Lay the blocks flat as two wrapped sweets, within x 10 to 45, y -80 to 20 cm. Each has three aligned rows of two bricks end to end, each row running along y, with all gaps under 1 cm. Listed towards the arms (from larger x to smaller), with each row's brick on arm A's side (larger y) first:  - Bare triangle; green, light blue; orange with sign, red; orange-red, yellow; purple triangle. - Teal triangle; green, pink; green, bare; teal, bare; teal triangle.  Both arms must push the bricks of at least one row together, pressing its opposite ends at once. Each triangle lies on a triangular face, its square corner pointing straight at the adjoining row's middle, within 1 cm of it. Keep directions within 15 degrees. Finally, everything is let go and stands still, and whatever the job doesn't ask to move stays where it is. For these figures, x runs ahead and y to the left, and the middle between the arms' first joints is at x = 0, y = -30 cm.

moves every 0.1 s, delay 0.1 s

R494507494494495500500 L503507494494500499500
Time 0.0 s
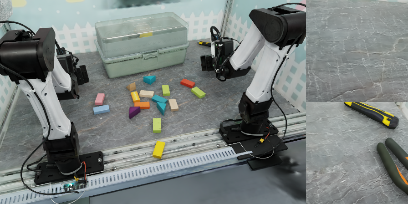C541 R575626476506535594598480502092 L419626442470534589594495533093

R487513489487491500500 L506513488488500497500
R475513479479482501493 L514513479480500495492
R464508473474475502493 L521508473475501493492
R456501471471470501500 L525502471473501492500
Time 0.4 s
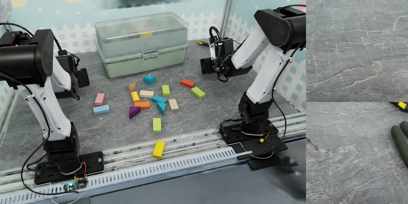C541 R572629472498546589597480513088 L422629438473545585595496532087

R453501468469467498500 L525503468470500491500
R452505463467465494500 L526508464468499491500
R453508458466464491500 L526510460466499491500
R455506456468463487500 L526508458466499491500
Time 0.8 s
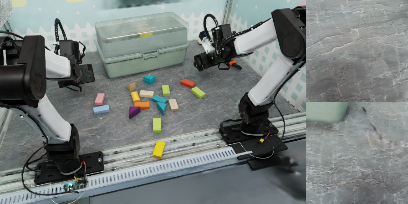C541 R558626467475566570589487544086 L431627433480565573595496530085

R457505456469463485500 L525504458467498491500
R460506456470463481500 L525501458468498491500
R464505456472463478500 L527503458468499491500
R466503456475462476500 L527504457467499491500
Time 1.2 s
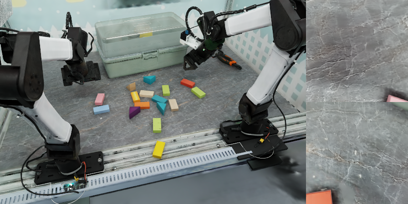C541 R543626458467586540566491575086 L439625425487584553595496530085

R468501456477462474500 L528503457467499491500
R470500458480463473500 L527500459468499491500
R473498462483463471500 L527498461469499491500
R480498467487468473500 L524498465473499493500
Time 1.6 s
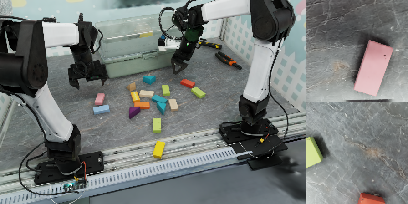C541 R527625449478597512530495595086 L448625417496596527595496529085

R485498472490472476500 L521497469476498494500
R494498478493480482500 L514497475482498496500
R498498484496485486500 L509497482487498497500
R504498488497491490500 L505497487492498498500
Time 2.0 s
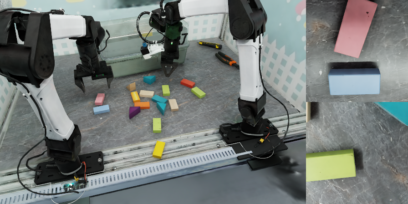C541 R517625443494600502503498600086 L454625411501600509595496530085

R506498491497494493500 L503497490494499499500
R507499493497497495500 L502497492496499500500
R505499494497498496500 L502497494496499500500
R504499495498498497500 L501497494496499500500
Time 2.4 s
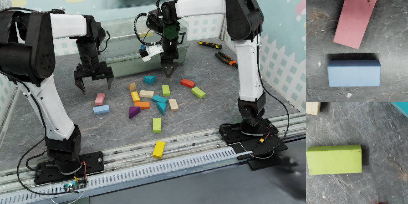C541 R518625442498600502498498600086 L455625410502600506595496531085

R504499495498498497500 L501497494496499500500
R503499496498498497500 L501497495
R502500497 L501498496
R501500498 L500499497
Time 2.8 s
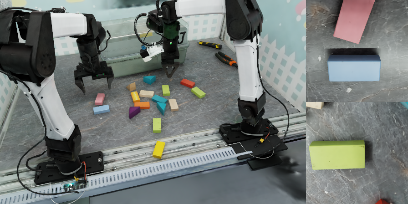C541 R519625441500600500497500600086 L455624409502600504595497532085

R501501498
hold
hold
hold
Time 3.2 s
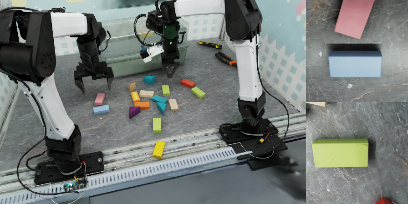C541 R519625440501600499496501600086 L455624408502600502595497532085

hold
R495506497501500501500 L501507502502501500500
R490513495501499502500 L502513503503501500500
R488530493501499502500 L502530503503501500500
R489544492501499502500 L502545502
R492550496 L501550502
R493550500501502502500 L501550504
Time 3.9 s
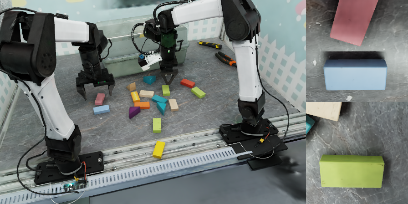C541 R517634437502600499492501600086 L455633407502600501595498531085

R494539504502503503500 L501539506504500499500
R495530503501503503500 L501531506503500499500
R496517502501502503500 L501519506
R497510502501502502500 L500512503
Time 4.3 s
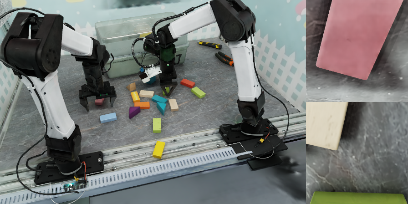C541 R517646436503600499492502600086 L455645406502600501595498531085

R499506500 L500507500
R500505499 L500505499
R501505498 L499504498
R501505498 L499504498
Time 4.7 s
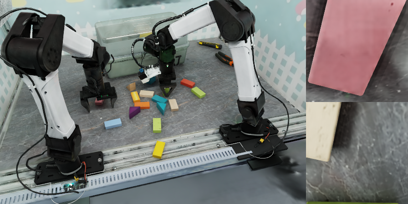C541 R516647437501600500492500600086 L455646407502600502595497531085

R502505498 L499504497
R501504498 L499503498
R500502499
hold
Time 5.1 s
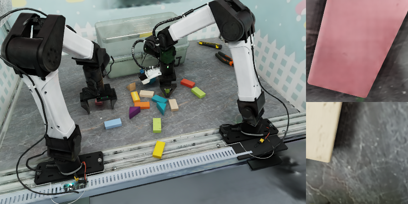C541 R517648436501600500493500600086 L455648407502600502595497531085

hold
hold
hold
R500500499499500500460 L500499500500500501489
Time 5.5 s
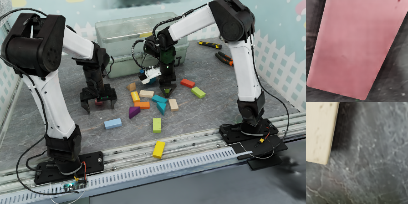C541 R517648437501600500494500600086 L455648407502600502595497531085

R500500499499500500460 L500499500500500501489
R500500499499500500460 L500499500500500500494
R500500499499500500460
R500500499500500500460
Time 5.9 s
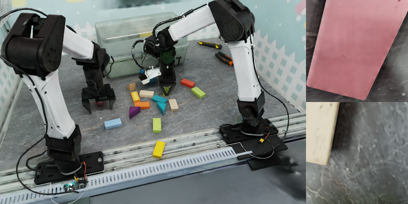C541 R517648437501600500494500600059 L455648407502600502595497531075

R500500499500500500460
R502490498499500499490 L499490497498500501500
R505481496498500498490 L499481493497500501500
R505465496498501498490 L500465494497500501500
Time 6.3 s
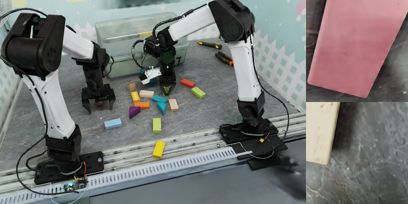C541 R517648436502600499494501600059 L455647406502600501595498531075

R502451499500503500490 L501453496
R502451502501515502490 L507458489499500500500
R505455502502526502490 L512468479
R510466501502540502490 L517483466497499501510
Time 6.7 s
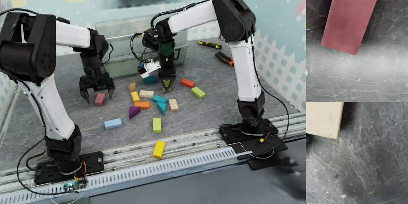C541 R517639436503600497501503600059 L457634406503600504595496530075

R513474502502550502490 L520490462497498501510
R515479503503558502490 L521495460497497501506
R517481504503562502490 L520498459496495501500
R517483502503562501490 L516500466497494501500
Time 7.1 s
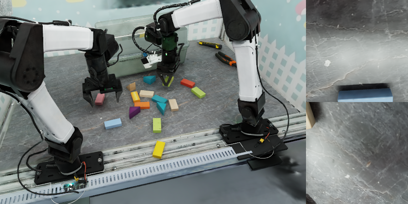C541 R519634437502600496544503590059 L465630396504600504596495527084

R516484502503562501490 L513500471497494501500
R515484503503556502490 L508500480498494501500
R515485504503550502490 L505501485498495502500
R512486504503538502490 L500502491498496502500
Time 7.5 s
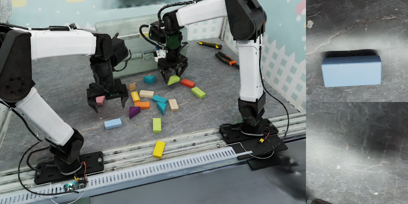C541 R524633437501600496585501552059 L470629388504600504596495529084

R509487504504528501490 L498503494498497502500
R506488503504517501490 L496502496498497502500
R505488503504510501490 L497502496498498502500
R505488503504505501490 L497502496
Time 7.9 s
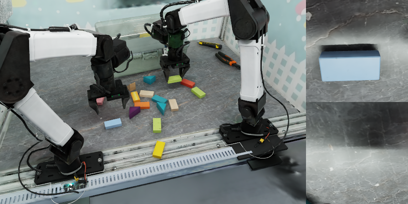C541 R525632437500600496596501528059 L471629387504600504595495531084

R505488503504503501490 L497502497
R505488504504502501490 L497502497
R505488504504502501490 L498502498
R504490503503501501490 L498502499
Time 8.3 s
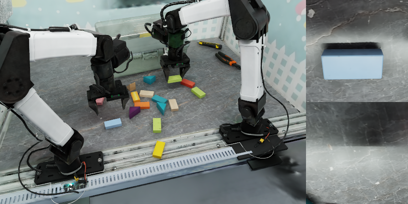C541 R526631437499600496597501525059 L470629386503600503595496532084

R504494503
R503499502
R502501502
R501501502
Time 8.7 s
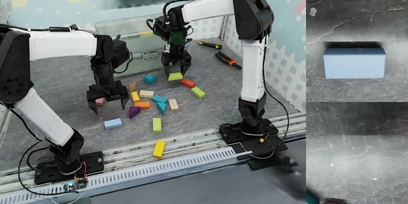C541 R526629438498600498597503524059 L470629386503600502594497533084

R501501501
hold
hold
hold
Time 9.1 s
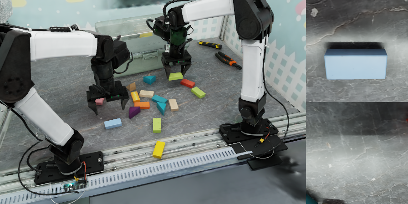C541 R527629438498600498597502524059 L470629386502600502594497533084

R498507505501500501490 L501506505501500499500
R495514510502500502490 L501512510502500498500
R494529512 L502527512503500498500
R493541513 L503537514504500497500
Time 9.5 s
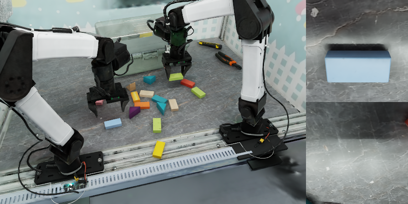C541 R527630439498600499597502524059 L469632386501600501594499533084

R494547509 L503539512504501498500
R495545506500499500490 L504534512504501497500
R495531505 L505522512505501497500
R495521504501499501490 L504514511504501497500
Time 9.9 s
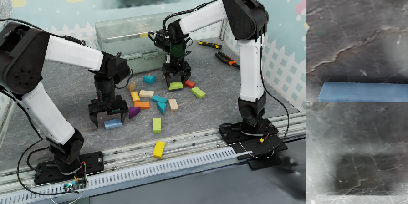C541 R528643439500600498597501523059 L468645385500600498594501533084

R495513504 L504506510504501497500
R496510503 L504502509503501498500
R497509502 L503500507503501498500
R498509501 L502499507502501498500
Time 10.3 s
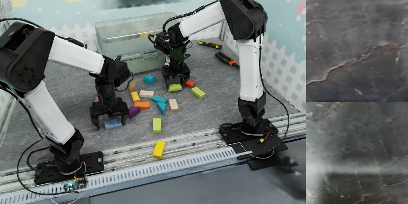C541 R527645440498600499597502523059 L469648386501600500594499533084

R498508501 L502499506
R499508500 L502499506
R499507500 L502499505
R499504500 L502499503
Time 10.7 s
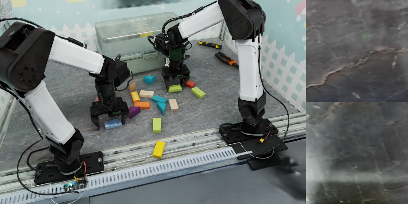C541 R527646440499600498597501523059 L469648387501600501595499532084

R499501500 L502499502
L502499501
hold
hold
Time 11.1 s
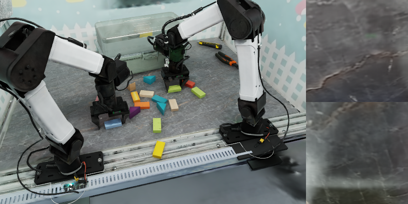C541 R527647441498600499597502524059 L469648387502600501595498532084

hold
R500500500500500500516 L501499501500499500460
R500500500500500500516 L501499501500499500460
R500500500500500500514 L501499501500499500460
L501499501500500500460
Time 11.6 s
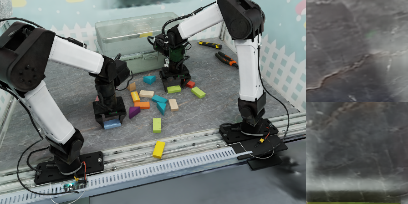C541 R527647441498600499597502524073 L469648387502600501595498532060

L501499501501500500460
L500499500500500500460
R502491498499500499500 L498491497499500501490
R504482496498500498500 L496481494498500502490
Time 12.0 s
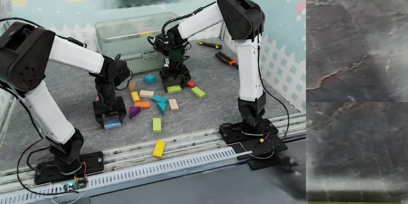C541 R527647440499600499597502524073 L469647388502600501595498532060

R505466497498499498500 L496466495
R503451501500497500500 L496455496
R510451508501487502500 L493459506499501501490
R520455512502477502500 L489468513499502501490
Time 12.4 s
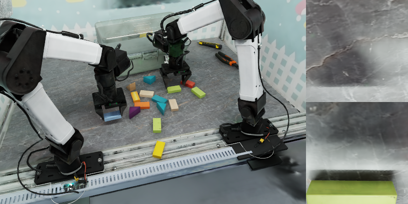C541 R527641440501600497597500526073 L470637390503600503595496532060

R534467517502465502480 L484482521497503502490
R539476520502455501480 L484491527497506502490
R536481518502454501490 L486496527497508502490
R532485514502456501500 L488496523498508501490
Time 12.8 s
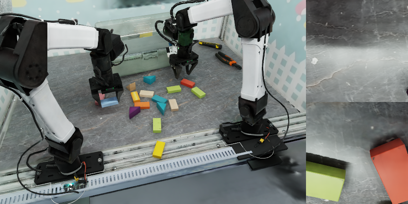C541 R537634447500600497585501553054 L467630400503600504594496533060

R522487508501464501500 L492496515498507501490
R515488504501473502500 L494498509498506501490
R507489501501482502500 L497500502498505501490
R503489499501490502500 L497500498498504501490
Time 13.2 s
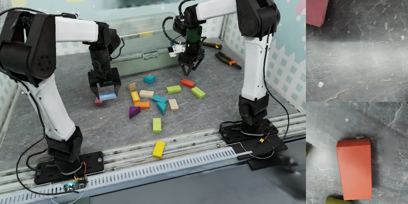C541 R543633450502600497566501575054 L465629406503600503596497529060

R501489498502495502500 L498500497
R501489498502498502500 L498500498
R501489498502499502500 L498500498
R501489498 L498500498
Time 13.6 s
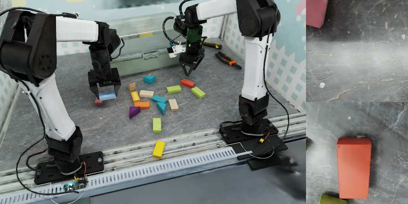C541 R544633450502600497559501581054 L464629406502600503596497527060

R501490498 L498500498
R501495498
R501499498
hold
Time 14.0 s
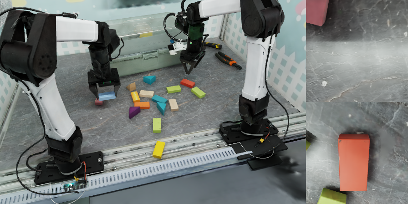C541 R544630450500600499558500581054 L464629405502600502597498526060

hold
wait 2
R496507504501500501500 L500506506502499499490
R492513507 L500512511503499499490
R490528508502501502500 L500528513503499499490
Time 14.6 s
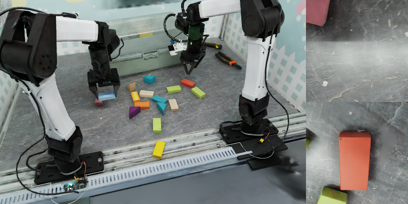C541 R544630449501600499558501581054 L464629406502600502597498526060

R489542508 L501542511
R491549505 L501546506
R492546505499501500500 L501542503501500499490
R492531506 L501528504
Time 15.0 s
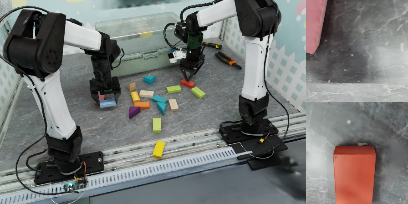C541 R544641449501600498559501581054 L463641407501600500596499527060

R492522505 L501519503502500499490
R493514503 L502511502
R494510502 L501508500
R493508502 L501506498
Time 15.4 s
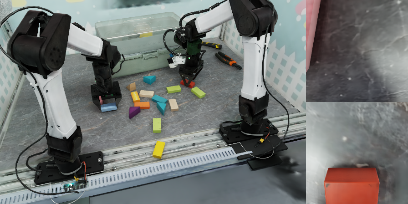C541 R544646450501600499559500581054 L463645408502600502596498527060

R494507501 L500506497
R494507501 L500506496
R495507500 L500506496
R495507500 L500504497
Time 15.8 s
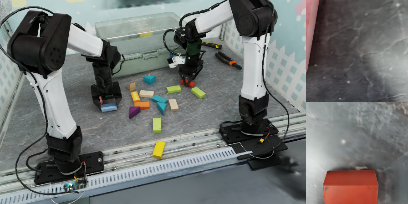C541 R544646450500600499559500581054 L463646408502600502596498527060

R496505500 L501502499
R497502500
hold
hold
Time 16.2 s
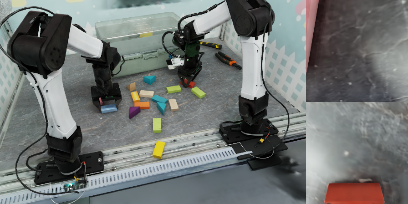C541 R543648450501600499559500580054 L463647408502600502596498527060

hold
hold
R500499500499499500460 L500500499500500500515
R500499500499499500460 L500500500500500500515
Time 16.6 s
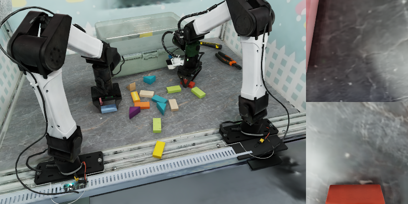C541 R543648450500600499559501580045 L463647407502600502596498527060

R500499501499500500466 L500500500500500500513
R500499501500500500473
R500499500500500500473
R501499500500500500473
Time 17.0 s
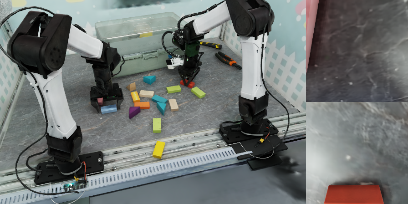C541 R542648450500600499559501580028 L463647407502600502596498527073

R503490497499500499490 L499490497499500500500
R504481495498500498490 L498481494497500501500
R502465495 L497465494
R499453496500498499490 L497450498
R483454487504493498490 L487452499502497500500
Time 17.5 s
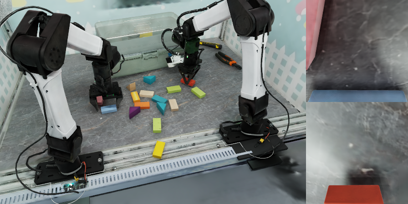C541 R542644450501600496559502580028 L463643407501600499596499527073

R469459476508488497490 L476462496501494500500
R452473461510483495490 L460477490499490500500
R443482455512481494490 L453485489498489500500
R439485456514481494490 L451488490499489500500
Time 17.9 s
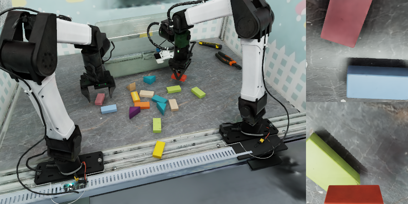C541 R528634441503600501544497590028 L455633407502600502594497535073

R438486458515482495490 L451491488499490500500
R438491461515483496490 L452493486498490500500
R440496462515483495490 L452494486498490500500
R440496462515482495490 L453493487499491500500
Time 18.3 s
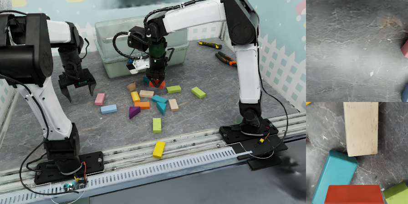C541 R504630423503599514519485597028 L438631406502600502587497549073

R439494462516482497490 L455493489500492500500
R439493463516482498490 L462492491500493500500
R440493463516482499490 L468492495500495500500
R448495470514484499490 L479492498
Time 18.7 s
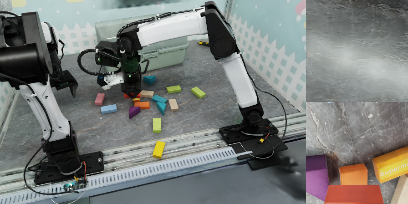C541 R481629406498596526495474596028 L423630402502600501580498560073

R457496476513485499490 L485493500500499500500
R473497487510490499490 L493495500
R482496495508493499490 L496495500
R493497502507496499490 L498495501
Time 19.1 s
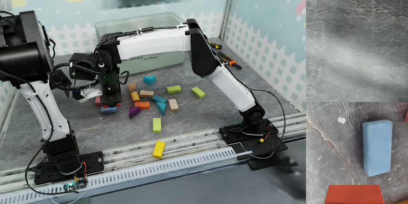C541 R465629394492594533481466592028 L419630402502600501579498562073

R497497506506498499490 L498495500
R500499506505499499490 L498495501
R500499506505499499490 L498495501
R499499505505499499490 L498496501
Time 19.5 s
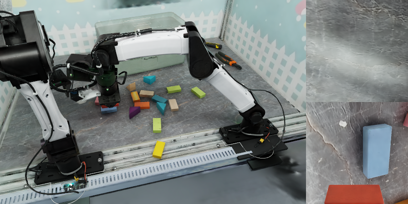C541 R465628394492594534479465591028 L419629402502600501579498561073

R499499505504499500490 L499498500
R498500504503500500490
R499500502
hold
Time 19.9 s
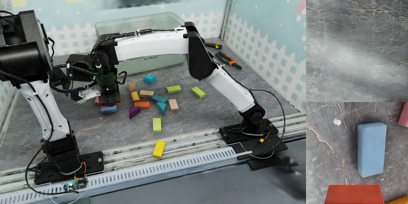C541 R465628395492593537478463590028 L418628402502600501579498562073

hold
hold
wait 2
R494506501500500502490
R489512501
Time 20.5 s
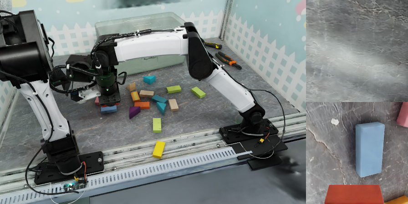C541 R465628395492592538478462590028 L418628402502600501579498562073

R486527502
R487541502500500502490
R493543502
R498541502500500500490
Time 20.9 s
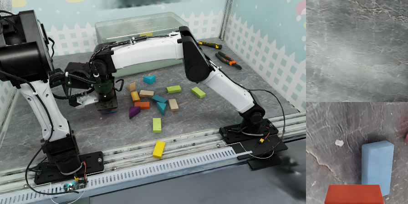C541 R462636395492592538478461590028 L418628402502600501579498562073

R498528503
R497518503
R498511508500500501490
R498505512
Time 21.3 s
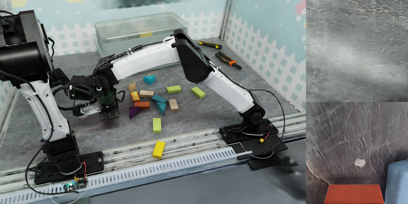C541 R462645396492592538478461590028 L418628402502600501579498562073

R498502514
R498502514
R499502512
R498501508
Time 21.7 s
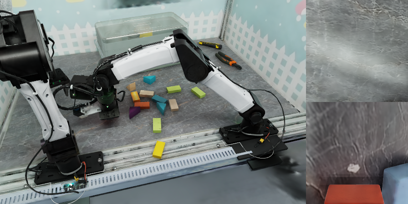C541 R462646397492592538477461589028 L418628402502600501579498562073

R499500505
R499500505
R499500505
R499500505
R499500504
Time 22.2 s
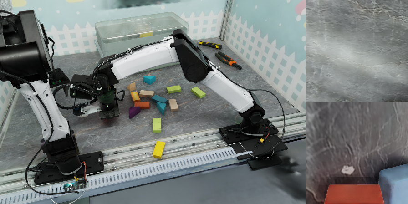C541 R461646398492592538477461589028 L418628402502600501579498562073

R500500503
hold
hold
hold
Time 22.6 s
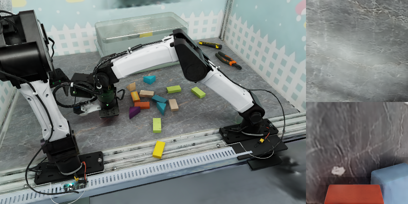C541 R461646399492592538478461589028 L418628402502600501579498562073

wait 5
R501501499499500499519
R501501499500500499519
R501501499500500499517
R501501500
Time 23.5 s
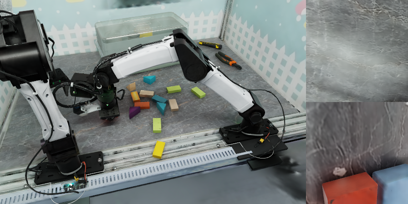C541 R461646399491592538478461589046 L418628402502600501579498562073

R501500500
hold
R503492500500501498500 L497500502503500502500
R505483499500500497500 L495500505505500503500
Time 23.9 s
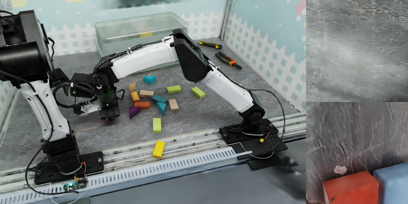C541 R461646399492592538478461590046 L418628402502600501579498562073

R502468499498500500500 L492500508508500506500
R500457499497500502500 L490499509511500509500
R494460507490501508500 L489499508512500510500
R490466516485501514500 L488498508513500511500
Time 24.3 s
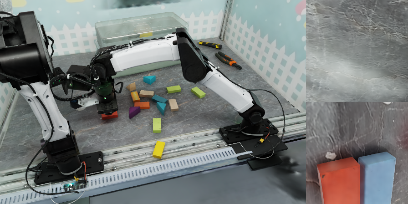C541 R460637399491593536478463590046 L416628405498600508579496561073

R491478529479503520539 L489499507511500510500
R488477536476504527539 L490500506510500509500
R484473536476505532519 L492500504507500507500
R478471533477505535500 L494500502505500505500
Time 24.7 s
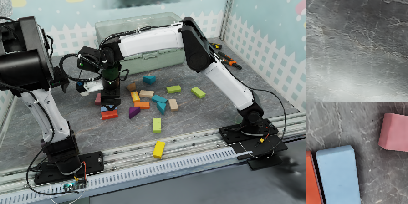C541 R461637410483597518489480597084 L414628407491598519579496561073

R478474524482504532500 L496499500503500504500
R481477518485504528500 L497500498501500503500
R484478510490503522500 L498500497
R487476504494502517500 L498501496
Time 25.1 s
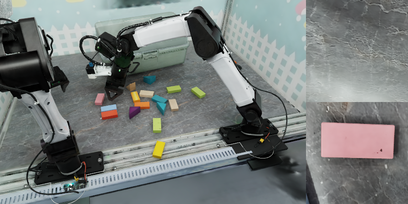C541 R461637422463593503501497600084 L413628408489597521579496561073

R488474500497501513500 L499500497
R490473498499501511500 L499500498
R491474497499501510500
R493474497500500509500
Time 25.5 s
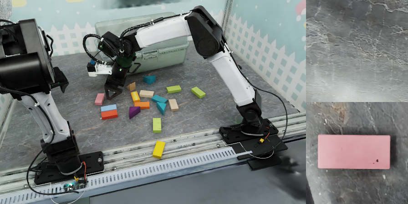C541 R459637422458591500503501600084 L413628407487597521579497561073

R494475498500500508500
R494476498500500508500
R494479498500500507500
R496486499500500505500
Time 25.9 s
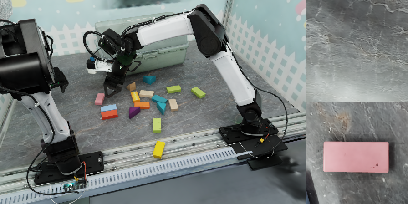C541 R458633422454589500503501600084 L413628407487597521579497561073

R498496499
R501504500
R501505500
R501504500
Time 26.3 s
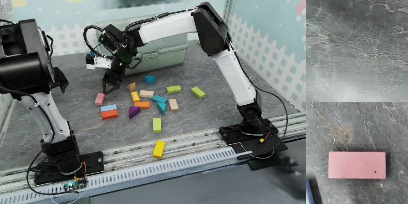C541 R457630422450587500503501600084 L413628407487597521579497561073

R500503500
R500503500
R500503500
R500503501
R500503501
R500503500
R500502500
R500502500
R500502500
R500502500
R500502500
R500502501
R500502501
R493507501
R486512501
R477525501
R473534501
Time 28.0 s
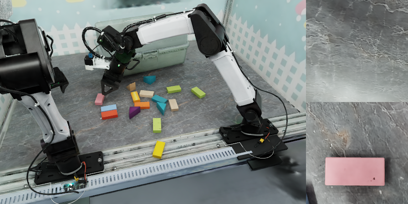C541 R455631422450587500503501600084 L413628407487597521579497561073

R474536498
R476531498
R482518499
R485507501503500503500
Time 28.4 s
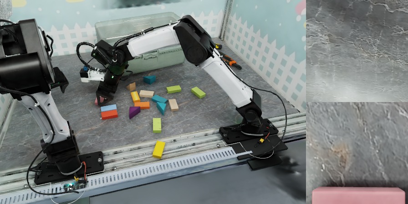C541 R449645422454589498502504600084 L413628407487597521579497561073

R489499502503501503500
R491496502503501503500
R493497501502500502500
R494499500
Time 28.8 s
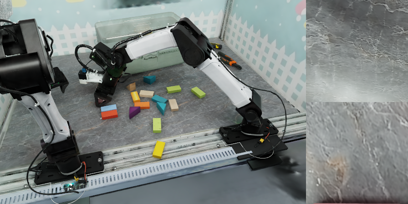C541 R447646422453588499503503600084 L413628407487597521579497561073

R495499500
R496500500
R497500500
R497500500
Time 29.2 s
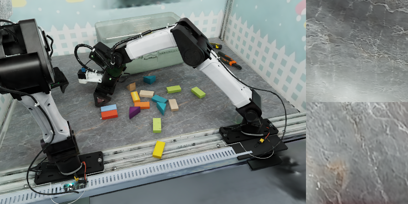C541 R446646422452588499503502600084 L413628407487597521579497561073

R498499500
hold
hold
hold
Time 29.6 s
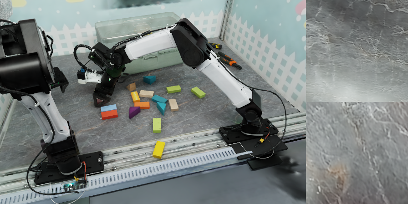C541 R445646422452588500502501600084 L413628407487597521579497561073

R500500500500500500460
R500500500500500500460
R500500500500500500460
R500500500500500500460
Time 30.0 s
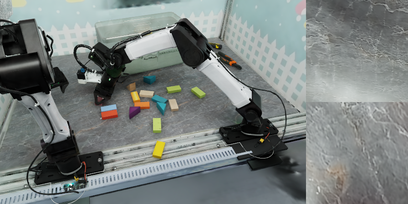C541 R445646422452588500503501600059 L413628407487597521579497561073

R500500500500500500460
R500500500500500500460
R502492499 L500500500500500500479
R504484499499500498490 L500500500500500500479
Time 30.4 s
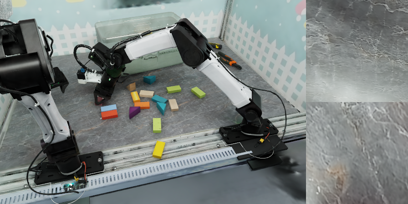C541 R445646422452588500503501600059 L413628407487597521579497561068

R505467501500501499490 L500500500500500500489
R505451503501503500490
R525455508502510501490
R544457513502518502490
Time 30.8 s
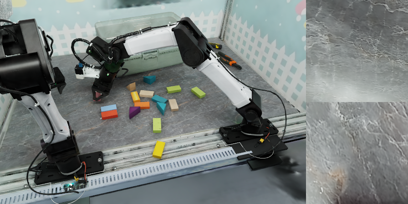C541 R445640423452587501504501600059 L413628407487597521579497561053

R572465518501527502490 L514499505502500502500
R582468526502534505490 L527499510503500504500
R590475532503539506490 L552497519506500506500
R590480534503541506490 L567495527508498507500
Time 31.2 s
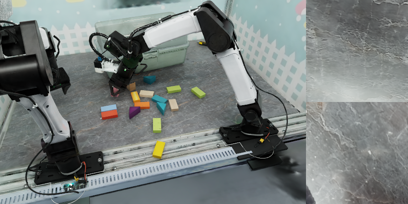C541 R468635425457590511526500597059 L419629408486597522581498558053

R590484531503541505490 L576494531510495507500
R590486529502541505490 L576494532511491506500
R593488527502541504490 L574493535512489506500
R595490526502540503490 L575491538514488506500
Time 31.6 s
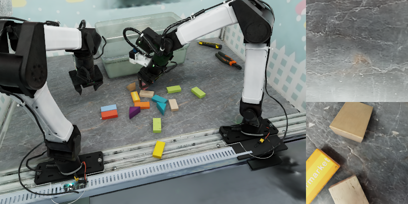C541 R498632434464589528561500579059 L447629415483595528586501551053

R595492524502540503490 L575491538514489506500
R595495521502539502490 L575492536514489506500
R585497516501534501490 L563493530512490505500
R576499512500530500490 L552494524510491505500
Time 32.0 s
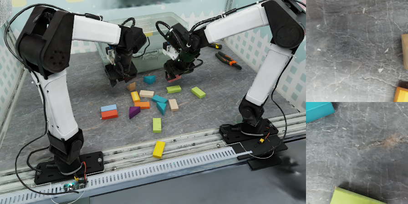C541 R527630443476588542587501549059 L476628427479590538586498552053

R556500507500522500490 L532495516507492504500
R542502503500516499490 L520496512505493504500
R526502498500509499490 L506498506503494504500
R517502496500505499490 L500498503502496504500
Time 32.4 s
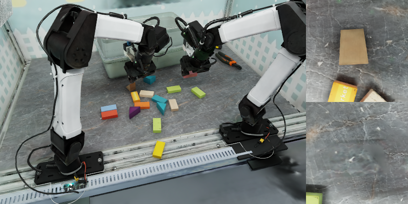C541 R543629447484587547596502529059 L489627433477588543583495555053

R514501496500504499490 L497499501501497504500
R512501496500503499490 L498499501501498504500
R512501496500503498490 L499499501501498504500
R512501496500503498490 L499499502501499504500
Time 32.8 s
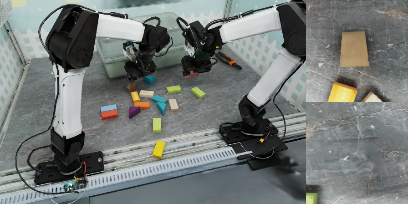C541 R544630447485587547596502527059 L489627433476587542582495557053

R510500497 L499500501501499503500
R507501498
R503501499
R502501499
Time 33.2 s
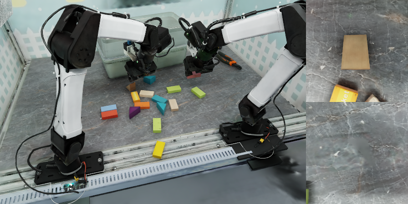C541 R546630446487587547597501525059 L489626433473586543582497558053

hold
hold
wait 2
R494500512501499502490 L499505507501500499500
R488500525502499504490 L497510514502500498500
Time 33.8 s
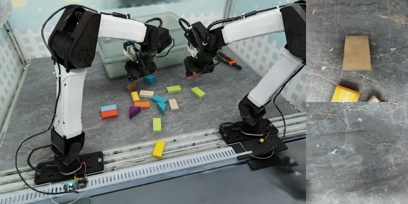C541 R547630446488587547597500525059 L488627433472586543581497558053

R483512536503499504490 L491523522
R477521542503497504490 L486535527
R478526533504496504490 L482540524500500500500
R481527524504495505490 L485539519
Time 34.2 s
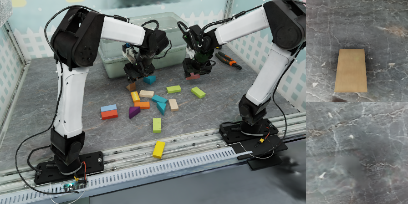C541 R547637453490588546598500522059 L486633438472585544580496559053

R485519514504495505490 L492527513499502499500
R490519506502496503490 L495518509
R490512500501497502490 L497511506
R489507496500497501490 L498508502
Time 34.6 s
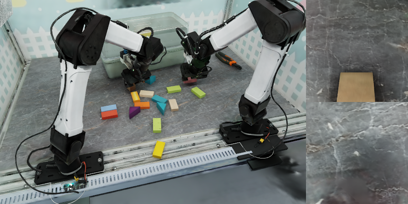C541 R545644456488587548597501523059 L483640442471585543580497560053

R488504494500497501490 L498508500
R488504492 L497508499
R492504494 L497508498497502499500
R495503496 L497508498497502499500
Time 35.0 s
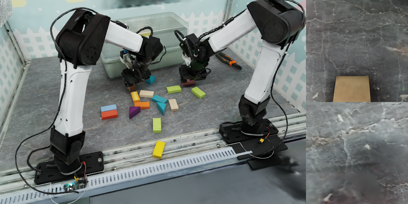C541 R544645455487587547597501524059 L483640443471585544581496559053

R495501499 L498506498
R494499501 L499504499
R493498502
R493498502
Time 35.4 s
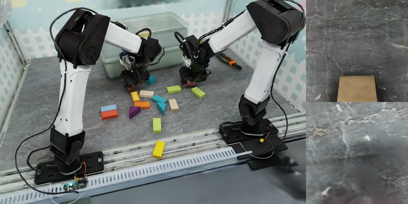C541 R544646454488588546597501524059 L482642442473586542581497558053

R493498501
R494498501
R496499501
R498500501
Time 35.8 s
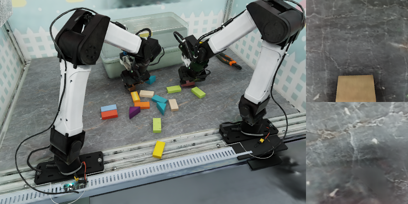C541 R543645454487587547597501525059 L482642442473586542582497558053

hold
hold
hold
hold
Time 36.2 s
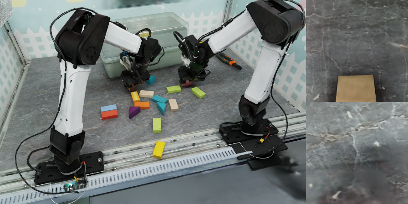C541 R542645454486587548597502525059 L482642442473586542582497558053

R501501500499500499515 L500499500500499501460
R501501500499500499515 L500499500500499501460
R501501500499500499514 L499499500500499501467
L500499501501500500473
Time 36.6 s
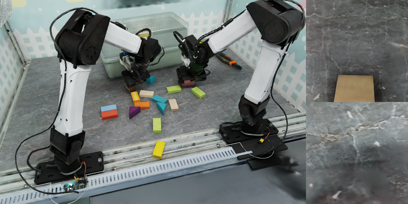C541 R542645454486587548597502525073 L482642442473586542582497558028

L500499501501500500473
L500499501501499500473
R503493498498500498500 L499491499499500501490
R504484495497500497500 L498482497
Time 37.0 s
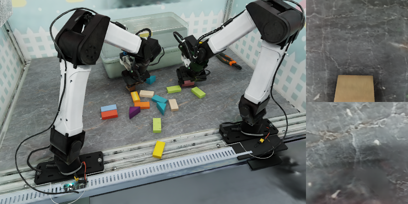C541 R542645454487587547597501525073 L482642442473587542582497558028

R505469494497501497500 L501465500501501499490
R507456493498503497500 L505452504504502495490
R509458489495511498500 L507449505510509485490
R512468483491519497500 L508451503515516476490
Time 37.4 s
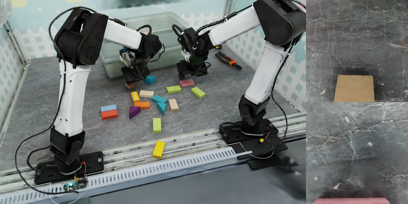C541 R543637454489588545597500523073 L482637442474587542582497557028

R516486474485530497512 L504464495516526468490
R519496468481537498512 L506476493517534463490
R520503466479543500506 L509483492516539460490
R520504465478546502500 L513481492516542458490
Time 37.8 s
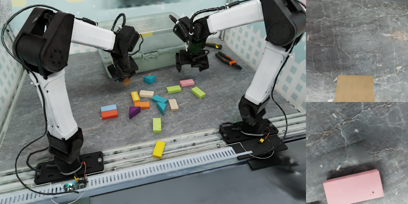C541 R544629450499593537600502498085 L477631436505586551585470543028

R518503465479547504500 L516476491515544455490
R514501465479547507500 L515473486514544454490
R513501466480546510500 L513473483512542454490
R513500468482546512500 L512474480509541455490
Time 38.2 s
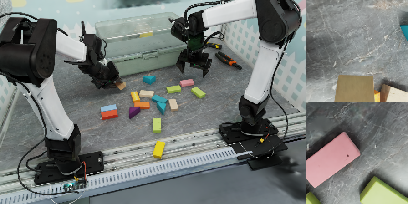C541 R548629443507598520590503456085 L471631431550573546575436520028

R512500471484541511500 L511479481507536461490
R509498473487536511500 L509479484506531467490
R508497478491527508500 L509475491510524475490
R508498480493520506500 L507476496512518482490
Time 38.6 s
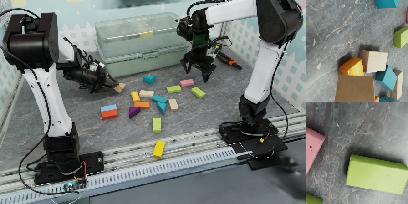C541 R551630438501600507566504425085 L470631428581552527553415504028

R507499483494512503500 L508479495511512487490
R507500485495507502500 L507481496509508490490
R506500487495504501500 L506482498507505492490
R506500488496503501500 L505483501506504493490
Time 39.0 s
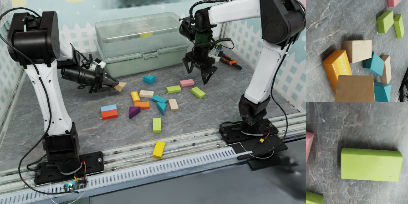C541 R551630436498600505556505418085 L470630426587545520547412495028

R506500489496503500500 L505484503506503493490
R507500489496502500500 L505485503506502493490
R506500490497501500500 L504488502505501493490
R504500493 L503490501503501495490
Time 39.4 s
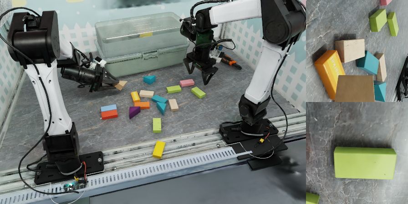C541 R552630434498600503555504416085 L471628426589542520544411491028

R502500496 L502493501502501497490
L501496501
L500498501
hold
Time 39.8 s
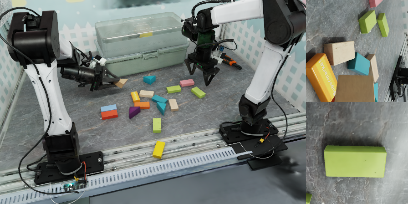C541 R553629433498600501554502416085 L471626426590538520541409489028

hold
hold
R500507505501500501500 L499506502501499501490
R500513509502500501500 L498512505503499501490
R500527510 L498526504
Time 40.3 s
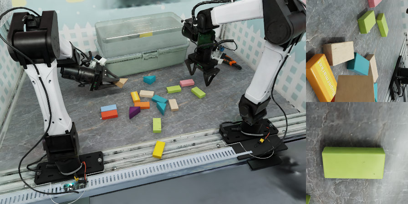C541 R554630433498600501554502416085 L471625427590538520541410488028

R499539511503499502500 L498540502
R498543509502498501500 L500544498
R497541508501498501500 L500538498499499500490
R495528509502498501500 L500524499500499500490
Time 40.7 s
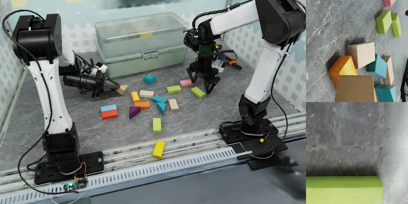C541 R556641432499600500552501415085 L471636427590538520541410488028

R495520507 L500515499499499500490
R495511506 L500509498
R496508505 L500507497
R497505505 L500507496
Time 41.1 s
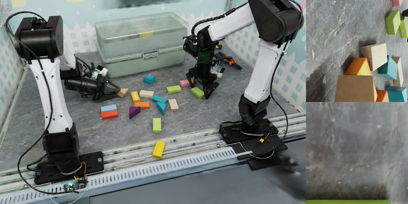C541 R556646433498600501553502415085 L471639428590538521541410487028

R497505503 L500507496
R498505502 L501507496497499500490
R498505502 L501506496
R499504501 L500504497
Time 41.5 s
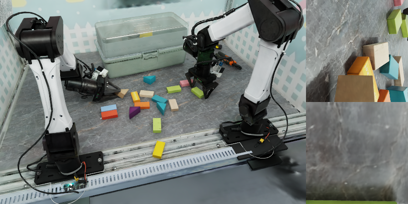C541 R555647434497600502553503415085 L471640427590538521541410488028

R499503501 L500502499
hold
hold
hold
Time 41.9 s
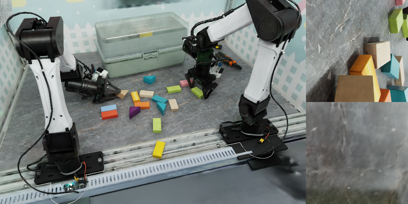C541 R555648434497600502554503416085 L471640427590538521541409489028

hold
R500500500499500500460 L500501500500501500514
R500500500499500500460 L500501500500501500511
R500500500499500500460 L500500500500501500509
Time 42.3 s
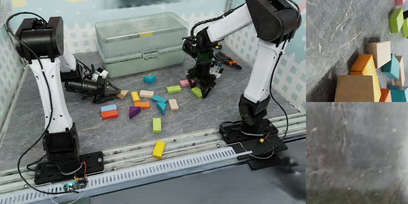C541 R555648434498600502554503416063 L471641427590538521541409490033

R500499500499500500460
R500499500499500500460 L500498502
R500499500499500500460 L500498502
R502490497498500499490 L496497501500500500500
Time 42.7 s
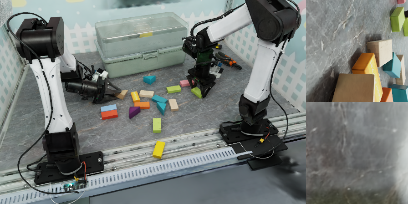C541 R555648434498600501554502416059 L471641426590538520541409490038

R503481494497500498490 L493497499497500500500
R502465495 L484495501497500499500
R500453498499499499490 L478495503496500499500
R494454503500491500490 L478487502
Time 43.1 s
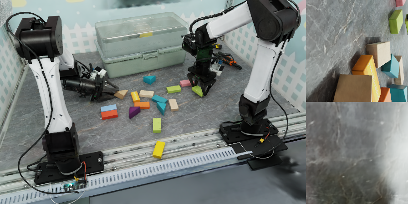C541 R555645433500600498554498416059 L469640428590538520541409490038

R489461505500484500490 L483479499498501499500
R484476505498475498490 L493470493499502502500
R479487506497468496490 L499464490500503504500
R476493507496464494490 L512470476502504513515
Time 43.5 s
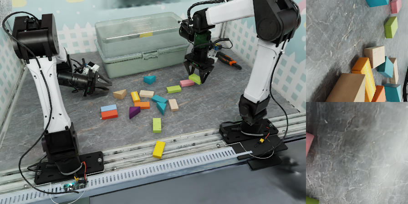C541 R550632438499600499566500425059 L462634430590538521541409491038

R476493509497463494490 L521478465504506521515
R477491512499462494490 L532492446502507528509
R478491513499462493490 L538503437499506533500
R479492513500461493490 L536509435498504536500
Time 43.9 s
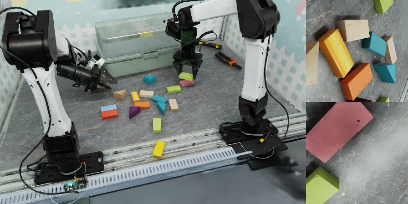C541 R540631442504600495589494454059 L471626417583553515555419481053

R479492512500461492490 L532510438498501537500
R480492512501461492490 L529510442498497538500
R479491513501462493490 L527510443498494538500
R482492512502467494490 L526510442498491538500
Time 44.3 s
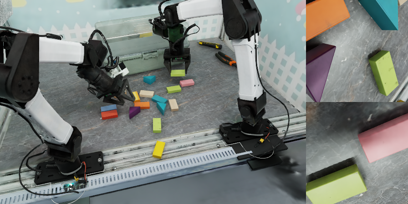C541 R530630446510599497599490490059 L488626393562578505575442469053

R485493510502471494490 L523509443498488538500
R491494507502478495490 L524505447499486537500
R493495505502484496490 L527499453502485535500
R497496503502490497490 L524500461503484530500
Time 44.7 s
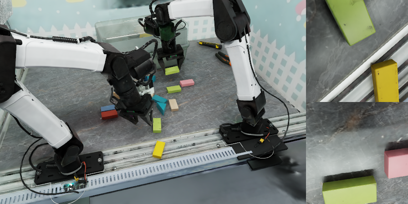C541 R524629449514599500598487517059 L502629368530595496588471463053

R499496502502494498490 L519500467503484525500
R500496502502497499490 L510499480504484518500
R499496502502498499490 L505498489504486513500
R499496502 L498498498505489508500
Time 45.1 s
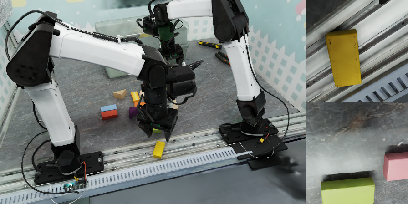C541 R524629449515599500596486523059 L512630356508600495594491468053

R499496502 L495498502505492505500
R499497502 L494498504505494503500
R499498501 L495498505505496502500
L496498505505497502500
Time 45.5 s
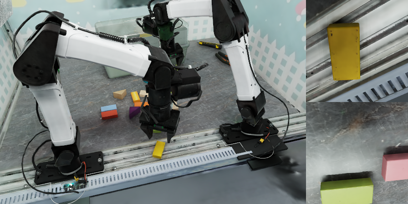C541 R524628450515599502596485523059 L512630354504600496596495474053

L496498505505497502500
L497498504504498501500
L499498503503499500500
L500498502
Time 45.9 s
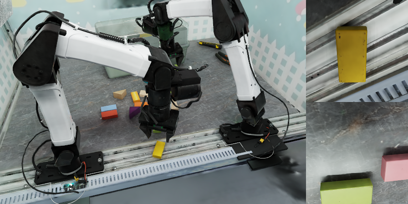C541 R524628450516599503596484523059 L511630355502600499597497475053

hold
hold
hold
hold
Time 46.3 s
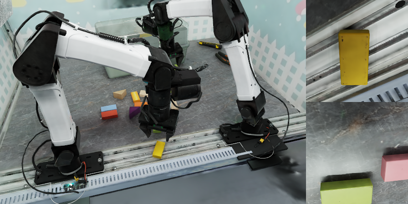C541 R524628450516599503596484523059 L511630356502600501597498476053

hold
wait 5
R498507504501500501490 L503507504
R495513509502500502490 L507513508500500498500
R495529511 L508529510
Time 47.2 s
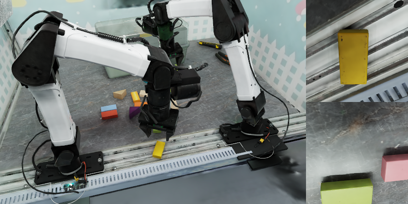C541 R523628450515599503596485523059 L511629356503600501597497476053

R496544511 L507545511
R501549506 L501553509
R501546505500500500490 L500552506
R501531504 L501538504499501500500
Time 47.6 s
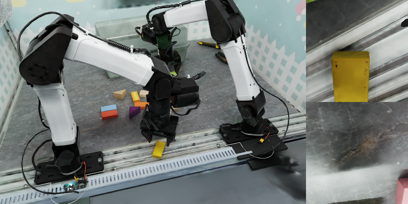C541 R523639451516599503596484524059 L512640358503600501597497476053

R501521504 L501529503
R507513499501500501490 L501519503
R513508494 L497515502
R515503493 L496513502
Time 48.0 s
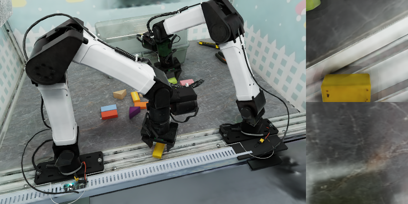C541 R523646450516599503596484524059 L512645358505600501597496475053

R514497495 L495512501499500503500
R512497497 L495512501499500503500
R508497500 L494512501499500503500
R506497501 L494510501499500503500
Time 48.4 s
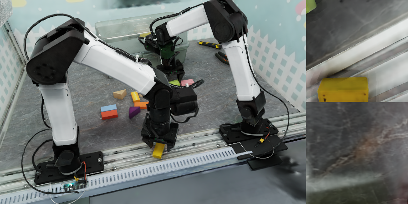C541 R526647448516599503596484524059 L512646358505600501597496475053

R506497501 L496506501
R506497501 L500502500
R506497501
R505497501
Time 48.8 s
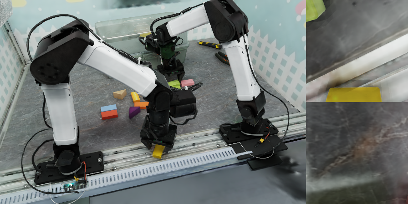C541 R526647448516599503596484524059 L511648359503600501597498475053

R503497502
R500497502
R499497501
R499498501
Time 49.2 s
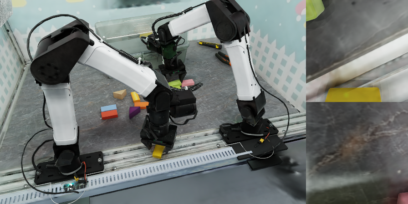C541 R528646448516599503596484524059 L511648359503600500597498475053

hold
hold
hold
hold
R500500500499500499515 L500500500500500500460
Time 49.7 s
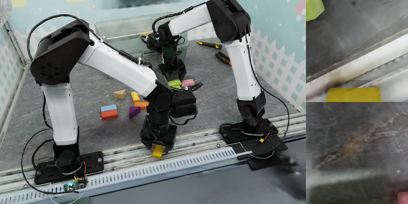C541 R527646449515599503596485524059 L511648358503600500597498475053

R500500500499500499515 L500500500500500500460
R500500500499500500514 L500500500500500500466
L500500500500500500472
L500499500500500500472
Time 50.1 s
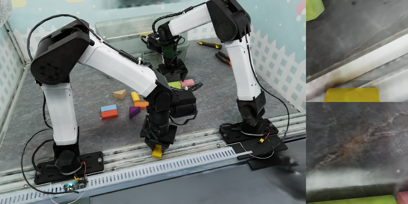C541 R527646449515599503596485524073 L511649358503600500597498475028

L500500500500500500472
R501491498499500499500 L497490499499500501490
R503482497498500498500 L493481498499500503490
R500467500500499500500 L492465500500501503490
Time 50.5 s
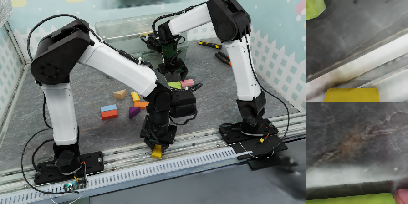C541 R528645449516599503596484524073 L511648358501600500597499475028

R498457503502497501500 L492452502500502502490
R490458508510483507500 L480452512502511504490
R484464513516470512500 L466460520504519507490
R480476513520453518480 L447474531507530512490
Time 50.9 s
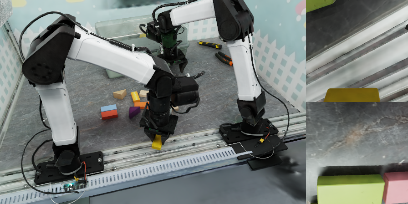C541 R526633451511599508594487530073 L510637360501600500596499470028

R473486515522440523480 L437482537510539515490
R470492513520432528489 L432487540512545515490
R466492514518427533500 L430489541513549516490
R466490513514428536500 L433489541514550514490
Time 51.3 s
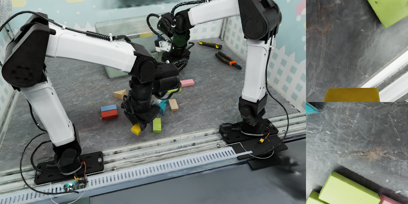C541 R524629451484597520569496573054 L492632370492599509581512442028

R465489508510428538500 L437488541515550513490
R467489505507435534500 L447490535514546510490
R471494501503443529500 L458491532513542508490
R474496500503457522500 L473494524510533507490
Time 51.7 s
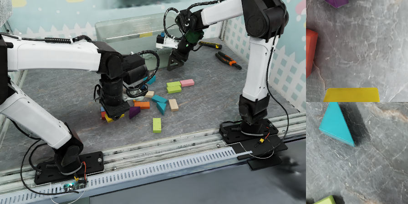C541 R519627456449586505516504599054 L471629380489597524550526417028

R481496497503469517500 L483495518508526506490
R486497492501480512500 L494497512505518504490
R489498492499488509500 L498498509504511501490
R491500493498493507500 L501498507504506500490
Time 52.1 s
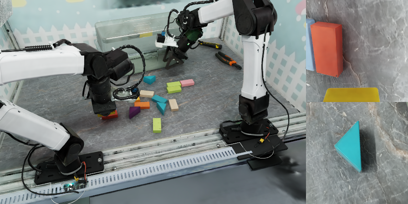C541 R516626457439579492487500599054 L464629383491595530528532409028

R492501495497495506500 L501498505504503499490
R493502496497496505500 L502498505504501498490
R493502496496497505500 L501498504504500498490
R494502497497498504500 L501498504503500498490
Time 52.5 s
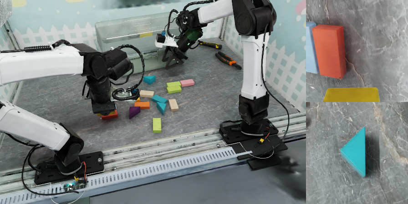C541 R515626456438578490483499599054 L464629384491595531524533409028

R495500498498499503500 L501498503
R497498500 L501499502
R498499501
hold
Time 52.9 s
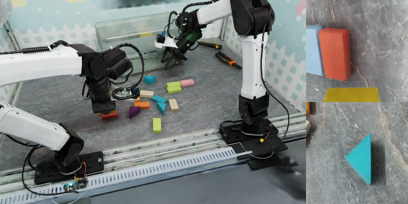C541 R514626455436575487482502598054 L465628385493594534524534409028

hold
hold
R491504502502501500500 L503506503501499499490
R481508503503501501500 L507511507502499498490
R469521501 L509526508502499498490
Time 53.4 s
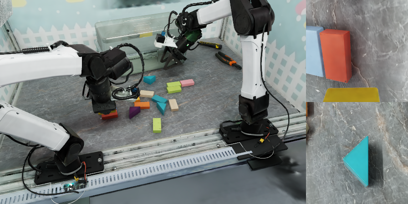C541 R513626456435575488482500598054 L465629385493594534524535409028

R460533496 L509537508502499498490
R463539493 L507540505
R471540493499503497500 L506534504502499498490
R482531496499504497500 L507521506503499498490
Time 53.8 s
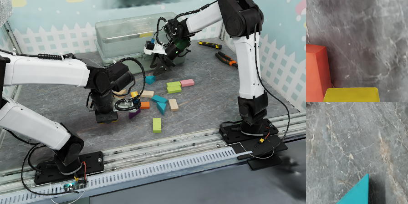C541 R501634453434573486479499598054 L465641385491594533524534409028

R488524499500504497500 L506513507502499498490
R495516499500504497500 L504506511
R499512498500503497500 L501503513
R502510497499503496500 L500502511
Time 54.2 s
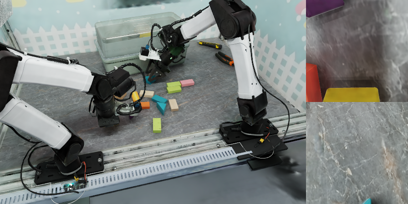C541 R496639453433573487480500598054 L465646387492594534525535410028

R503510496499502496500 L501501508
R503510496499502496500 L503500505
R503510496500502496500 L503500502
R503509496500501497500 L504500501
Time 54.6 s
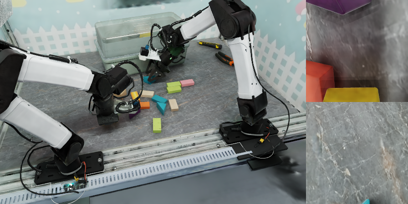C541 R496640453434574487482500598054 L464646390491593535526536410028

R502506498 L504501500
L504501500
L504501500
L503500500
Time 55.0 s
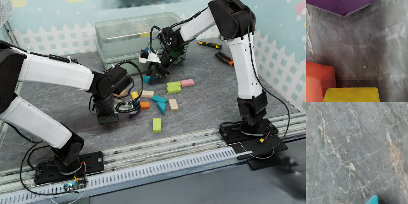C541 R497642452435575488482501598054 L464646390491593535525536410028

L503500500
L502499501
L502499501
L501498501
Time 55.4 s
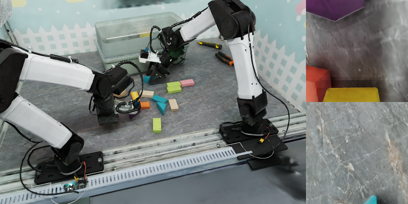C541 R497642453435575488482501598054 L465646389492594534525535410028

L501498502
L501498502
L501498501
hold
hold
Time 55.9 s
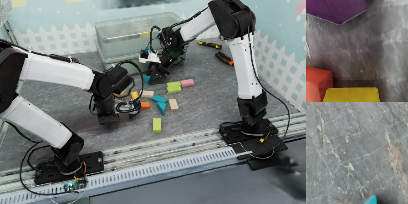C541 R497642453435575488482501598054 L465646390492594534525535410028

hold
R500500499499500500460 L500500500500500501519
R500500499499500500460 L500500500500500501519
R500500499500500500466 L500500500500500500517
R500500499499500500473
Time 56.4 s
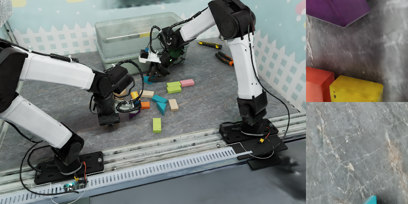C541 R497642453435575488482501598028 L465646390492594534525535410046

R500500499499500500473
R500500499499500500473
R504492498498500499490 L497492496498500501500
R508483496497500498490 L495484493497500503500
R514468496497500498490 L498469495496501502500
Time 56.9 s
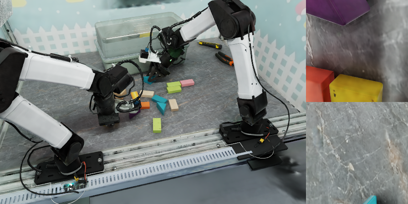C541 R497642452435575488482501598028 L465645390492594534525535410046

R519451498 L501458496496501500500
R534447505500499501490 L512463503492503499500
R545447512502498503490 L523474508488505498500
R561461514502496503490 L534491514482508499508
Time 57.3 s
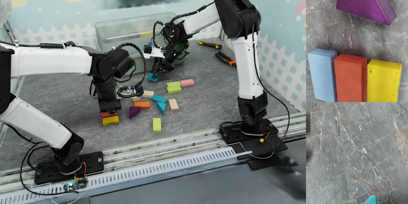C541 R504635452438577484483507598028 L469631393495594534525534409046

R571474512501494502490 L541500519478509498508
R573480510502492502490 L544502522477510498500
R572480509503491503490 L545501522477510497500
R560481507504490504490 L539500517480510498500
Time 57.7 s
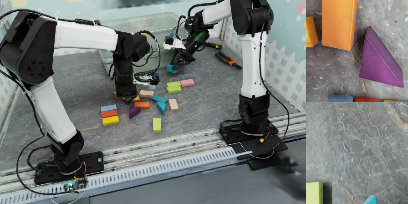C541 R527630460438577485484507599028 L484629403499599516518516403053

R551485505504490504490 L532501512482509499500
R533491502503491503490 L519502505486507500500
R522493500502492503490 L511503501489505501500
R510492498501494503490 L501503495491503501500
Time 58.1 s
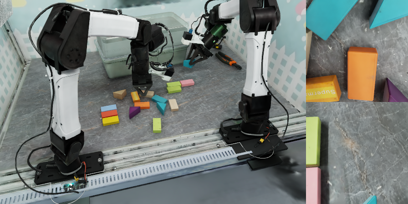C541 R544628464438577485480502598028 L496628412503600505510504401053

R504491497501496503490 L497503493493502501500
R501491497500498502490 L495503492494501501500
R501492498 L496503493495501502500
R501492498 L496503494496500501500
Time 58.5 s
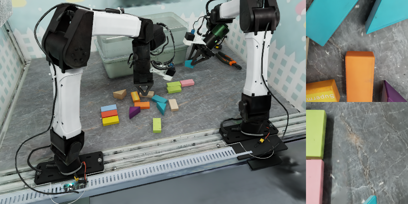C541 R545628464438577484475501597028 L497628411503600502509501400053

R501492498 L497503495496500501500
R501492499 L497504495497500501500
R501494500 L498503496
R500496500 L499502498
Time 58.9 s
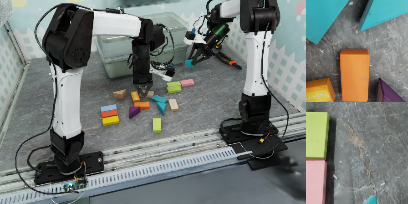C541 R545627464437576483475501597028 L496629410502600499509499400053

R500498499 L499502498
L499502499
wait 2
R489499503504500501490 L503507502
R478499505506500502490 L506513505501501499500
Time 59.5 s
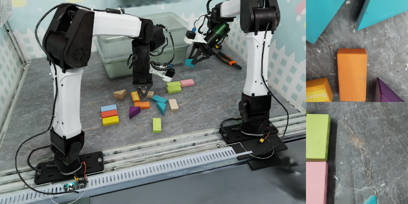C541 R545626463437575483475501597028 L496629410502600498509498400053

R461504502507500502490 L508529506
R447509495505500502490 L509540506502501498500
R453521493504500502490 L507543504
R465530497503502502490 L507538504503501498500
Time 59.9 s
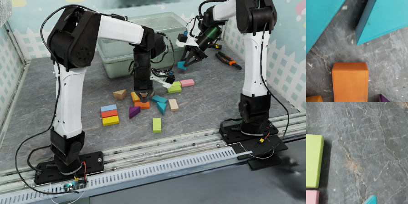C541 R534630461437575483472498596028 L496638410500600496508496400053

R483532502502504501490 L508525505503501498500
R492531506502504500490 L508515506503501498500
R496524504501503500490 L506508505503501498500
R498521499 L504504502
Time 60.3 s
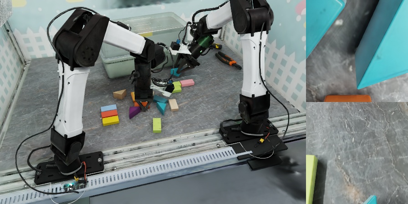C541 R529637460436575485473497596028 L496646410500600496508496400053

R499515493 L503503501
R500511489 L504501501
R501507488498501499490 L503501501
R501502488498501499490 L503501500
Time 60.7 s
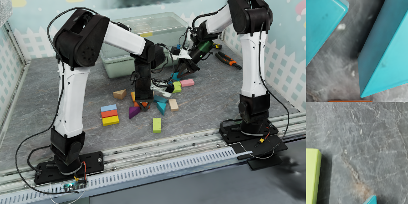C541 R530641457436575483474499597028 L497647411501600497508497400053

R500499492 L502501500
R499499494
R499499496 L502499500
R499499497
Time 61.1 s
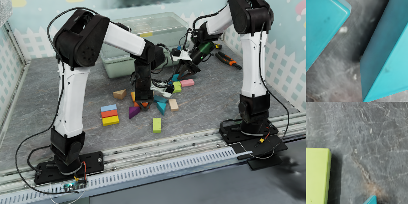C541 R530642456436575483474501597028 L497647411501600498508498400053

R498499497
R498499496
R499499497
hold
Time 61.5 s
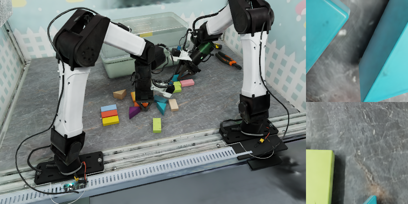C541 R530642455436575482475502597028 L497648411502600498508498400053

R500500502
R500501502
R500501502
hold
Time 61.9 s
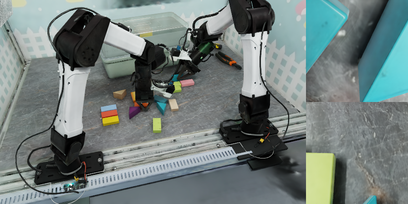C541 R530641455436575483475501597028 L497648411502600498508498400053

hold
hold
hold
hold
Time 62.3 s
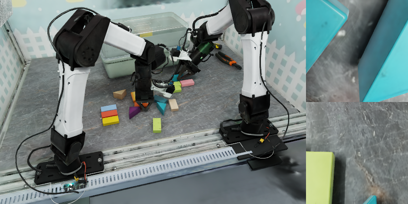C541 R530642455436575483475501597028 L497648411502600498508498400053

R500500500500500500519 L499499501500500500460
R500500500500500500519 L499499501500500500460
R500500500500500500517 L499499501500500500466
L500499500500500500472
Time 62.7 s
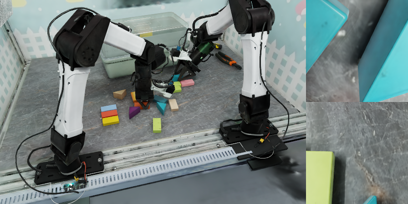C541 R530642455436575483475501597046 L497648411502600498508498400028

L500499500500500500472
L500499501500500500472
R503491498499500499500 L498490498499500501490
R507482497497500499500 L496480496498500502490
R510467499499500497500 L495464496
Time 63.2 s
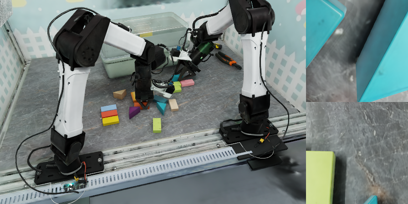C541 R530641454437575482475502597046 L497647410501600497508497400028

R512456503502501496500 L496451499500499500490
R500462496505506488500 L479455492501497499490
R488474487506511480500 L461465482501495499490
R470491471503518470508 L435481467499493501490
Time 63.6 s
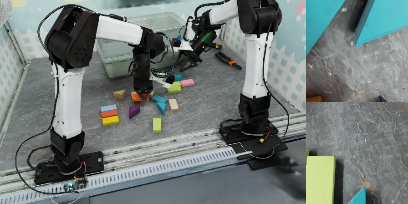C541 R530629455441580488477497597046 L495634409503600499508499400029

R459504460501523464508 L420491460498492502490
R458513458498529460500 L416497458497492502490
R461512463498533459500 L419497459498492502490
R465508475499533464500 L431498465498494502490
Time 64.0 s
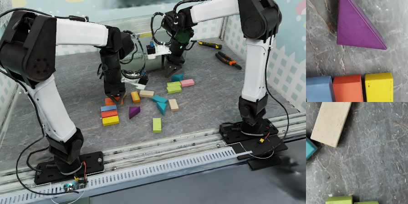C541 R512626438468595495486500599053 L470630396503600499520498402028

R472512479498531467500 L440499468498497502490
R485514486497525475500 L458500477498500501490
R491512492497520481500 L470502483
R501510497498514487500 L485502490498503501490
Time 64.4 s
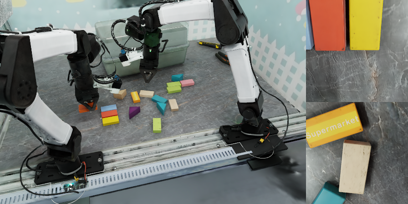C541 R497627431491600499507501600053 L451628388502600501529500404029

R505508501499509491500 L493503494497503501490
R508509501499505493500 L497503496497502500490
R505509501500503495500 L498502497
R502509502500502496500 L498502498
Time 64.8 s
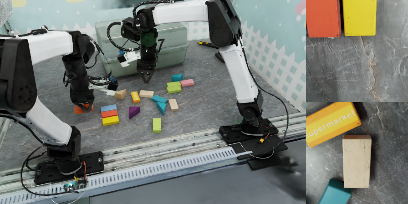C541 R497627430497600499517502599053 L449628386502600500527500404029

R502509503500501496500 L498502498
R501509502500500497500 L499502498
R501507502 L500502499
R500502501
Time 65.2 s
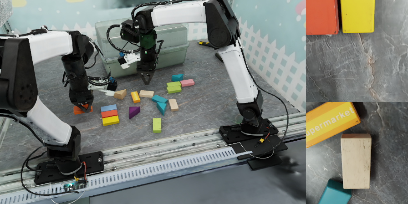C541 R498629431500600498518502598053 L448629386502600499527498404029

hold
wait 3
R495507502 L504506503502500500490
R491513504501500502500 L507512507503501499490
R489528505 L508528508503500499490
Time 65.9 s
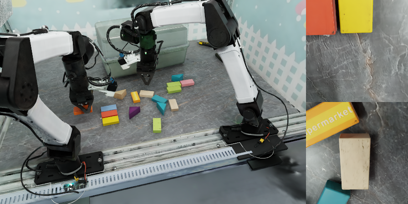C541 R498630431501600498518501598053 L448630386502600498526497404029

R489539504 L509539510504500499490
R494544501 L507541508504499499490
R497543500500499500500 L505536509505499499490
R498530500 L505524511506499499490
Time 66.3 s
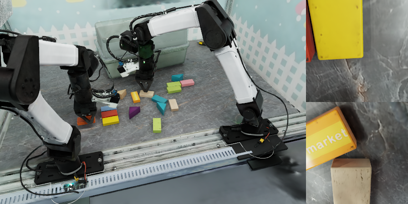C541 R496641431501600498518501598053 L449641384501600494525494403029

R497519501500500501500 L506516511505499499490
R498510500 L509508511504499499490
R499507499 L512504510503499500490
R501505499 L513502507503498500490
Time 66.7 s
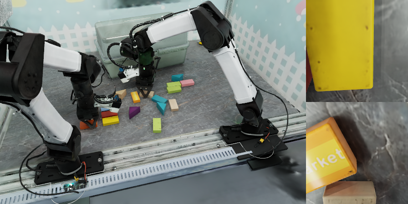C541 R496646432501600499518501598053 L450647385501600496525496403029

R502505498 L511500507503498499490
R502505498 L507499508503497499490
R502505498 L505499508503497499490
R502504498 L505499507503498499490
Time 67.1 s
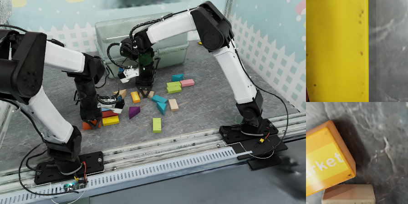C541 R496647432501600499518501598053 L452647385501600495525495403029

R501502499 L505498508504499499490
L505498507503499499490
L504498507503499499490
L503498507503499499490
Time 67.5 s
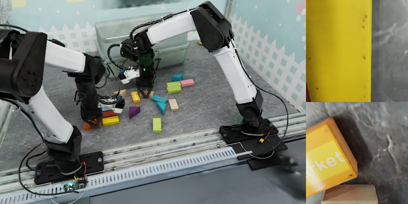C541 R496647432501600499518501598053 L453647385501600496525496403029

L502498506
L502498504
L501498503
L501499501
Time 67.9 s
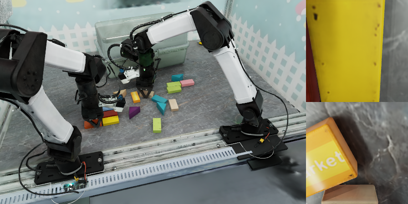C541 R496647432501600499518501598053 L453647386502600498526497404029

hold
hold
hold
R500500500500500500460 L500499500500500500519
R500500500500500500460 L500499500500500500519
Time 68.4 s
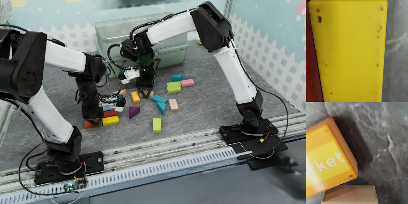C541 R496647432501600499518501598044 L453647387502600498526498404029

R500500500500500500466 L500499500500500500517
R500500500500500500473
R500500500500500500473
R500500500500500500473
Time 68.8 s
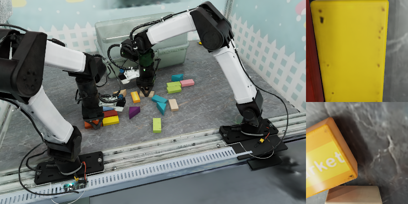C541 R496648432501600499518501598028 L454647387502600498526498404046

R502490499 L499491496498500501500
R505481497499500498490 L498482492496500501500
R506465499500499499490 L499467493497499501500
R505450503502499500490 L500458493497498501500
R521450509508494502490 L512462498497492501500
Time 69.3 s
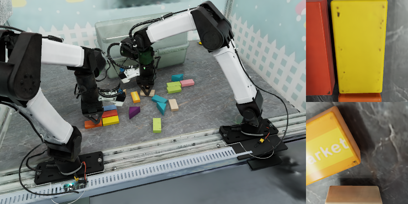C541 R497645431503600497518502598028 L454640388503600500526499404046

R540452514513490503490 L522471501496486501500
R567460517518485502490 L535484505495478501507
R580468525521481503490 L541492509494471502507
R586476527523478503490 L544495512495466502500
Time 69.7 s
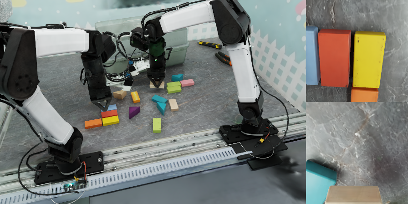C541 R511635432503600506509494599028 L464629392504600502535500406051

R584480528524476504490 L544495515496464501500
R571482525522476504490 L537496514497466501500
R560483523521476504490 L531497512497469502500
R542486519517479503490 L520500507497476502500
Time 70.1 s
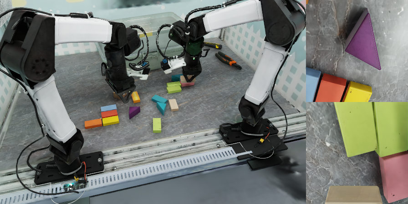C541 R541631436500597522493478597028 L480626398504600501560498420052

R531490514513483501490 L512502504497482502500
R514491511509487501490 L503504500498488503500
R503493507506491501490 L499505499498493503500
R498493505505493502490 L497505499498496503500
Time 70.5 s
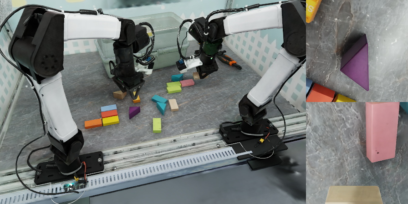C541 R553630439497595532481469593028 L486625400505600501573497431052

R497493503504496503490 L496505500498498503500
R498494502503497503490 L497505500498499503500
R498494502503498503490 L497505500498499503500
R499494502503498503490 L497505501
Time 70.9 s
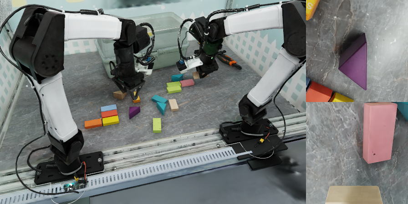C541 R552629440496594533477467592028 L486625400504600500574497433052

R499496502 L497503501
L497501501
L498500501
hold
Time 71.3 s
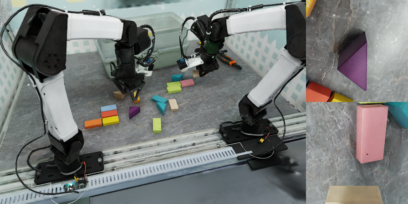C541 R552628440493593535477464590028 L485626400503600498574497433052

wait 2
R496506501500501500490 L503506504502500499500
R491511503502501501490 L506512508503499498500
R488526503 L507528510503499498500
R487539502 L506543509
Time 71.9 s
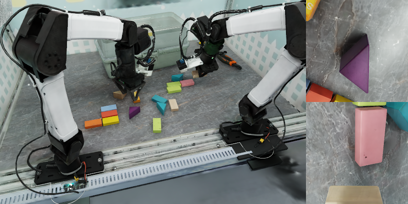C541 R551629440492593536477463590028 L486627401503600500574497433052

R492542501 L503547505500499500500
R495537503501502500490 L502542504
R495523506502502501490 L503528504502499499500
R494515508502502501490 L502519502
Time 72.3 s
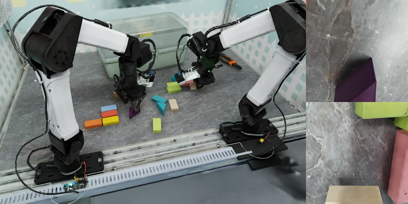C541 R550643438493594533476467591028 L486640401502600498575497434052

R492507510 L501511502
R490505511 L499509500
R490503511 L499506499
R489499511 L499506498
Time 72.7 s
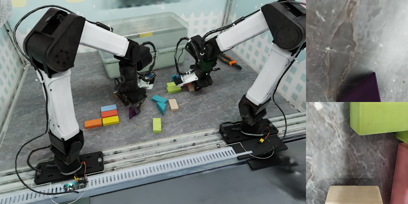C541 R549646440493594533477466591028 L486642401502600499575498434052

R490498509 L499505498
R493498506 L499505498
R494498505 L499504498
R495498505 L500502499
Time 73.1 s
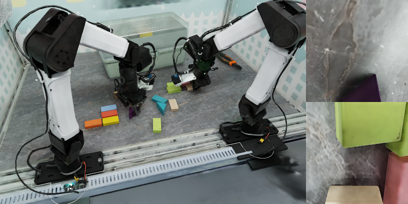C541 R547646441493594534477466591028 L486643401502600499575498434052

R495498505
R495498505
R496498504
R498498503
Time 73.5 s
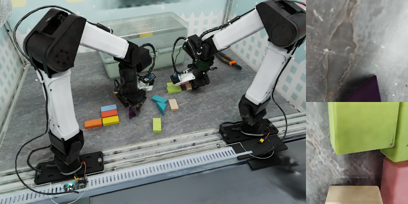C541 R546646442492594534477466591028 L486644401503600500575498434052

hold
hold
hold
hold
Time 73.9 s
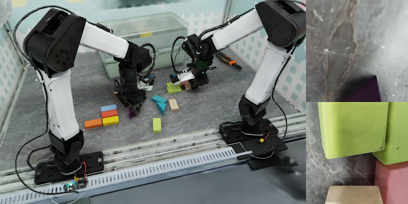C541 R546646443492594534478465591028 L486644401503600500575498434052

hold
R500500499500499499520 L500500500499500500460
R500500499500499499520 L500500500499500500460
R500500499500499499517 L500500500499501500466
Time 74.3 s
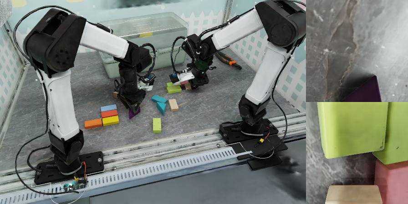C541 R546646443493594535478465591038 L486644401503600500575498434031

L501500500500501500472
L500500501500501500472
L500500501500501500472
R503493496498500499500 L498490498498500501490
R506485493496500498500 L497481495497501502490
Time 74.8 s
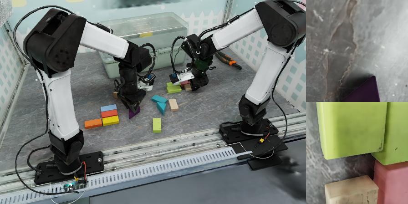C541 R546646443493594535477465591046 L486644401503600499575498434029

R505470490496500497500 L495465494498502502490
R503457488496500498500 L494454493499503501490
R492459471490502497500 L480455480500512500490
R482469454484504496500 L466461466500521500490
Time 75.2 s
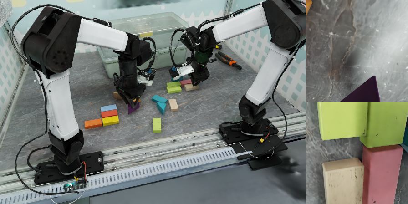C541 R545636442494594532476467591046 L486635401502600498574498433029

R472486434476507494537 L447475449498532501490
R468498424471511493537 L436487438497539503490
R472505430472513494519 L441494443497538503490
R477504440476514495500 L451495452498536502490
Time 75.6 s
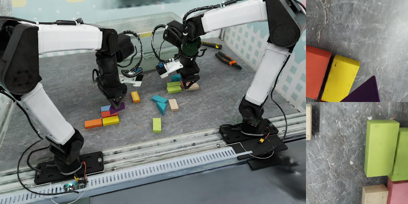C541 R531629426497599517475483595083 L471627386503600500555498416029

R488501460483513497500 L468497469498528501490
R493500474488511498500 L479500479498522502490
R500500484492508499500 L489501487498515502490
R502500489494506499500 L494502492498509501490
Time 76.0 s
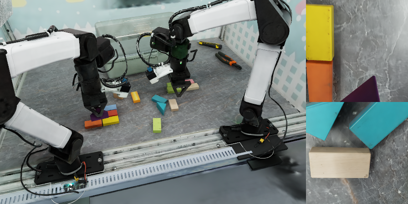C541 R525630415501600503483497598083 L460625377502600500532499405029

R503500492496504499500 L496501494498505500490
R502500493496502499500 L497501495
R502500494497501500500 L497501495
R501501494497501500500 L498501495
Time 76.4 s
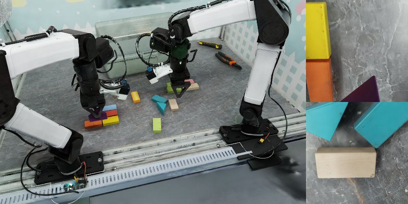C541 R525629414501600502486498599083 L460625377502600499527499404029

R502501495497501500500 L498501496
R502501496 L499500497
R502501498
hold
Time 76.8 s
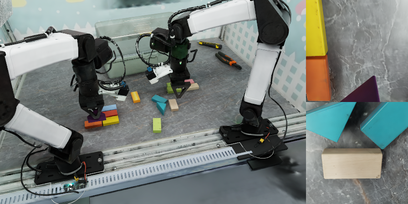C541 R525629413501600499487501599083 L459625376501600498526498403029

hold
hold
hold
hold
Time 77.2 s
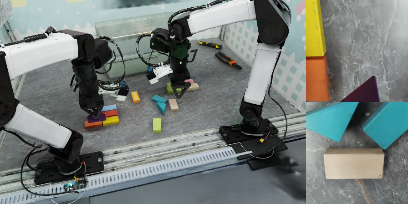C541 R525629413501600499487501599083 L459625376502600498526498403029

R496507501501500500500 L505506503502499500490
R492513502501499501500 L509513507503499499490
R490529502 L511527509504499499490
R489542502501499502500 L512538511504499498490
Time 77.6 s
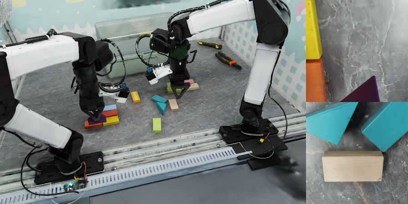C541 R524631413501600499487501599083 L459628375502600497526497403029

R491544500 L510541510503498499490
R492539501502499502500 L508537510504498499490
R491526502502499503500 L508525512505499498490
R491518503502499503500 L506516512505499498490
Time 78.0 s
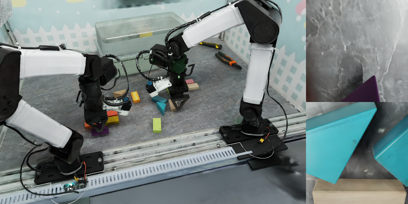C541 R525644412503600498486503599083 L460641374501600495526495404029

R493510502 L505508516504499499490
R495506501 L503504518503499499490
R497504500 L501502517
R498503500 L501499517
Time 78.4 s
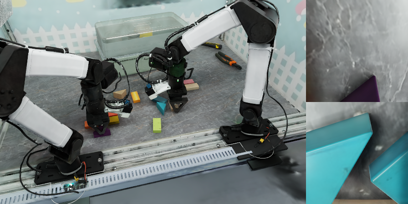C541 R524647412502600499486501599083 L460644376501600496527495404029

R498503500 L501499514
R498502500 L502499513503501500490
R498502499 L502499512503501500490
R499502499 L502499511503501500490
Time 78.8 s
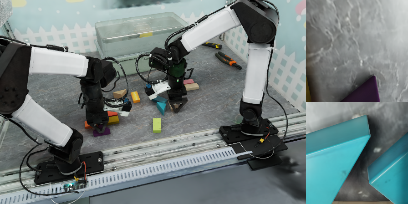C541 R524647413501600499486501599083 L460644377502600495527495404029

R499502499 L503499511503500500490
L503499511503500500490
L502499510504500500490
L502500508503500500490
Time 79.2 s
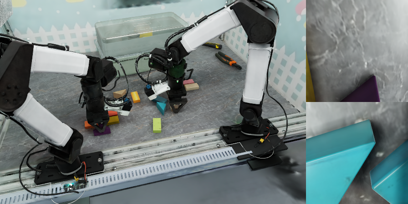C541 R523648412501600499485501599083 L460644378502600495527495404029

L501500505
L499499502
hold
hold
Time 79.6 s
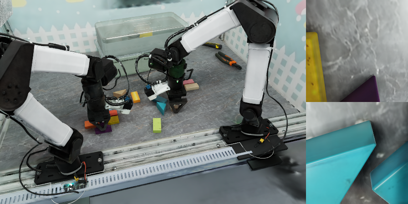C541 R523648412501600499485501599083 L460644380502600498527497404029

hold
R501500501500501499460 L500499500500500500519
R501500501500501499460 L500499500500500500519
R501500501500500499460 L500500500500500500516
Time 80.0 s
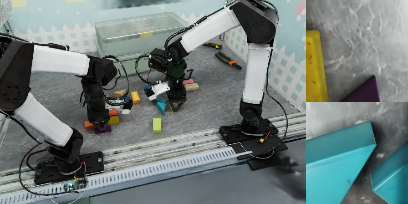C541 R523648412501600499486501599061 L460644380502600498527498404038

R500499501500500499460 L500500499
R500499500500500499460
R500499501500500499460
R503490499499500498490 L499491496498500501500
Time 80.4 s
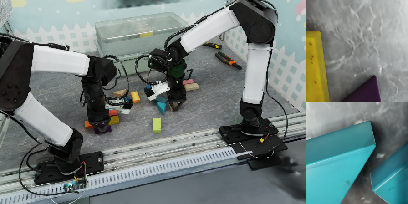C541 R523648412501600499486501599058 L460644380502600498527498404046

R506481497499500497490 L497481493497500501500
R506465499499502498490 L499467496
R504453501500503500490 L500457497498500501500
R509453508502516502490 L508463511499500500500
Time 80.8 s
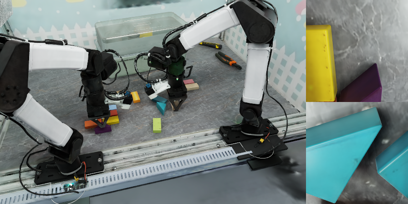C541 R524645412505600497486504599058 L461639381502600498527498404046

R517459513502528503490 L514473522499500500500
R530473519501545501490 L521490534497499501536
R536482523501556501490 L527499543497498501536
R537486524502562501490 L532502549498498501519
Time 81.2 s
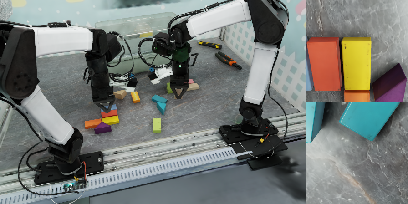C541 R529634417503600497515503599058 L466628391502600499527499404072

R539488523502565501490 L535501553
R539490521502564501490 L535501554
R538491521502563501490 L533501552500497499500
R531492517502554501490 L529502544
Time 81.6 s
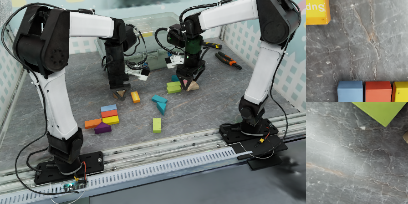C541 R541631426501600496571502570058 L476628410501600499527498404082

R526493514502546502490 L525502535
R517494509502533502490 L517503519498498501500
R512494506502523502490 L513503510497499501500
R506494502502513502490 L507503500497499501500
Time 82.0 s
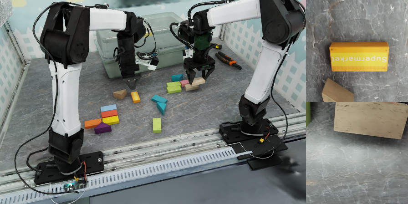C541 R549631431500600496594501533058 L483628424503600501529500404082

R504495501502507502490 L504503497497499501500
R503495501502504502490 L502504494497499501500
R503495501502503502490 L502504494497499501500
R503495501503502502490 L502504495497499501500
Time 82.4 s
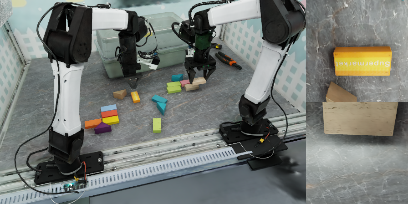C541 R549631432500600496597501526058 L484628425502600501528500404082

R503495501503502502490 L502504495497499501500
R502495500 L503503496
R500497501 L502502497
L501501498
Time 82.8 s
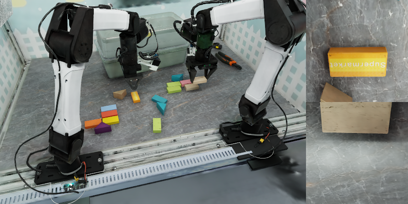C541 R550629432499600498597502524058 L485629424501600499529498404082

hold
hold
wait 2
R497506505 L504506503501500499500
R494513510502499501490 L508512505502500498500
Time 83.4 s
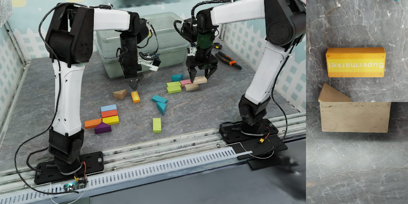C541 R550629431499600498597502524058 L485629424501600498529498404082

R494528511 L510528506502500498500
R495542510 L510542506
R497545507 L506547503
R497541506500499500490 L504543503
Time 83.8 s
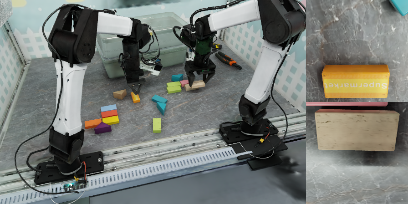C541 R550637433499600499597502524058 L486637424501600498529498404082

R495528506 L503529503502500498500
R495519506501499501490 L504519504
R492511509 L503511504
R490507511 L502508501501500499500
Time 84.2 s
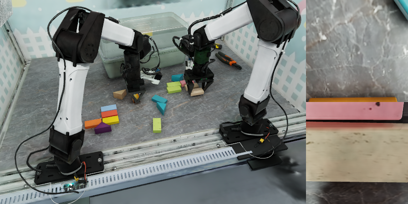C541 R550646433499600499597502524058 L487645424501600498530498404082

R489505511 L501506500
R488501512 L500505499
R490499509 L501505499
R493500506 L501504499
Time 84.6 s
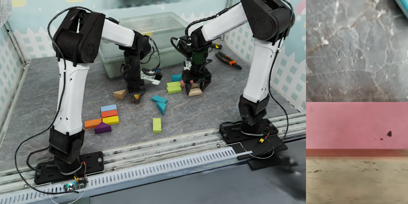C541 R548647435499600498597501524058 L487646424502600498530498404082

R495501504 L500504499
R496501504 L500503499
R496501504 L500502499
R496501503
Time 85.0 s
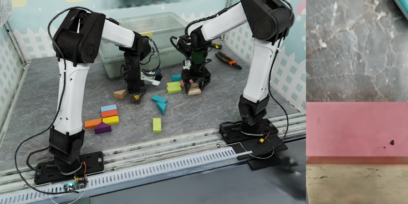C541 R547647436498600499597502524058 L487647424502600499530498404082

R496501503
R497500501
R498499501
hold
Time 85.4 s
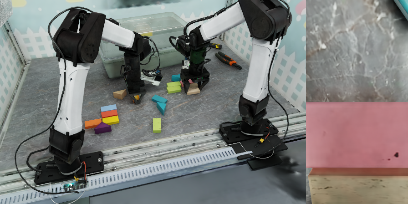C541 R547647437498600499597502524058 L487647424502600499530498404082

hold
hold
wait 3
R501500499499500499515 L500500500500500500460
R501500499499500499515 L500500500500500500460
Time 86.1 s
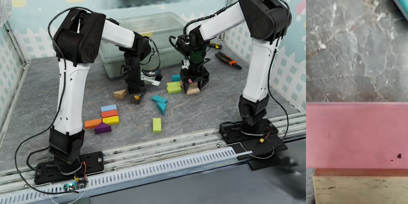C541 R546647437498600499597502524058 L487647424502600498530498404082

R500501499499500499514 L500500500500500500460
L500500500500500500460
L500500500500500500460
L500500500500500500460
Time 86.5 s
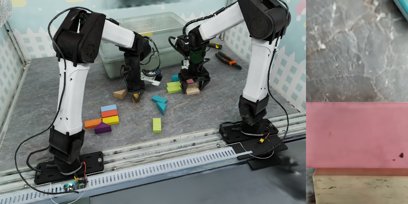C541 R546647437499600498597501524072 L487647424502600498530498404057

R502490497499500499500 L498491498499500501490
R504481495498500499500 L497482495498500502490
R502466495498501499500 L496465494498499501490
R500455495499502500500 L496450496499497500490
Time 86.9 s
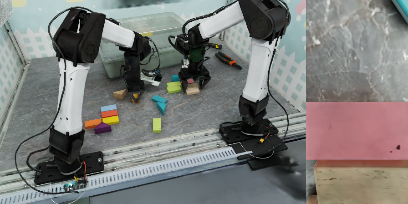C541 R546645437500600496597500524072 L486646423501600496530496405057

R489456493501509501500 L486449492500484498490
R479464488502516501500 L475452485500471497490
R468479480500526500513 L458465471497455496490
R462488477499534500513 L444477464495443495490
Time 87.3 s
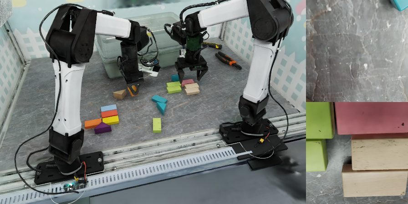C541 R540633436499600499598502518075 L484635421503600496543495410057

R458494477499540500507 L439485459494437494490
R457498478498543499500 L442486461495434493490
R457499479498544499500 L446485464497435492490
R458498480499544500500 L447486465499435492490
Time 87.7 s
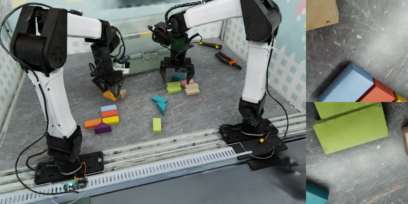C541 R527631429498600499600502492085 L467632410510599493583488445057

R465498483499540500500 L454488469500443493490
R471498485499536499500 L461490474500450494490
R481499491499528499500 L474492483501464496490
R488500494500521499500 L482494488500475497490
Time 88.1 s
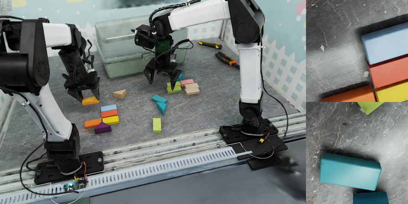C541 R513630422496600500589503455085 L449629399519598503598481509057

R498501497500514498500 L491495493501486498490
R501500499500509498500 L495495496501492499490
R503501500500505498500 L497495497501496500490
R503501501500503498500 L498495498
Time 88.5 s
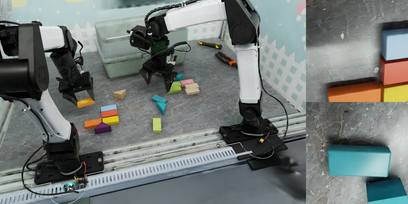C541 R510629421496600500583503444085 L446628398520598505595479524057

R503501501 L497495498
R503501501 L497495498
R503501501 L497496498
R502501501 L498497499
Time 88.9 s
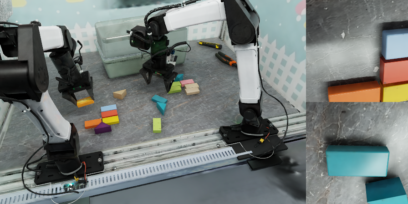C541 R510630421497600499582502443085 L446628397520598506595479525057

R502500501
R501501501
R501500501
hold
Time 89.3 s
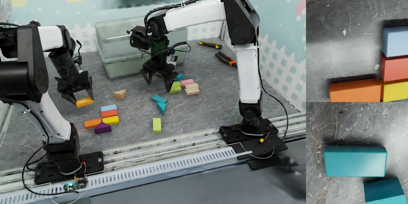C541 R511630421498600499582501442085 L446627397520598506594479525057

hold
R500506505501500501500 L499506507502500500490
R499513508501501502500 L499512512503500501490
R499529509501501503500 L499527513503500501490
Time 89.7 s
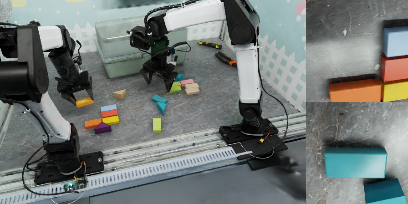C541 R511630421497600500582502442085 L446627397520598506594479525057

R501543508 L499542513
R501546506 L500546509
R498541505501500502500 L500541508502501500490
R496528505 L501527508503501500490
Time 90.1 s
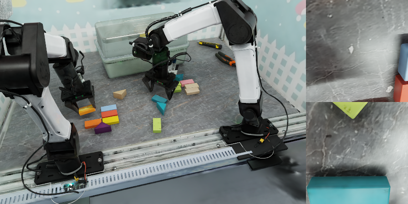C541 R513642422499600499581500441085 L446639397520598504594480526057

R497519504501500502500 L502519506
R498511503 L507511502
R500507502 L513508496501501500490
R502505501 L514504495
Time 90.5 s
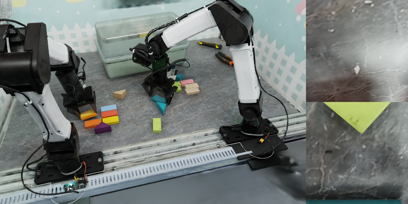C541 R512647422498600500581502441085 L446644397520598505594479527057

R502504501 L513502496
R503504500 L507501498
R503504500 L504502499
R503503500 L502502500
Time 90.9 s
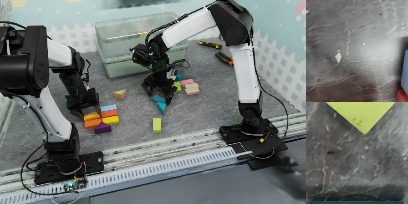C541 R512647422498600500581502441085 L449644396520598505594479526057

R501502501 L502503500
L502502500
L502502500
L502501501
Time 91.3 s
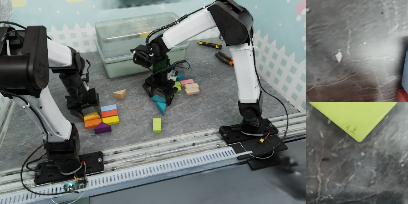C541 R512648423498600500581502441085 L449645395520598505594479527057

L501501502
hold
hold
hold
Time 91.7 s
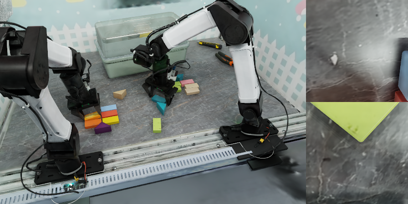C541 R512648423498600500581502441085 L450645396520598506594479526057

hold
hold
R501499500500499500460 L500501499499500500515
R500499500500500500460 L500501499499500500515
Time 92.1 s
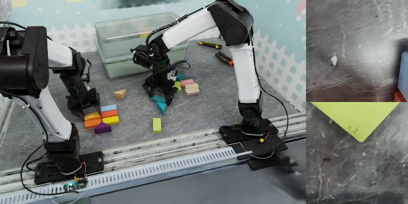C541 R512648423498600500581502441075 L450645396520598506594479526057

R500499500500500500460 L500501499499500500513
R500499500500500500460
R500499500500500500460
R500499500500500500460
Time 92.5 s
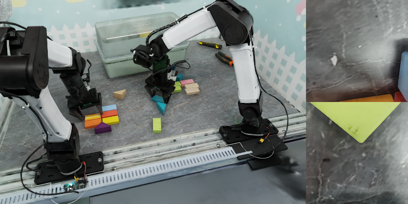C541 R512648423498600500581502441060 L450645396520598506594479526071

R503490498499500499490 L500492496498500500500
R505481497498500498490 L500482492496500500500
R506465497498499498490 L501466493497501501500
R503450499 L503452496499503501500
R505449501500492500490 L513455493501513502500
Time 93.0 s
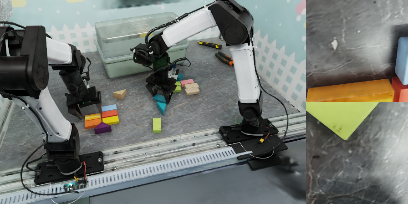C541 R514646422501600498581498441060 L450642395520598503594480526071

R510456501499485499490 L522466485500522503500
R519471501498476495490 L535482476499535504514
R524481503497470493490 L541489474500543505514
R525485504498466493490 L546491479502548505507
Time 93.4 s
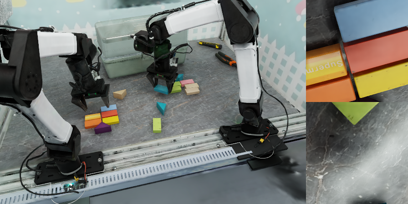C541 R516634423503600497588496453060 L459632391518598500598482500081

R525484505499464494490 L547491484504550505500
R523483506500462494490 L548491490505550505500
R524483506501462494490 L548494493504550505500
R523485505501464494490 L549494497505550504500
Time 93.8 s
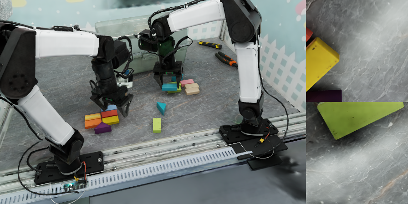C541 R522632425511599496598489485060 L476630384511599494585488448084

R522487504502467494490 L551494500505550503500
R518489503501474495490 L552494503506550502500
R515491502501479496490 L552494506506550502500
R509492502501486498490 L546495507506545501500
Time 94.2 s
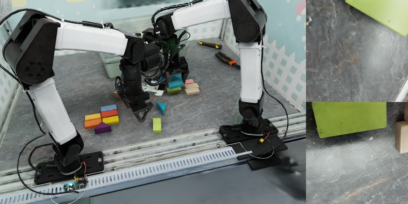C541 R527630426516599500598484512060 L491630381504600493553492416084

R507493501501492499490 L540495509505540500500
R504493501501496500490 L527495508504530499500
R503493500 L519495507503523499500
R503494500 L510495505502514499500
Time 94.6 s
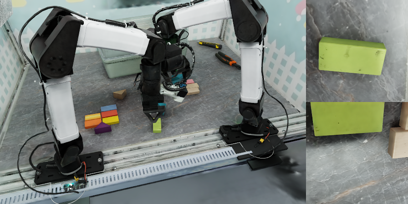C541 R528630426518598501596482523060 L505630383501600497513497401084

R503494500 L507496504501509499500
R502494500 L505496503501505499500
R501496500 L504496503500504499500
L504496503500503499500
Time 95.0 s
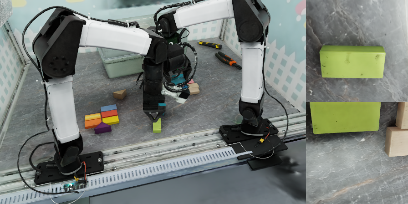C541 R529628426518598502595482524060 L506630383500600497505497400084

L504496502
L502497501
hold
hold
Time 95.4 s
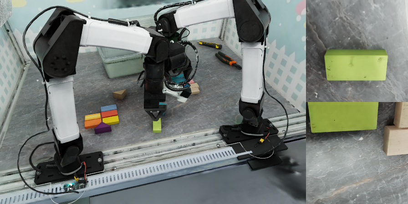C541 R529628426518598502595482524060 L507629384501600498503498400084

hold
hold
hold
hold
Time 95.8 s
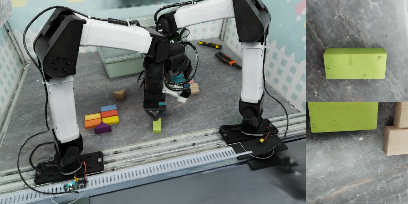C541 R529628426518598502595482524060 L507629384501600498502498400084

R496507505501500502490 L506506501501500499500
R493513509502500503490 L510512503501500498500
R493529511502500503490 L512528504502500497500
R494544510 L513540503502500497500
R496549506 L508544500
R496547504500499499490 L505541499501500499500
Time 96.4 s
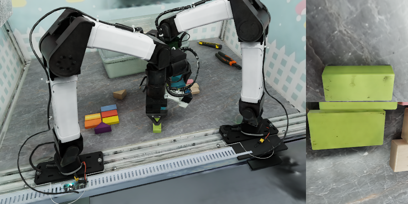C541 R529635428516599504596483523060 L508637384501600498502498400084

R496535504 L504529500
R497525505 L504519500501499498500
R501516510500499500490 L503511500
R506512514 L502507499
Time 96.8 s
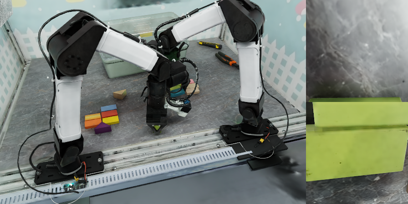C541 R529643429516599504596483523060 L508645384500600498502498400084

R507511514 L500506498
R505510511 L499506497
R501509506 L498506497
R499509503 L499504497
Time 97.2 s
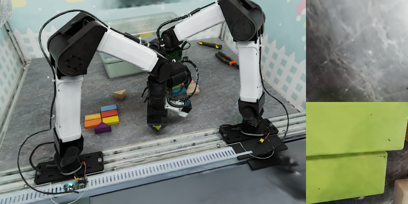C541 R531644433516599504596483522060 L509646384501600498502498400084

R499509502 L500502499
R499509502
R499509501
R499507501
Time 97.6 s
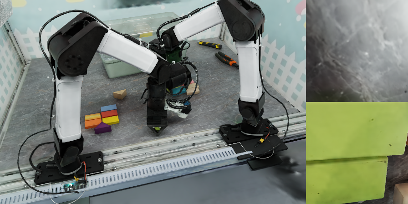C541 R531645433517599503596483523060 L509647384501600498502498400084

R499504501
hold
hold
hold
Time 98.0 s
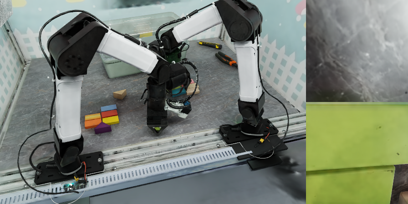C541 R531646433517598503596483524060 L509647384501600498502498400084

hold
R501500499500500499515 L500500500500500500460
R501500499500500499515 L500500500500500500460
R501500499500500500514 L500500500500500500460
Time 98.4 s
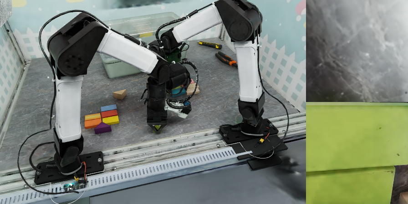C541 R531646434517598504596483524066 L509647384501600498502498400063

L500500500500500500460
L500500500500500500460
L500500500500500500460
R502490497499500499500 L497491498499500502490
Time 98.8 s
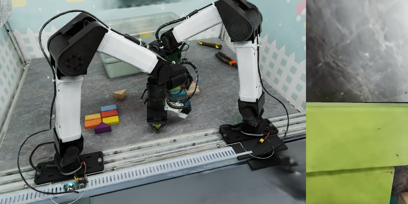C541 R531646434517598504595482524074 L509647384501600498502498400060

R505481495498500498500 L495482496498500503490
R504465496 L494465498498499502490
R501451499 L495451500499497500490
R498452501 L481451506499484498490
R499459500501500502500 L466456510498472497490
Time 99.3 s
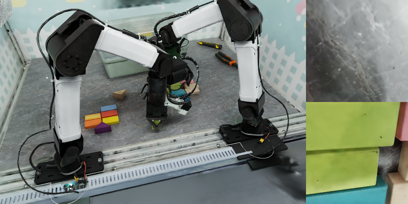C541 R531641433520598501595480524074 L508642383498600496503496400060

R502474498501500501479 L442471516496455498490
R503483497501500501479 L429483518494445499490
R501487498501500502489 L422490516493439498490
R499487499501500503500 L424490516493438497490
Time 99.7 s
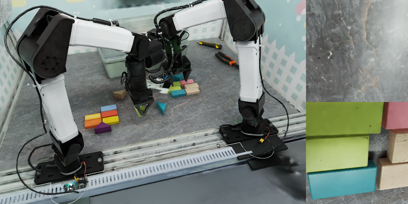C541 R531634433519598502595481524054 L491632390505600494547493412060

R493487491501498505500 L427489517495437495490
R487486482500496507500 L428490518496438494490
R473484460498491511500 L430491517497440493490
R462486440495486514500 L433491517498443493490
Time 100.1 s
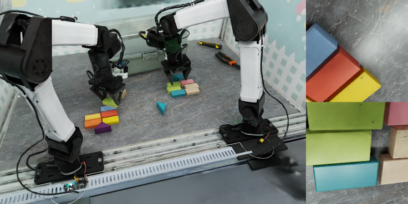C541 R529631432517599503595483526053 L466630398513599496592486463060

R461488435493486515500 L445492514499452494490
R463490441493488514500 L455492511500460495490
R473492459495493511500 L472492508501473497490
R481495471496496508500 L482493507502482498490
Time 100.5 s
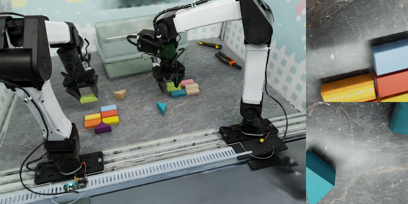C541 R518628413505600501590495544053 L447629403519598502597481514060

R489496483497499506500 L491493506502490499490
R493497490498501505500 L495493506503494499490
R495497494498502504500 L497493505503497500490
R495497494498501504500 L497493505503498500490
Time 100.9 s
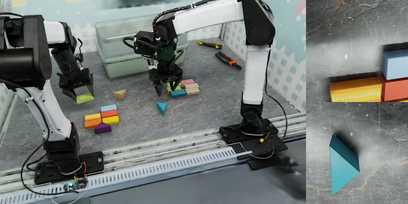C541 R515627409503600500589498546053 L444629404520598503595480525060

R496497494498501504500 L497493505503499500490
R496497494498501504500 L497493505503499500490
R496497495499501503500 L497493505503499500490
R497498497 L498494504
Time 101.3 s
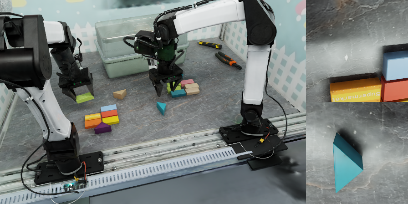C541 R515627408501600499589500545053 L444628404520598504594480526060

R498500498 L499496502
L500498501
hold
hold
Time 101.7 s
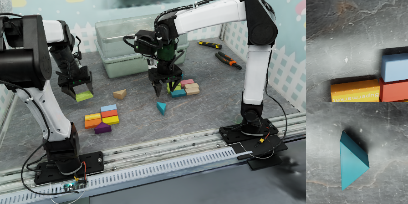C541 R514627407499600498589502545053 L444627405520598506594479526060

hold
R497506504500500501500 L499506505501500501490
R494513507501500502500 L499512511503500501490
R493527509 L498528512
R493540509501501502500 L499544510
R495545508500501500500 L500551503
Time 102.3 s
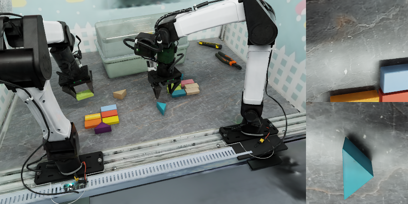C541 R513630408497600499589503545053 L443630408520598510594479525060

R496544507 L500548500498501500490
R496533507500501499500 L501533500499501500490
R497523505 L502525499
R497514505 L507517494
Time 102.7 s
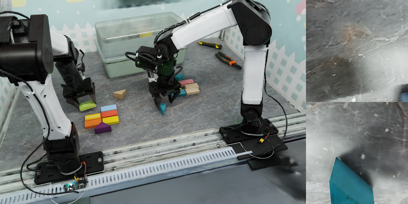C541 R514641408498600499590502545053 L443641407520598507594479526060

R500511504499500498500 L513513488
R501509504 L514510486497500500490
R502509504499500497500 L513506488
R502509504 L508505492
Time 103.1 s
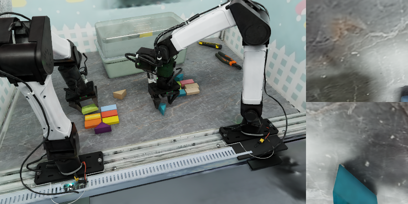C541 R513642408497600499589503545053 L446644405520598507594479525060

R502508504 L505506493
R501507503 L503507493
R501503502 L503507494
L503507493
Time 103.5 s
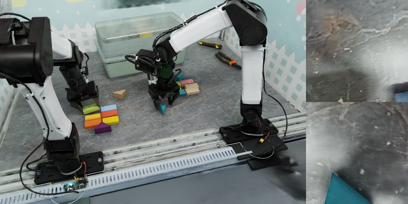C541 R514644409499600498590502544053 L447643405520598508594479526060

L503507493
L502506494
L500503497
hold
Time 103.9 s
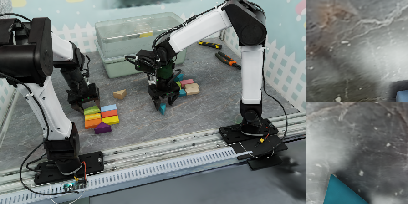C541 R514645409499600498590502544053 L448645404520598506594479526060

hold
hold
R499499501500500500460 L499500500499500501514
R499499501500500500460 L499500500500500500514
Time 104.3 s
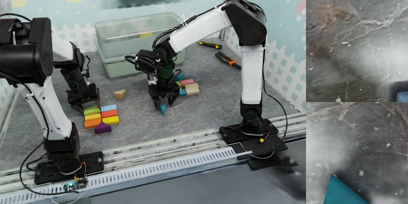C541 R514645409499600498590502544044 L447645404520598506594479526060

R499499501500500500467 L500500500500500500513
R500500500500500500473
R501500499500500500473
R501501499500500500473
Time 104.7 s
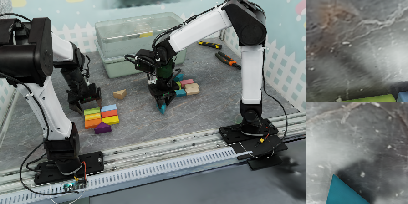C541 R513644409499600498590502544028 L447645404520598506594479526072

R504491498499500498490 L500491496498500500500
R506482497499500497490 L500482493496500500500
R506466498499499498490 L501466495497502500500
R506455499500498499490 L501453499498503501500
R514457504500486500490 L507456506499515503500
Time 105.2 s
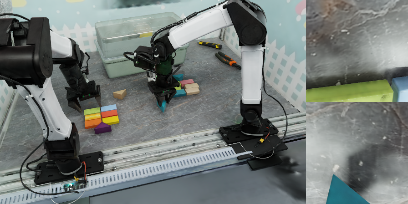C541 R513640409501600497589500545028 L447640404520598505594480526072

R522462508501475501490 L514466510498527504500
R535476513500461500490 L522481515497543506480
R541485515500450500490 L525492519496553508480
R545492515500442499490 L527496522498559509489
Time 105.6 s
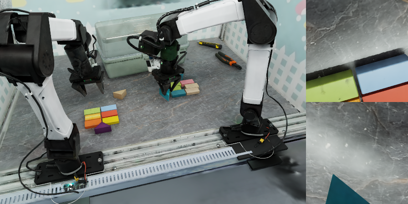C541 R518629413499600498577502563027 L453628410517599503599483499059

R546495513500438499490 L527495524500561509500
R543495512501436499490 L526494526502562508500
R542495512501436500490 L525494527503562508500
R536495510501442500490 L521496523502555507500
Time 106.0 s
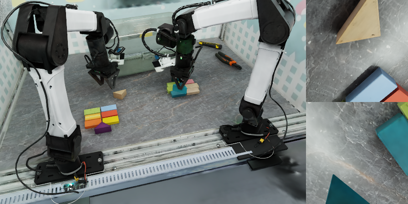C541 R531628419501600498534502594027 L464627418508600498582492443053

R532496509500448500490 L518497519502549506500
R523498504500459500490 L512499512501537504500
R517499500500469500490 L508500508500528503500
R510500496499480500490 L503501503498517502500
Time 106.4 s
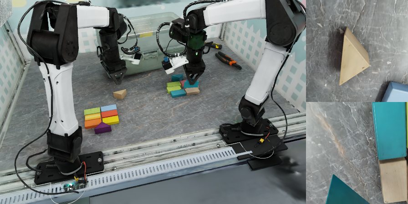C541 R540626423502600499489501599027 L469626424503600500550499413053

R506500495499488500490 L501502502498511501500
R504500494499494500490 L500502500498506501500
R504500494499497500490 L501502500498504501500
R504500494 L501502500498503501500
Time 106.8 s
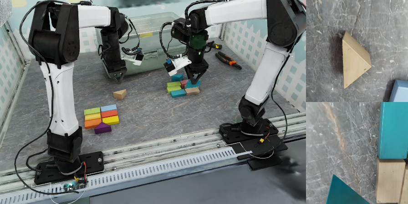C541 R541626423502600500477501597028 L470625425502600501541500409053

R504500494 L501502500498503500500
R504500494 L501502500498502500500
R502499496
R501500497
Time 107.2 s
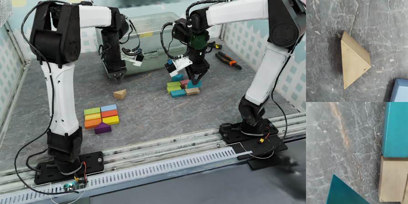C541 R542626422502600499476501597028 L470626425502600499539499408053

hold
hold
hold
hold
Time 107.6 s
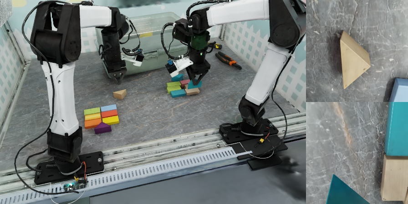C541 R543626422502600499476501597028 L470626425501600499539498408053

hold
R494506502501500501490 L504506503
R490512503502500502490 L507512506502499499500
R488527505502501503490 L509528507
R487540505502501503490 L510540508503499498500
R490543504501501501490 L506545503
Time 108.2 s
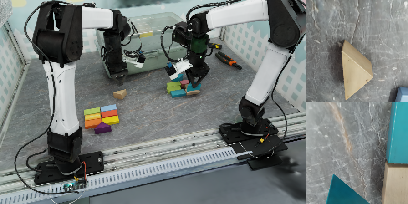C541 R542631421501600499475501597028 L471630426502600499538498407053

R491541504 L503543503501497499500
R491529506502501501490 L503529504502497499500
R492520507 L503519504502498499500
R491511511501501501490 L502511502
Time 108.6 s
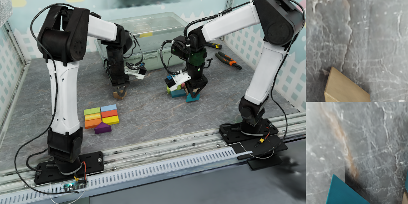C541 R543641420503600498475502597028 L471641425501600497538497408053

R492508514 L501507500
R493506514 L501506498
R492502515 L501505498
R492500513 L500505497
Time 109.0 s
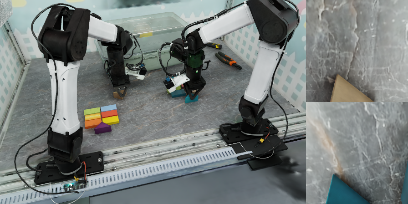C541 R542644422503600498476503597028 L472642426502600499538498408053

R493500511 L500505497
R494501508 L500504498
R494501508
R494501508
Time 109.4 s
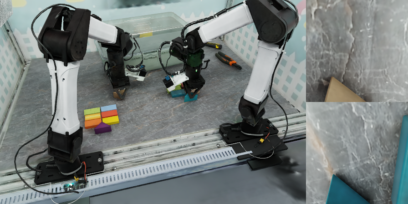C541 R541644423502600498476502597027 L472644425502600498539497408053

R494501508
R496501506
R497500504
R499500502
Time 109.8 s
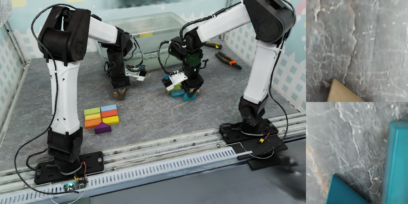C541 R540644425502600499476502597028 L472644426502600498539498408053

hold
hold
hold
hold
R500500499500500500520 L500500499500500500460
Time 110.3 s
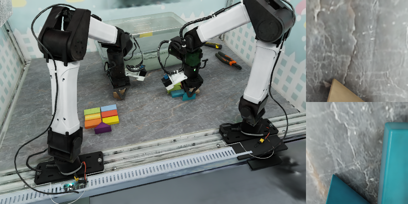C541 R540644425502600499476501597027 L472644426502600498539498408053

R500500499500500500520 L500500499500500500460
R500500499500500500517 L500500500500500500466
L500499500500500500473
L500499500500500500473
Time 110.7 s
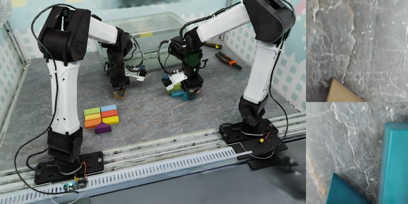C541 R540644425502600499476501597046 L472644426502600498539498408028

L500499500500500500473
R503491497499500499500 L499490497499500501490
R505482495498500498500 L498481494497500501490
R504466496 L496465494
R503454496 L495450497500500500490
R503457497500500500500 L478449492502504500490
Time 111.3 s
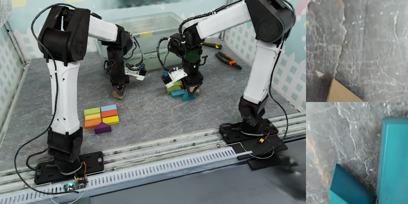C541 R539639425502600498476502597046 L472640424501600495539495408028

R504466496500500500500 L460454483503507500490
R507482494 L445468475501510500490
R506491494 L439482471499511501490
R505494496 L452491476498512501490
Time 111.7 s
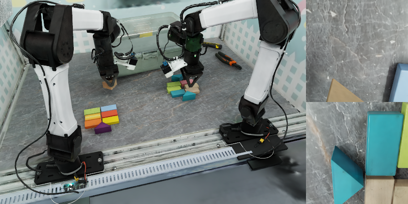C541 R538630426501600499476501597046 L461627421503600500537499407028

R503494497 L467494482499512501490
R502494498 L483495491500510501490
R502494499 L491495494500507501490
R501495499 L494495497500504501490
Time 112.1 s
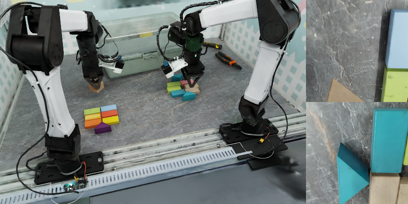C541 R539630425502600498476503597046 L451626415502600498529497404028

R501496500 L495496497
R501497500 L495496498
L495496498
L495496498
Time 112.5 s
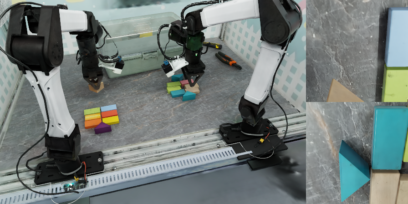C541 R539629425502600498476502597046 L451626415502600498527497404028

L496496499
L497497500
L499498500
hold
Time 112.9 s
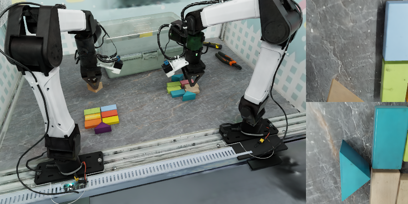C541 R539629425502600498476502597046 L450626414502600497527497404028

hold
L500499502
L500499502
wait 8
L503506504502500499490
L506513507
L507528508503501499490
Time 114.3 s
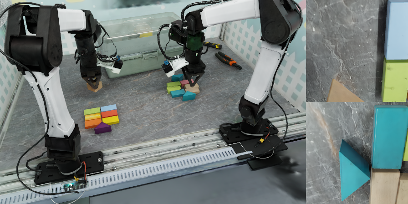C541 R540629425502600498476502597046 L450625415501600499526498404028

L508544505
L506550501
L506548501499500500490
L506536501
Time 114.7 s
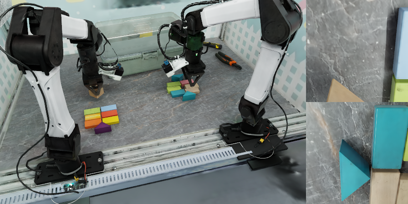C541 R540629425502600498476502597046 L450635415501600500527499404028

L506527499499500500490
L506519494
L507515488
L507513485
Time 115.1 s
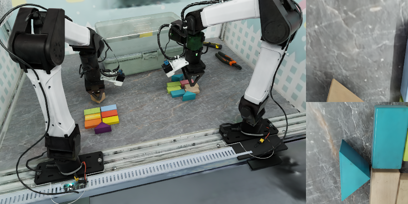C541 R540629425502600498476502597046 L451641415501600500526500404028

L506509486
L505505491
L504504495
L504504496
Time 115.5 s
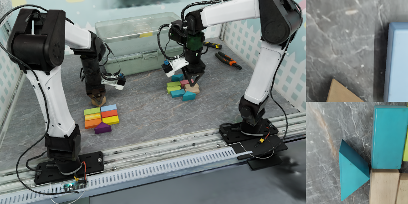C541 R539629425502600498476502597046 L451642412501600499526498404028

L503505496
L503505495
L503505495
L503504496
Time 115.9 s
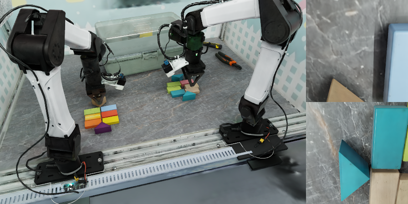C541 R539629425502600498476502597046 L452643412501600499526498404028

L502502498
hold
hold
hold
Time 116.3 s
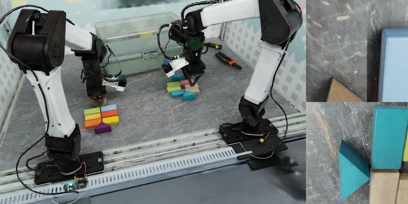C541 R539629425502600498476502597046 L452643411501600498527498404028

L500500500500500500518
L500500500499500500518
L500500500499500500517
hold
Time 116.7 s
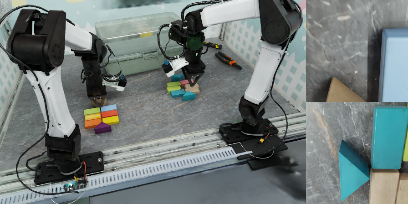C541 R539629425502600498476502597046 L452643411501600499527498404045

hold
hold
hold
R502500501499505500460 L500491496498500500500
R505501502497510500460 L499482493497500500500
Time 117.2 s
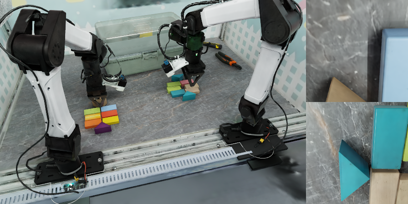C541 R540629425502600498476502597035 L452643411501600498527498404045

R511501507494523500476 L502467495497499500500
R516501510491534500500 L505454496497497499500
R518502512487543501500 L523458503496484498500
R519505511485547502500 L539469506493472496500
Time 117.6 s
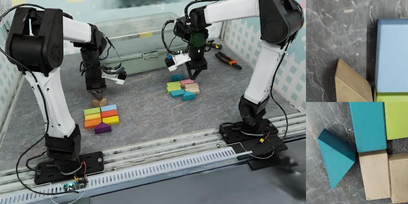C541 R543628430500600497498503600000 L453634413501600498529498404045

R518506510484549503500 L561486510488456493460
R517506510484550505500 L573501514484443490460
R516505511485550507500 L580506517484434487475
R515505512485551509500 L582504521486429486500
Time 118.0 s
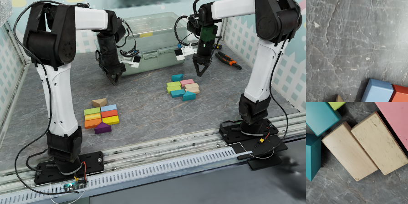C541 R551628438492599488546514588000 L473627420509599494560489421001

R514504513487550510500 L581501523489428485500
R512505514488549511500 L582500528492428484500
R509506513490543510500 L573502526494434485500
R507507510491538509500 L564503526496441486500
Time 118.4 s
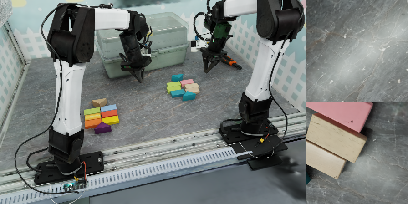C541 R559628445477597489580525554000 L499627426525597497593475474000

R503508504492528507500 L547503522497453489500
R501508500493520506500 L534503519498464492500
R498507497494512504500 L520503516499476494500
R497506496495507503500 L511503513500486497500
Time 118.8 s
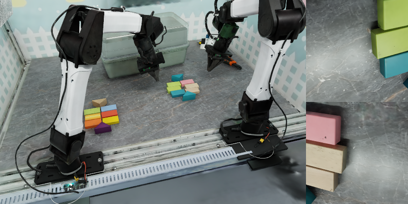C541 R563628448469595492590532529000 L512627430533594506593467517000

R496506495496504503500 L506504511501492498500
R496506495496503502500 L504504510502496499500
R497506495496502502500 L504505509
R497506495496502502500 L503505508
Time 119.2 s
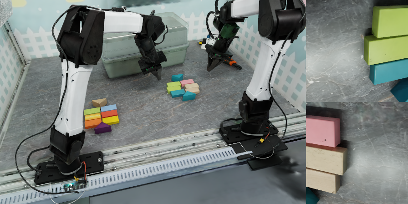C541 R563628448468594492591533526000 L514627432534594508590465525000

R497506495497502502500 L502505507
R498505496 L501504505
R499503498 L500501503
hold
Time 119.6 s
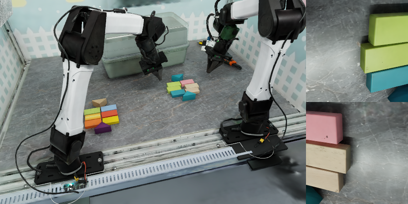C541 R562629447466594491591535523000 L514628433535593509590464525000

hold
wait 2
R499507503501499500500 L502504503
R497513507502499500500 L504510505501500499500
R494527507 L507526508
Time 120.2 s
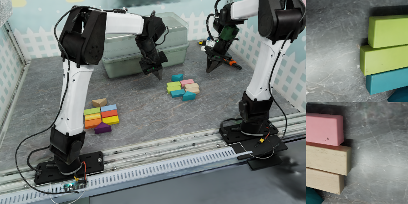C541 R562630447466594491591535523000 L515629434535593510590464525000

R491538508 L508539508
R490540505 L507547505
R488536505 L505547501
R487524505503499500500 L507533501499501500500
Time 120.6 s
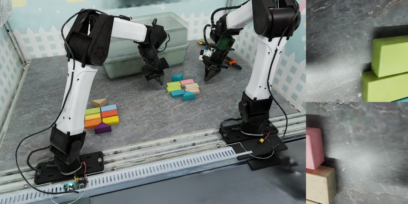C541 R561642447467594489591535522000 L517639437535593510590464525000

R487516505 L508522501
R489508504 L508512500
R492504501501500500500 L506507499499500500500
R495501500 L504504498
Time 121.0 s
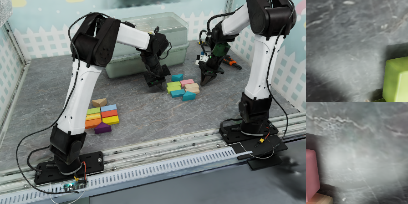C541 R558647448466594490591535523000 L518646437535593510590464524000

R496501499 L502503499
R497501499 L501502498
R497501499 L500502497
R497501499 L500502497
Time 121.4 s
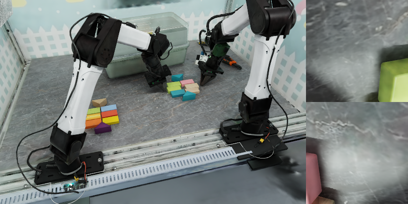C541 R557647448466594491591535522000 L519646438535593510590464524000

R497501498 L500502497
R497500499 L499502498
L499501498
hold
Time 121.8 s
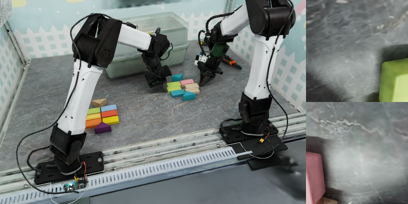C541 R557647447466594490591535522000 L519646437535593510590464525000

hold
R499500500 L501500500
R498500500 L502500500
R495500499 L505500501
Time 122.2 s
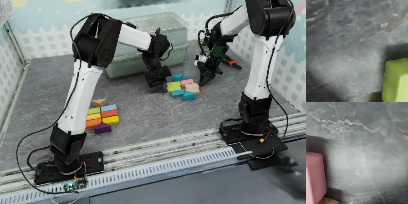C541 R556647447467594490591535522000 L519647437534594509590465525000

R493500498 L507500501
R493500498 L507500501
R493500498 L507500501
R494500498 L507500501
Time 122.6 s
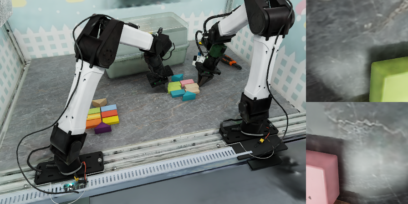C541 R554647447467594489591535523000 L521646437535593509590464525000

R494500497 L507501501
R494500497 L507501501
R494500497 L506501500
R496499498 L505500501
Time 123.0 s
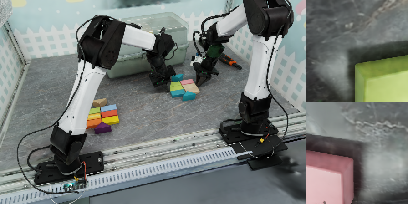C541 R552648446467594489591535523000 L524646438535593509590464525000

R497499498 L504500501
R498499498 L505499502
R498499499 L505499501
R499498499 L506498501
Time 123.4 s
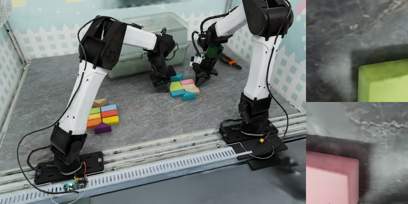C541 R551648446467594489591535522000 L523647438533594508591466526000

R499498499 L506498502
R498498499 L506498502
R498498499 L506498502
R498498499 L506498502
R498498499 L506498502
R498497499 L506499502
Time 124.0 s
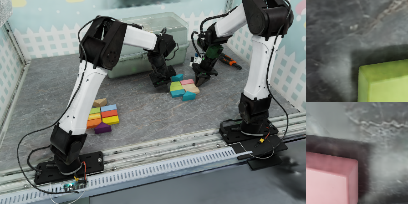C541 R551648445468594489592534522000 L523647438532594508591467526000

R498497499 L506499502
R498497500 L505498502
R497497500 L505498502
R497498500 L505498502
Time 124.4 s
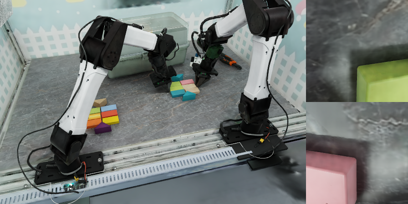C541 R551648445468594490592533522000 L524647438532594508591467526000

R497498500 L505498502
R497498500 L504498502
R500500500500500500500 L500500500500500500500
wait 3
R501500500 L496500499
R502500500 L493499499
R510500502 L483500496
R518500504 L473500493
R525500505 L468495491
R531500505499500499500 L463492488497500503500
R529491502498500497500 L464476490497499506500
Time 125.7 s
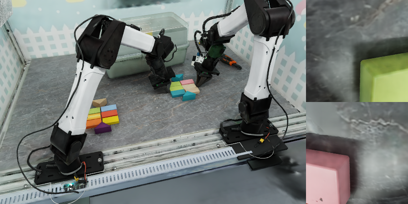C541 R553647446465593490591536522000 L523648436536593509589463524000

R525481500498499496500 L466460492498498507500
R518462500502499497500 L470445490503497509500
R514448502506501498500 L473435490509495510500
R514444499511503499540 L474439487511494510540
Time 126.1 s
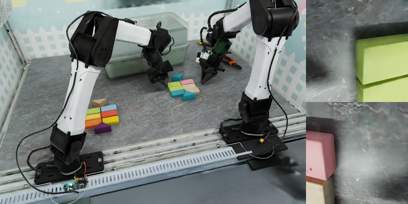C541 R557643446465593489590537522000 L521640436537592511589461524000

R514447496513505499540 L476449484510492511540
R515460494511506499540 L475467484506493511540
R515471496508507498540 L472481487503492511540
R514487499503507497538 L470492492500493510538
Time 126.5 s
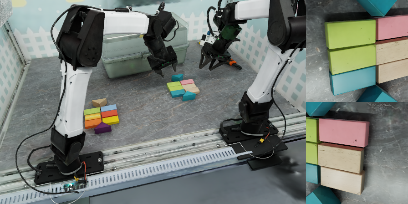C541 R558622445461592505589537527057 L523621434536589526589458520056

R514497502501506497519 L470496493498494509519
R513502504500505496500 L471498493498495509500
R513502504500505496500 L471498493498496509500
R512502504500504496500 L472498493498496509500
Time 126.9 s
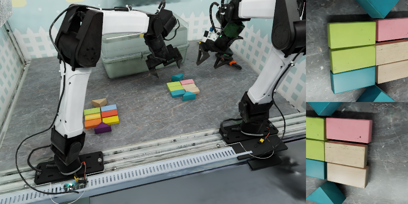C541 R558619444460591508589537526085 L523620434535590528589459521084

R512503504500504496500 L472498492498496508500
R512503504500504496500 L475498492497497507500
R512503504500504496500 L481501492497498506500
R511503504500503496500 L485506495496498505500
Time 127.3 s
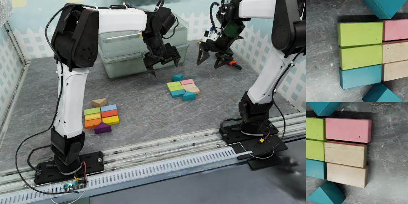C541 R559619444460591508589537525085 L519618433531590529590462522084

R509503503500502496500 L490508497497499504500
R506502502500501497500 L495507498498500502500
R504502502 L499504499
R502501501 L501502500
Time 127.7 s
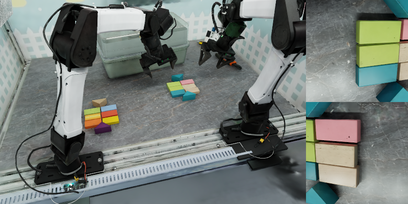C541 R561620445463592509591535523085 L516619432527592527591466525084

L502500501
L502500501
L502500501
L502500501
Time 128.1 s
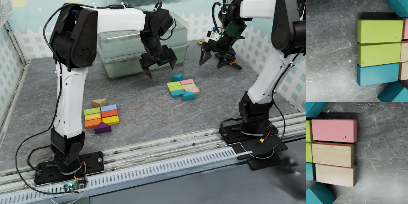C541 R561620445463593509591534523085 L516619432527593527591466525084

L502500501
L502500501
L502500501
L502500501
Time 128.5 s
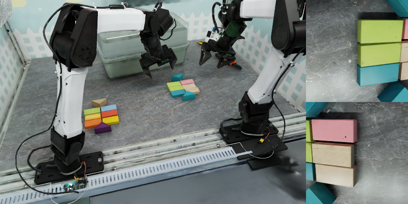C541 R561620445463593509591534523085 L516619432527593527591466525084

L502500501
hold
hold
hold
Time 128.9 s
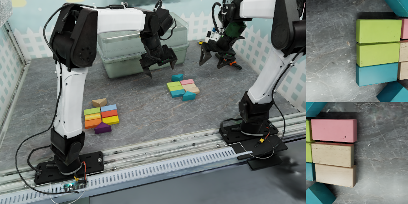C541 R561620445463593509591534522085 L516619432527592527591466525084

hold
hold
hold
hold
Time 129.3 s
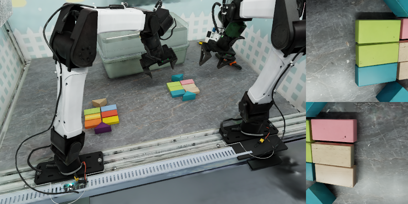C541 R561620445463593509591534522085 L516619432528592527591466524084

done
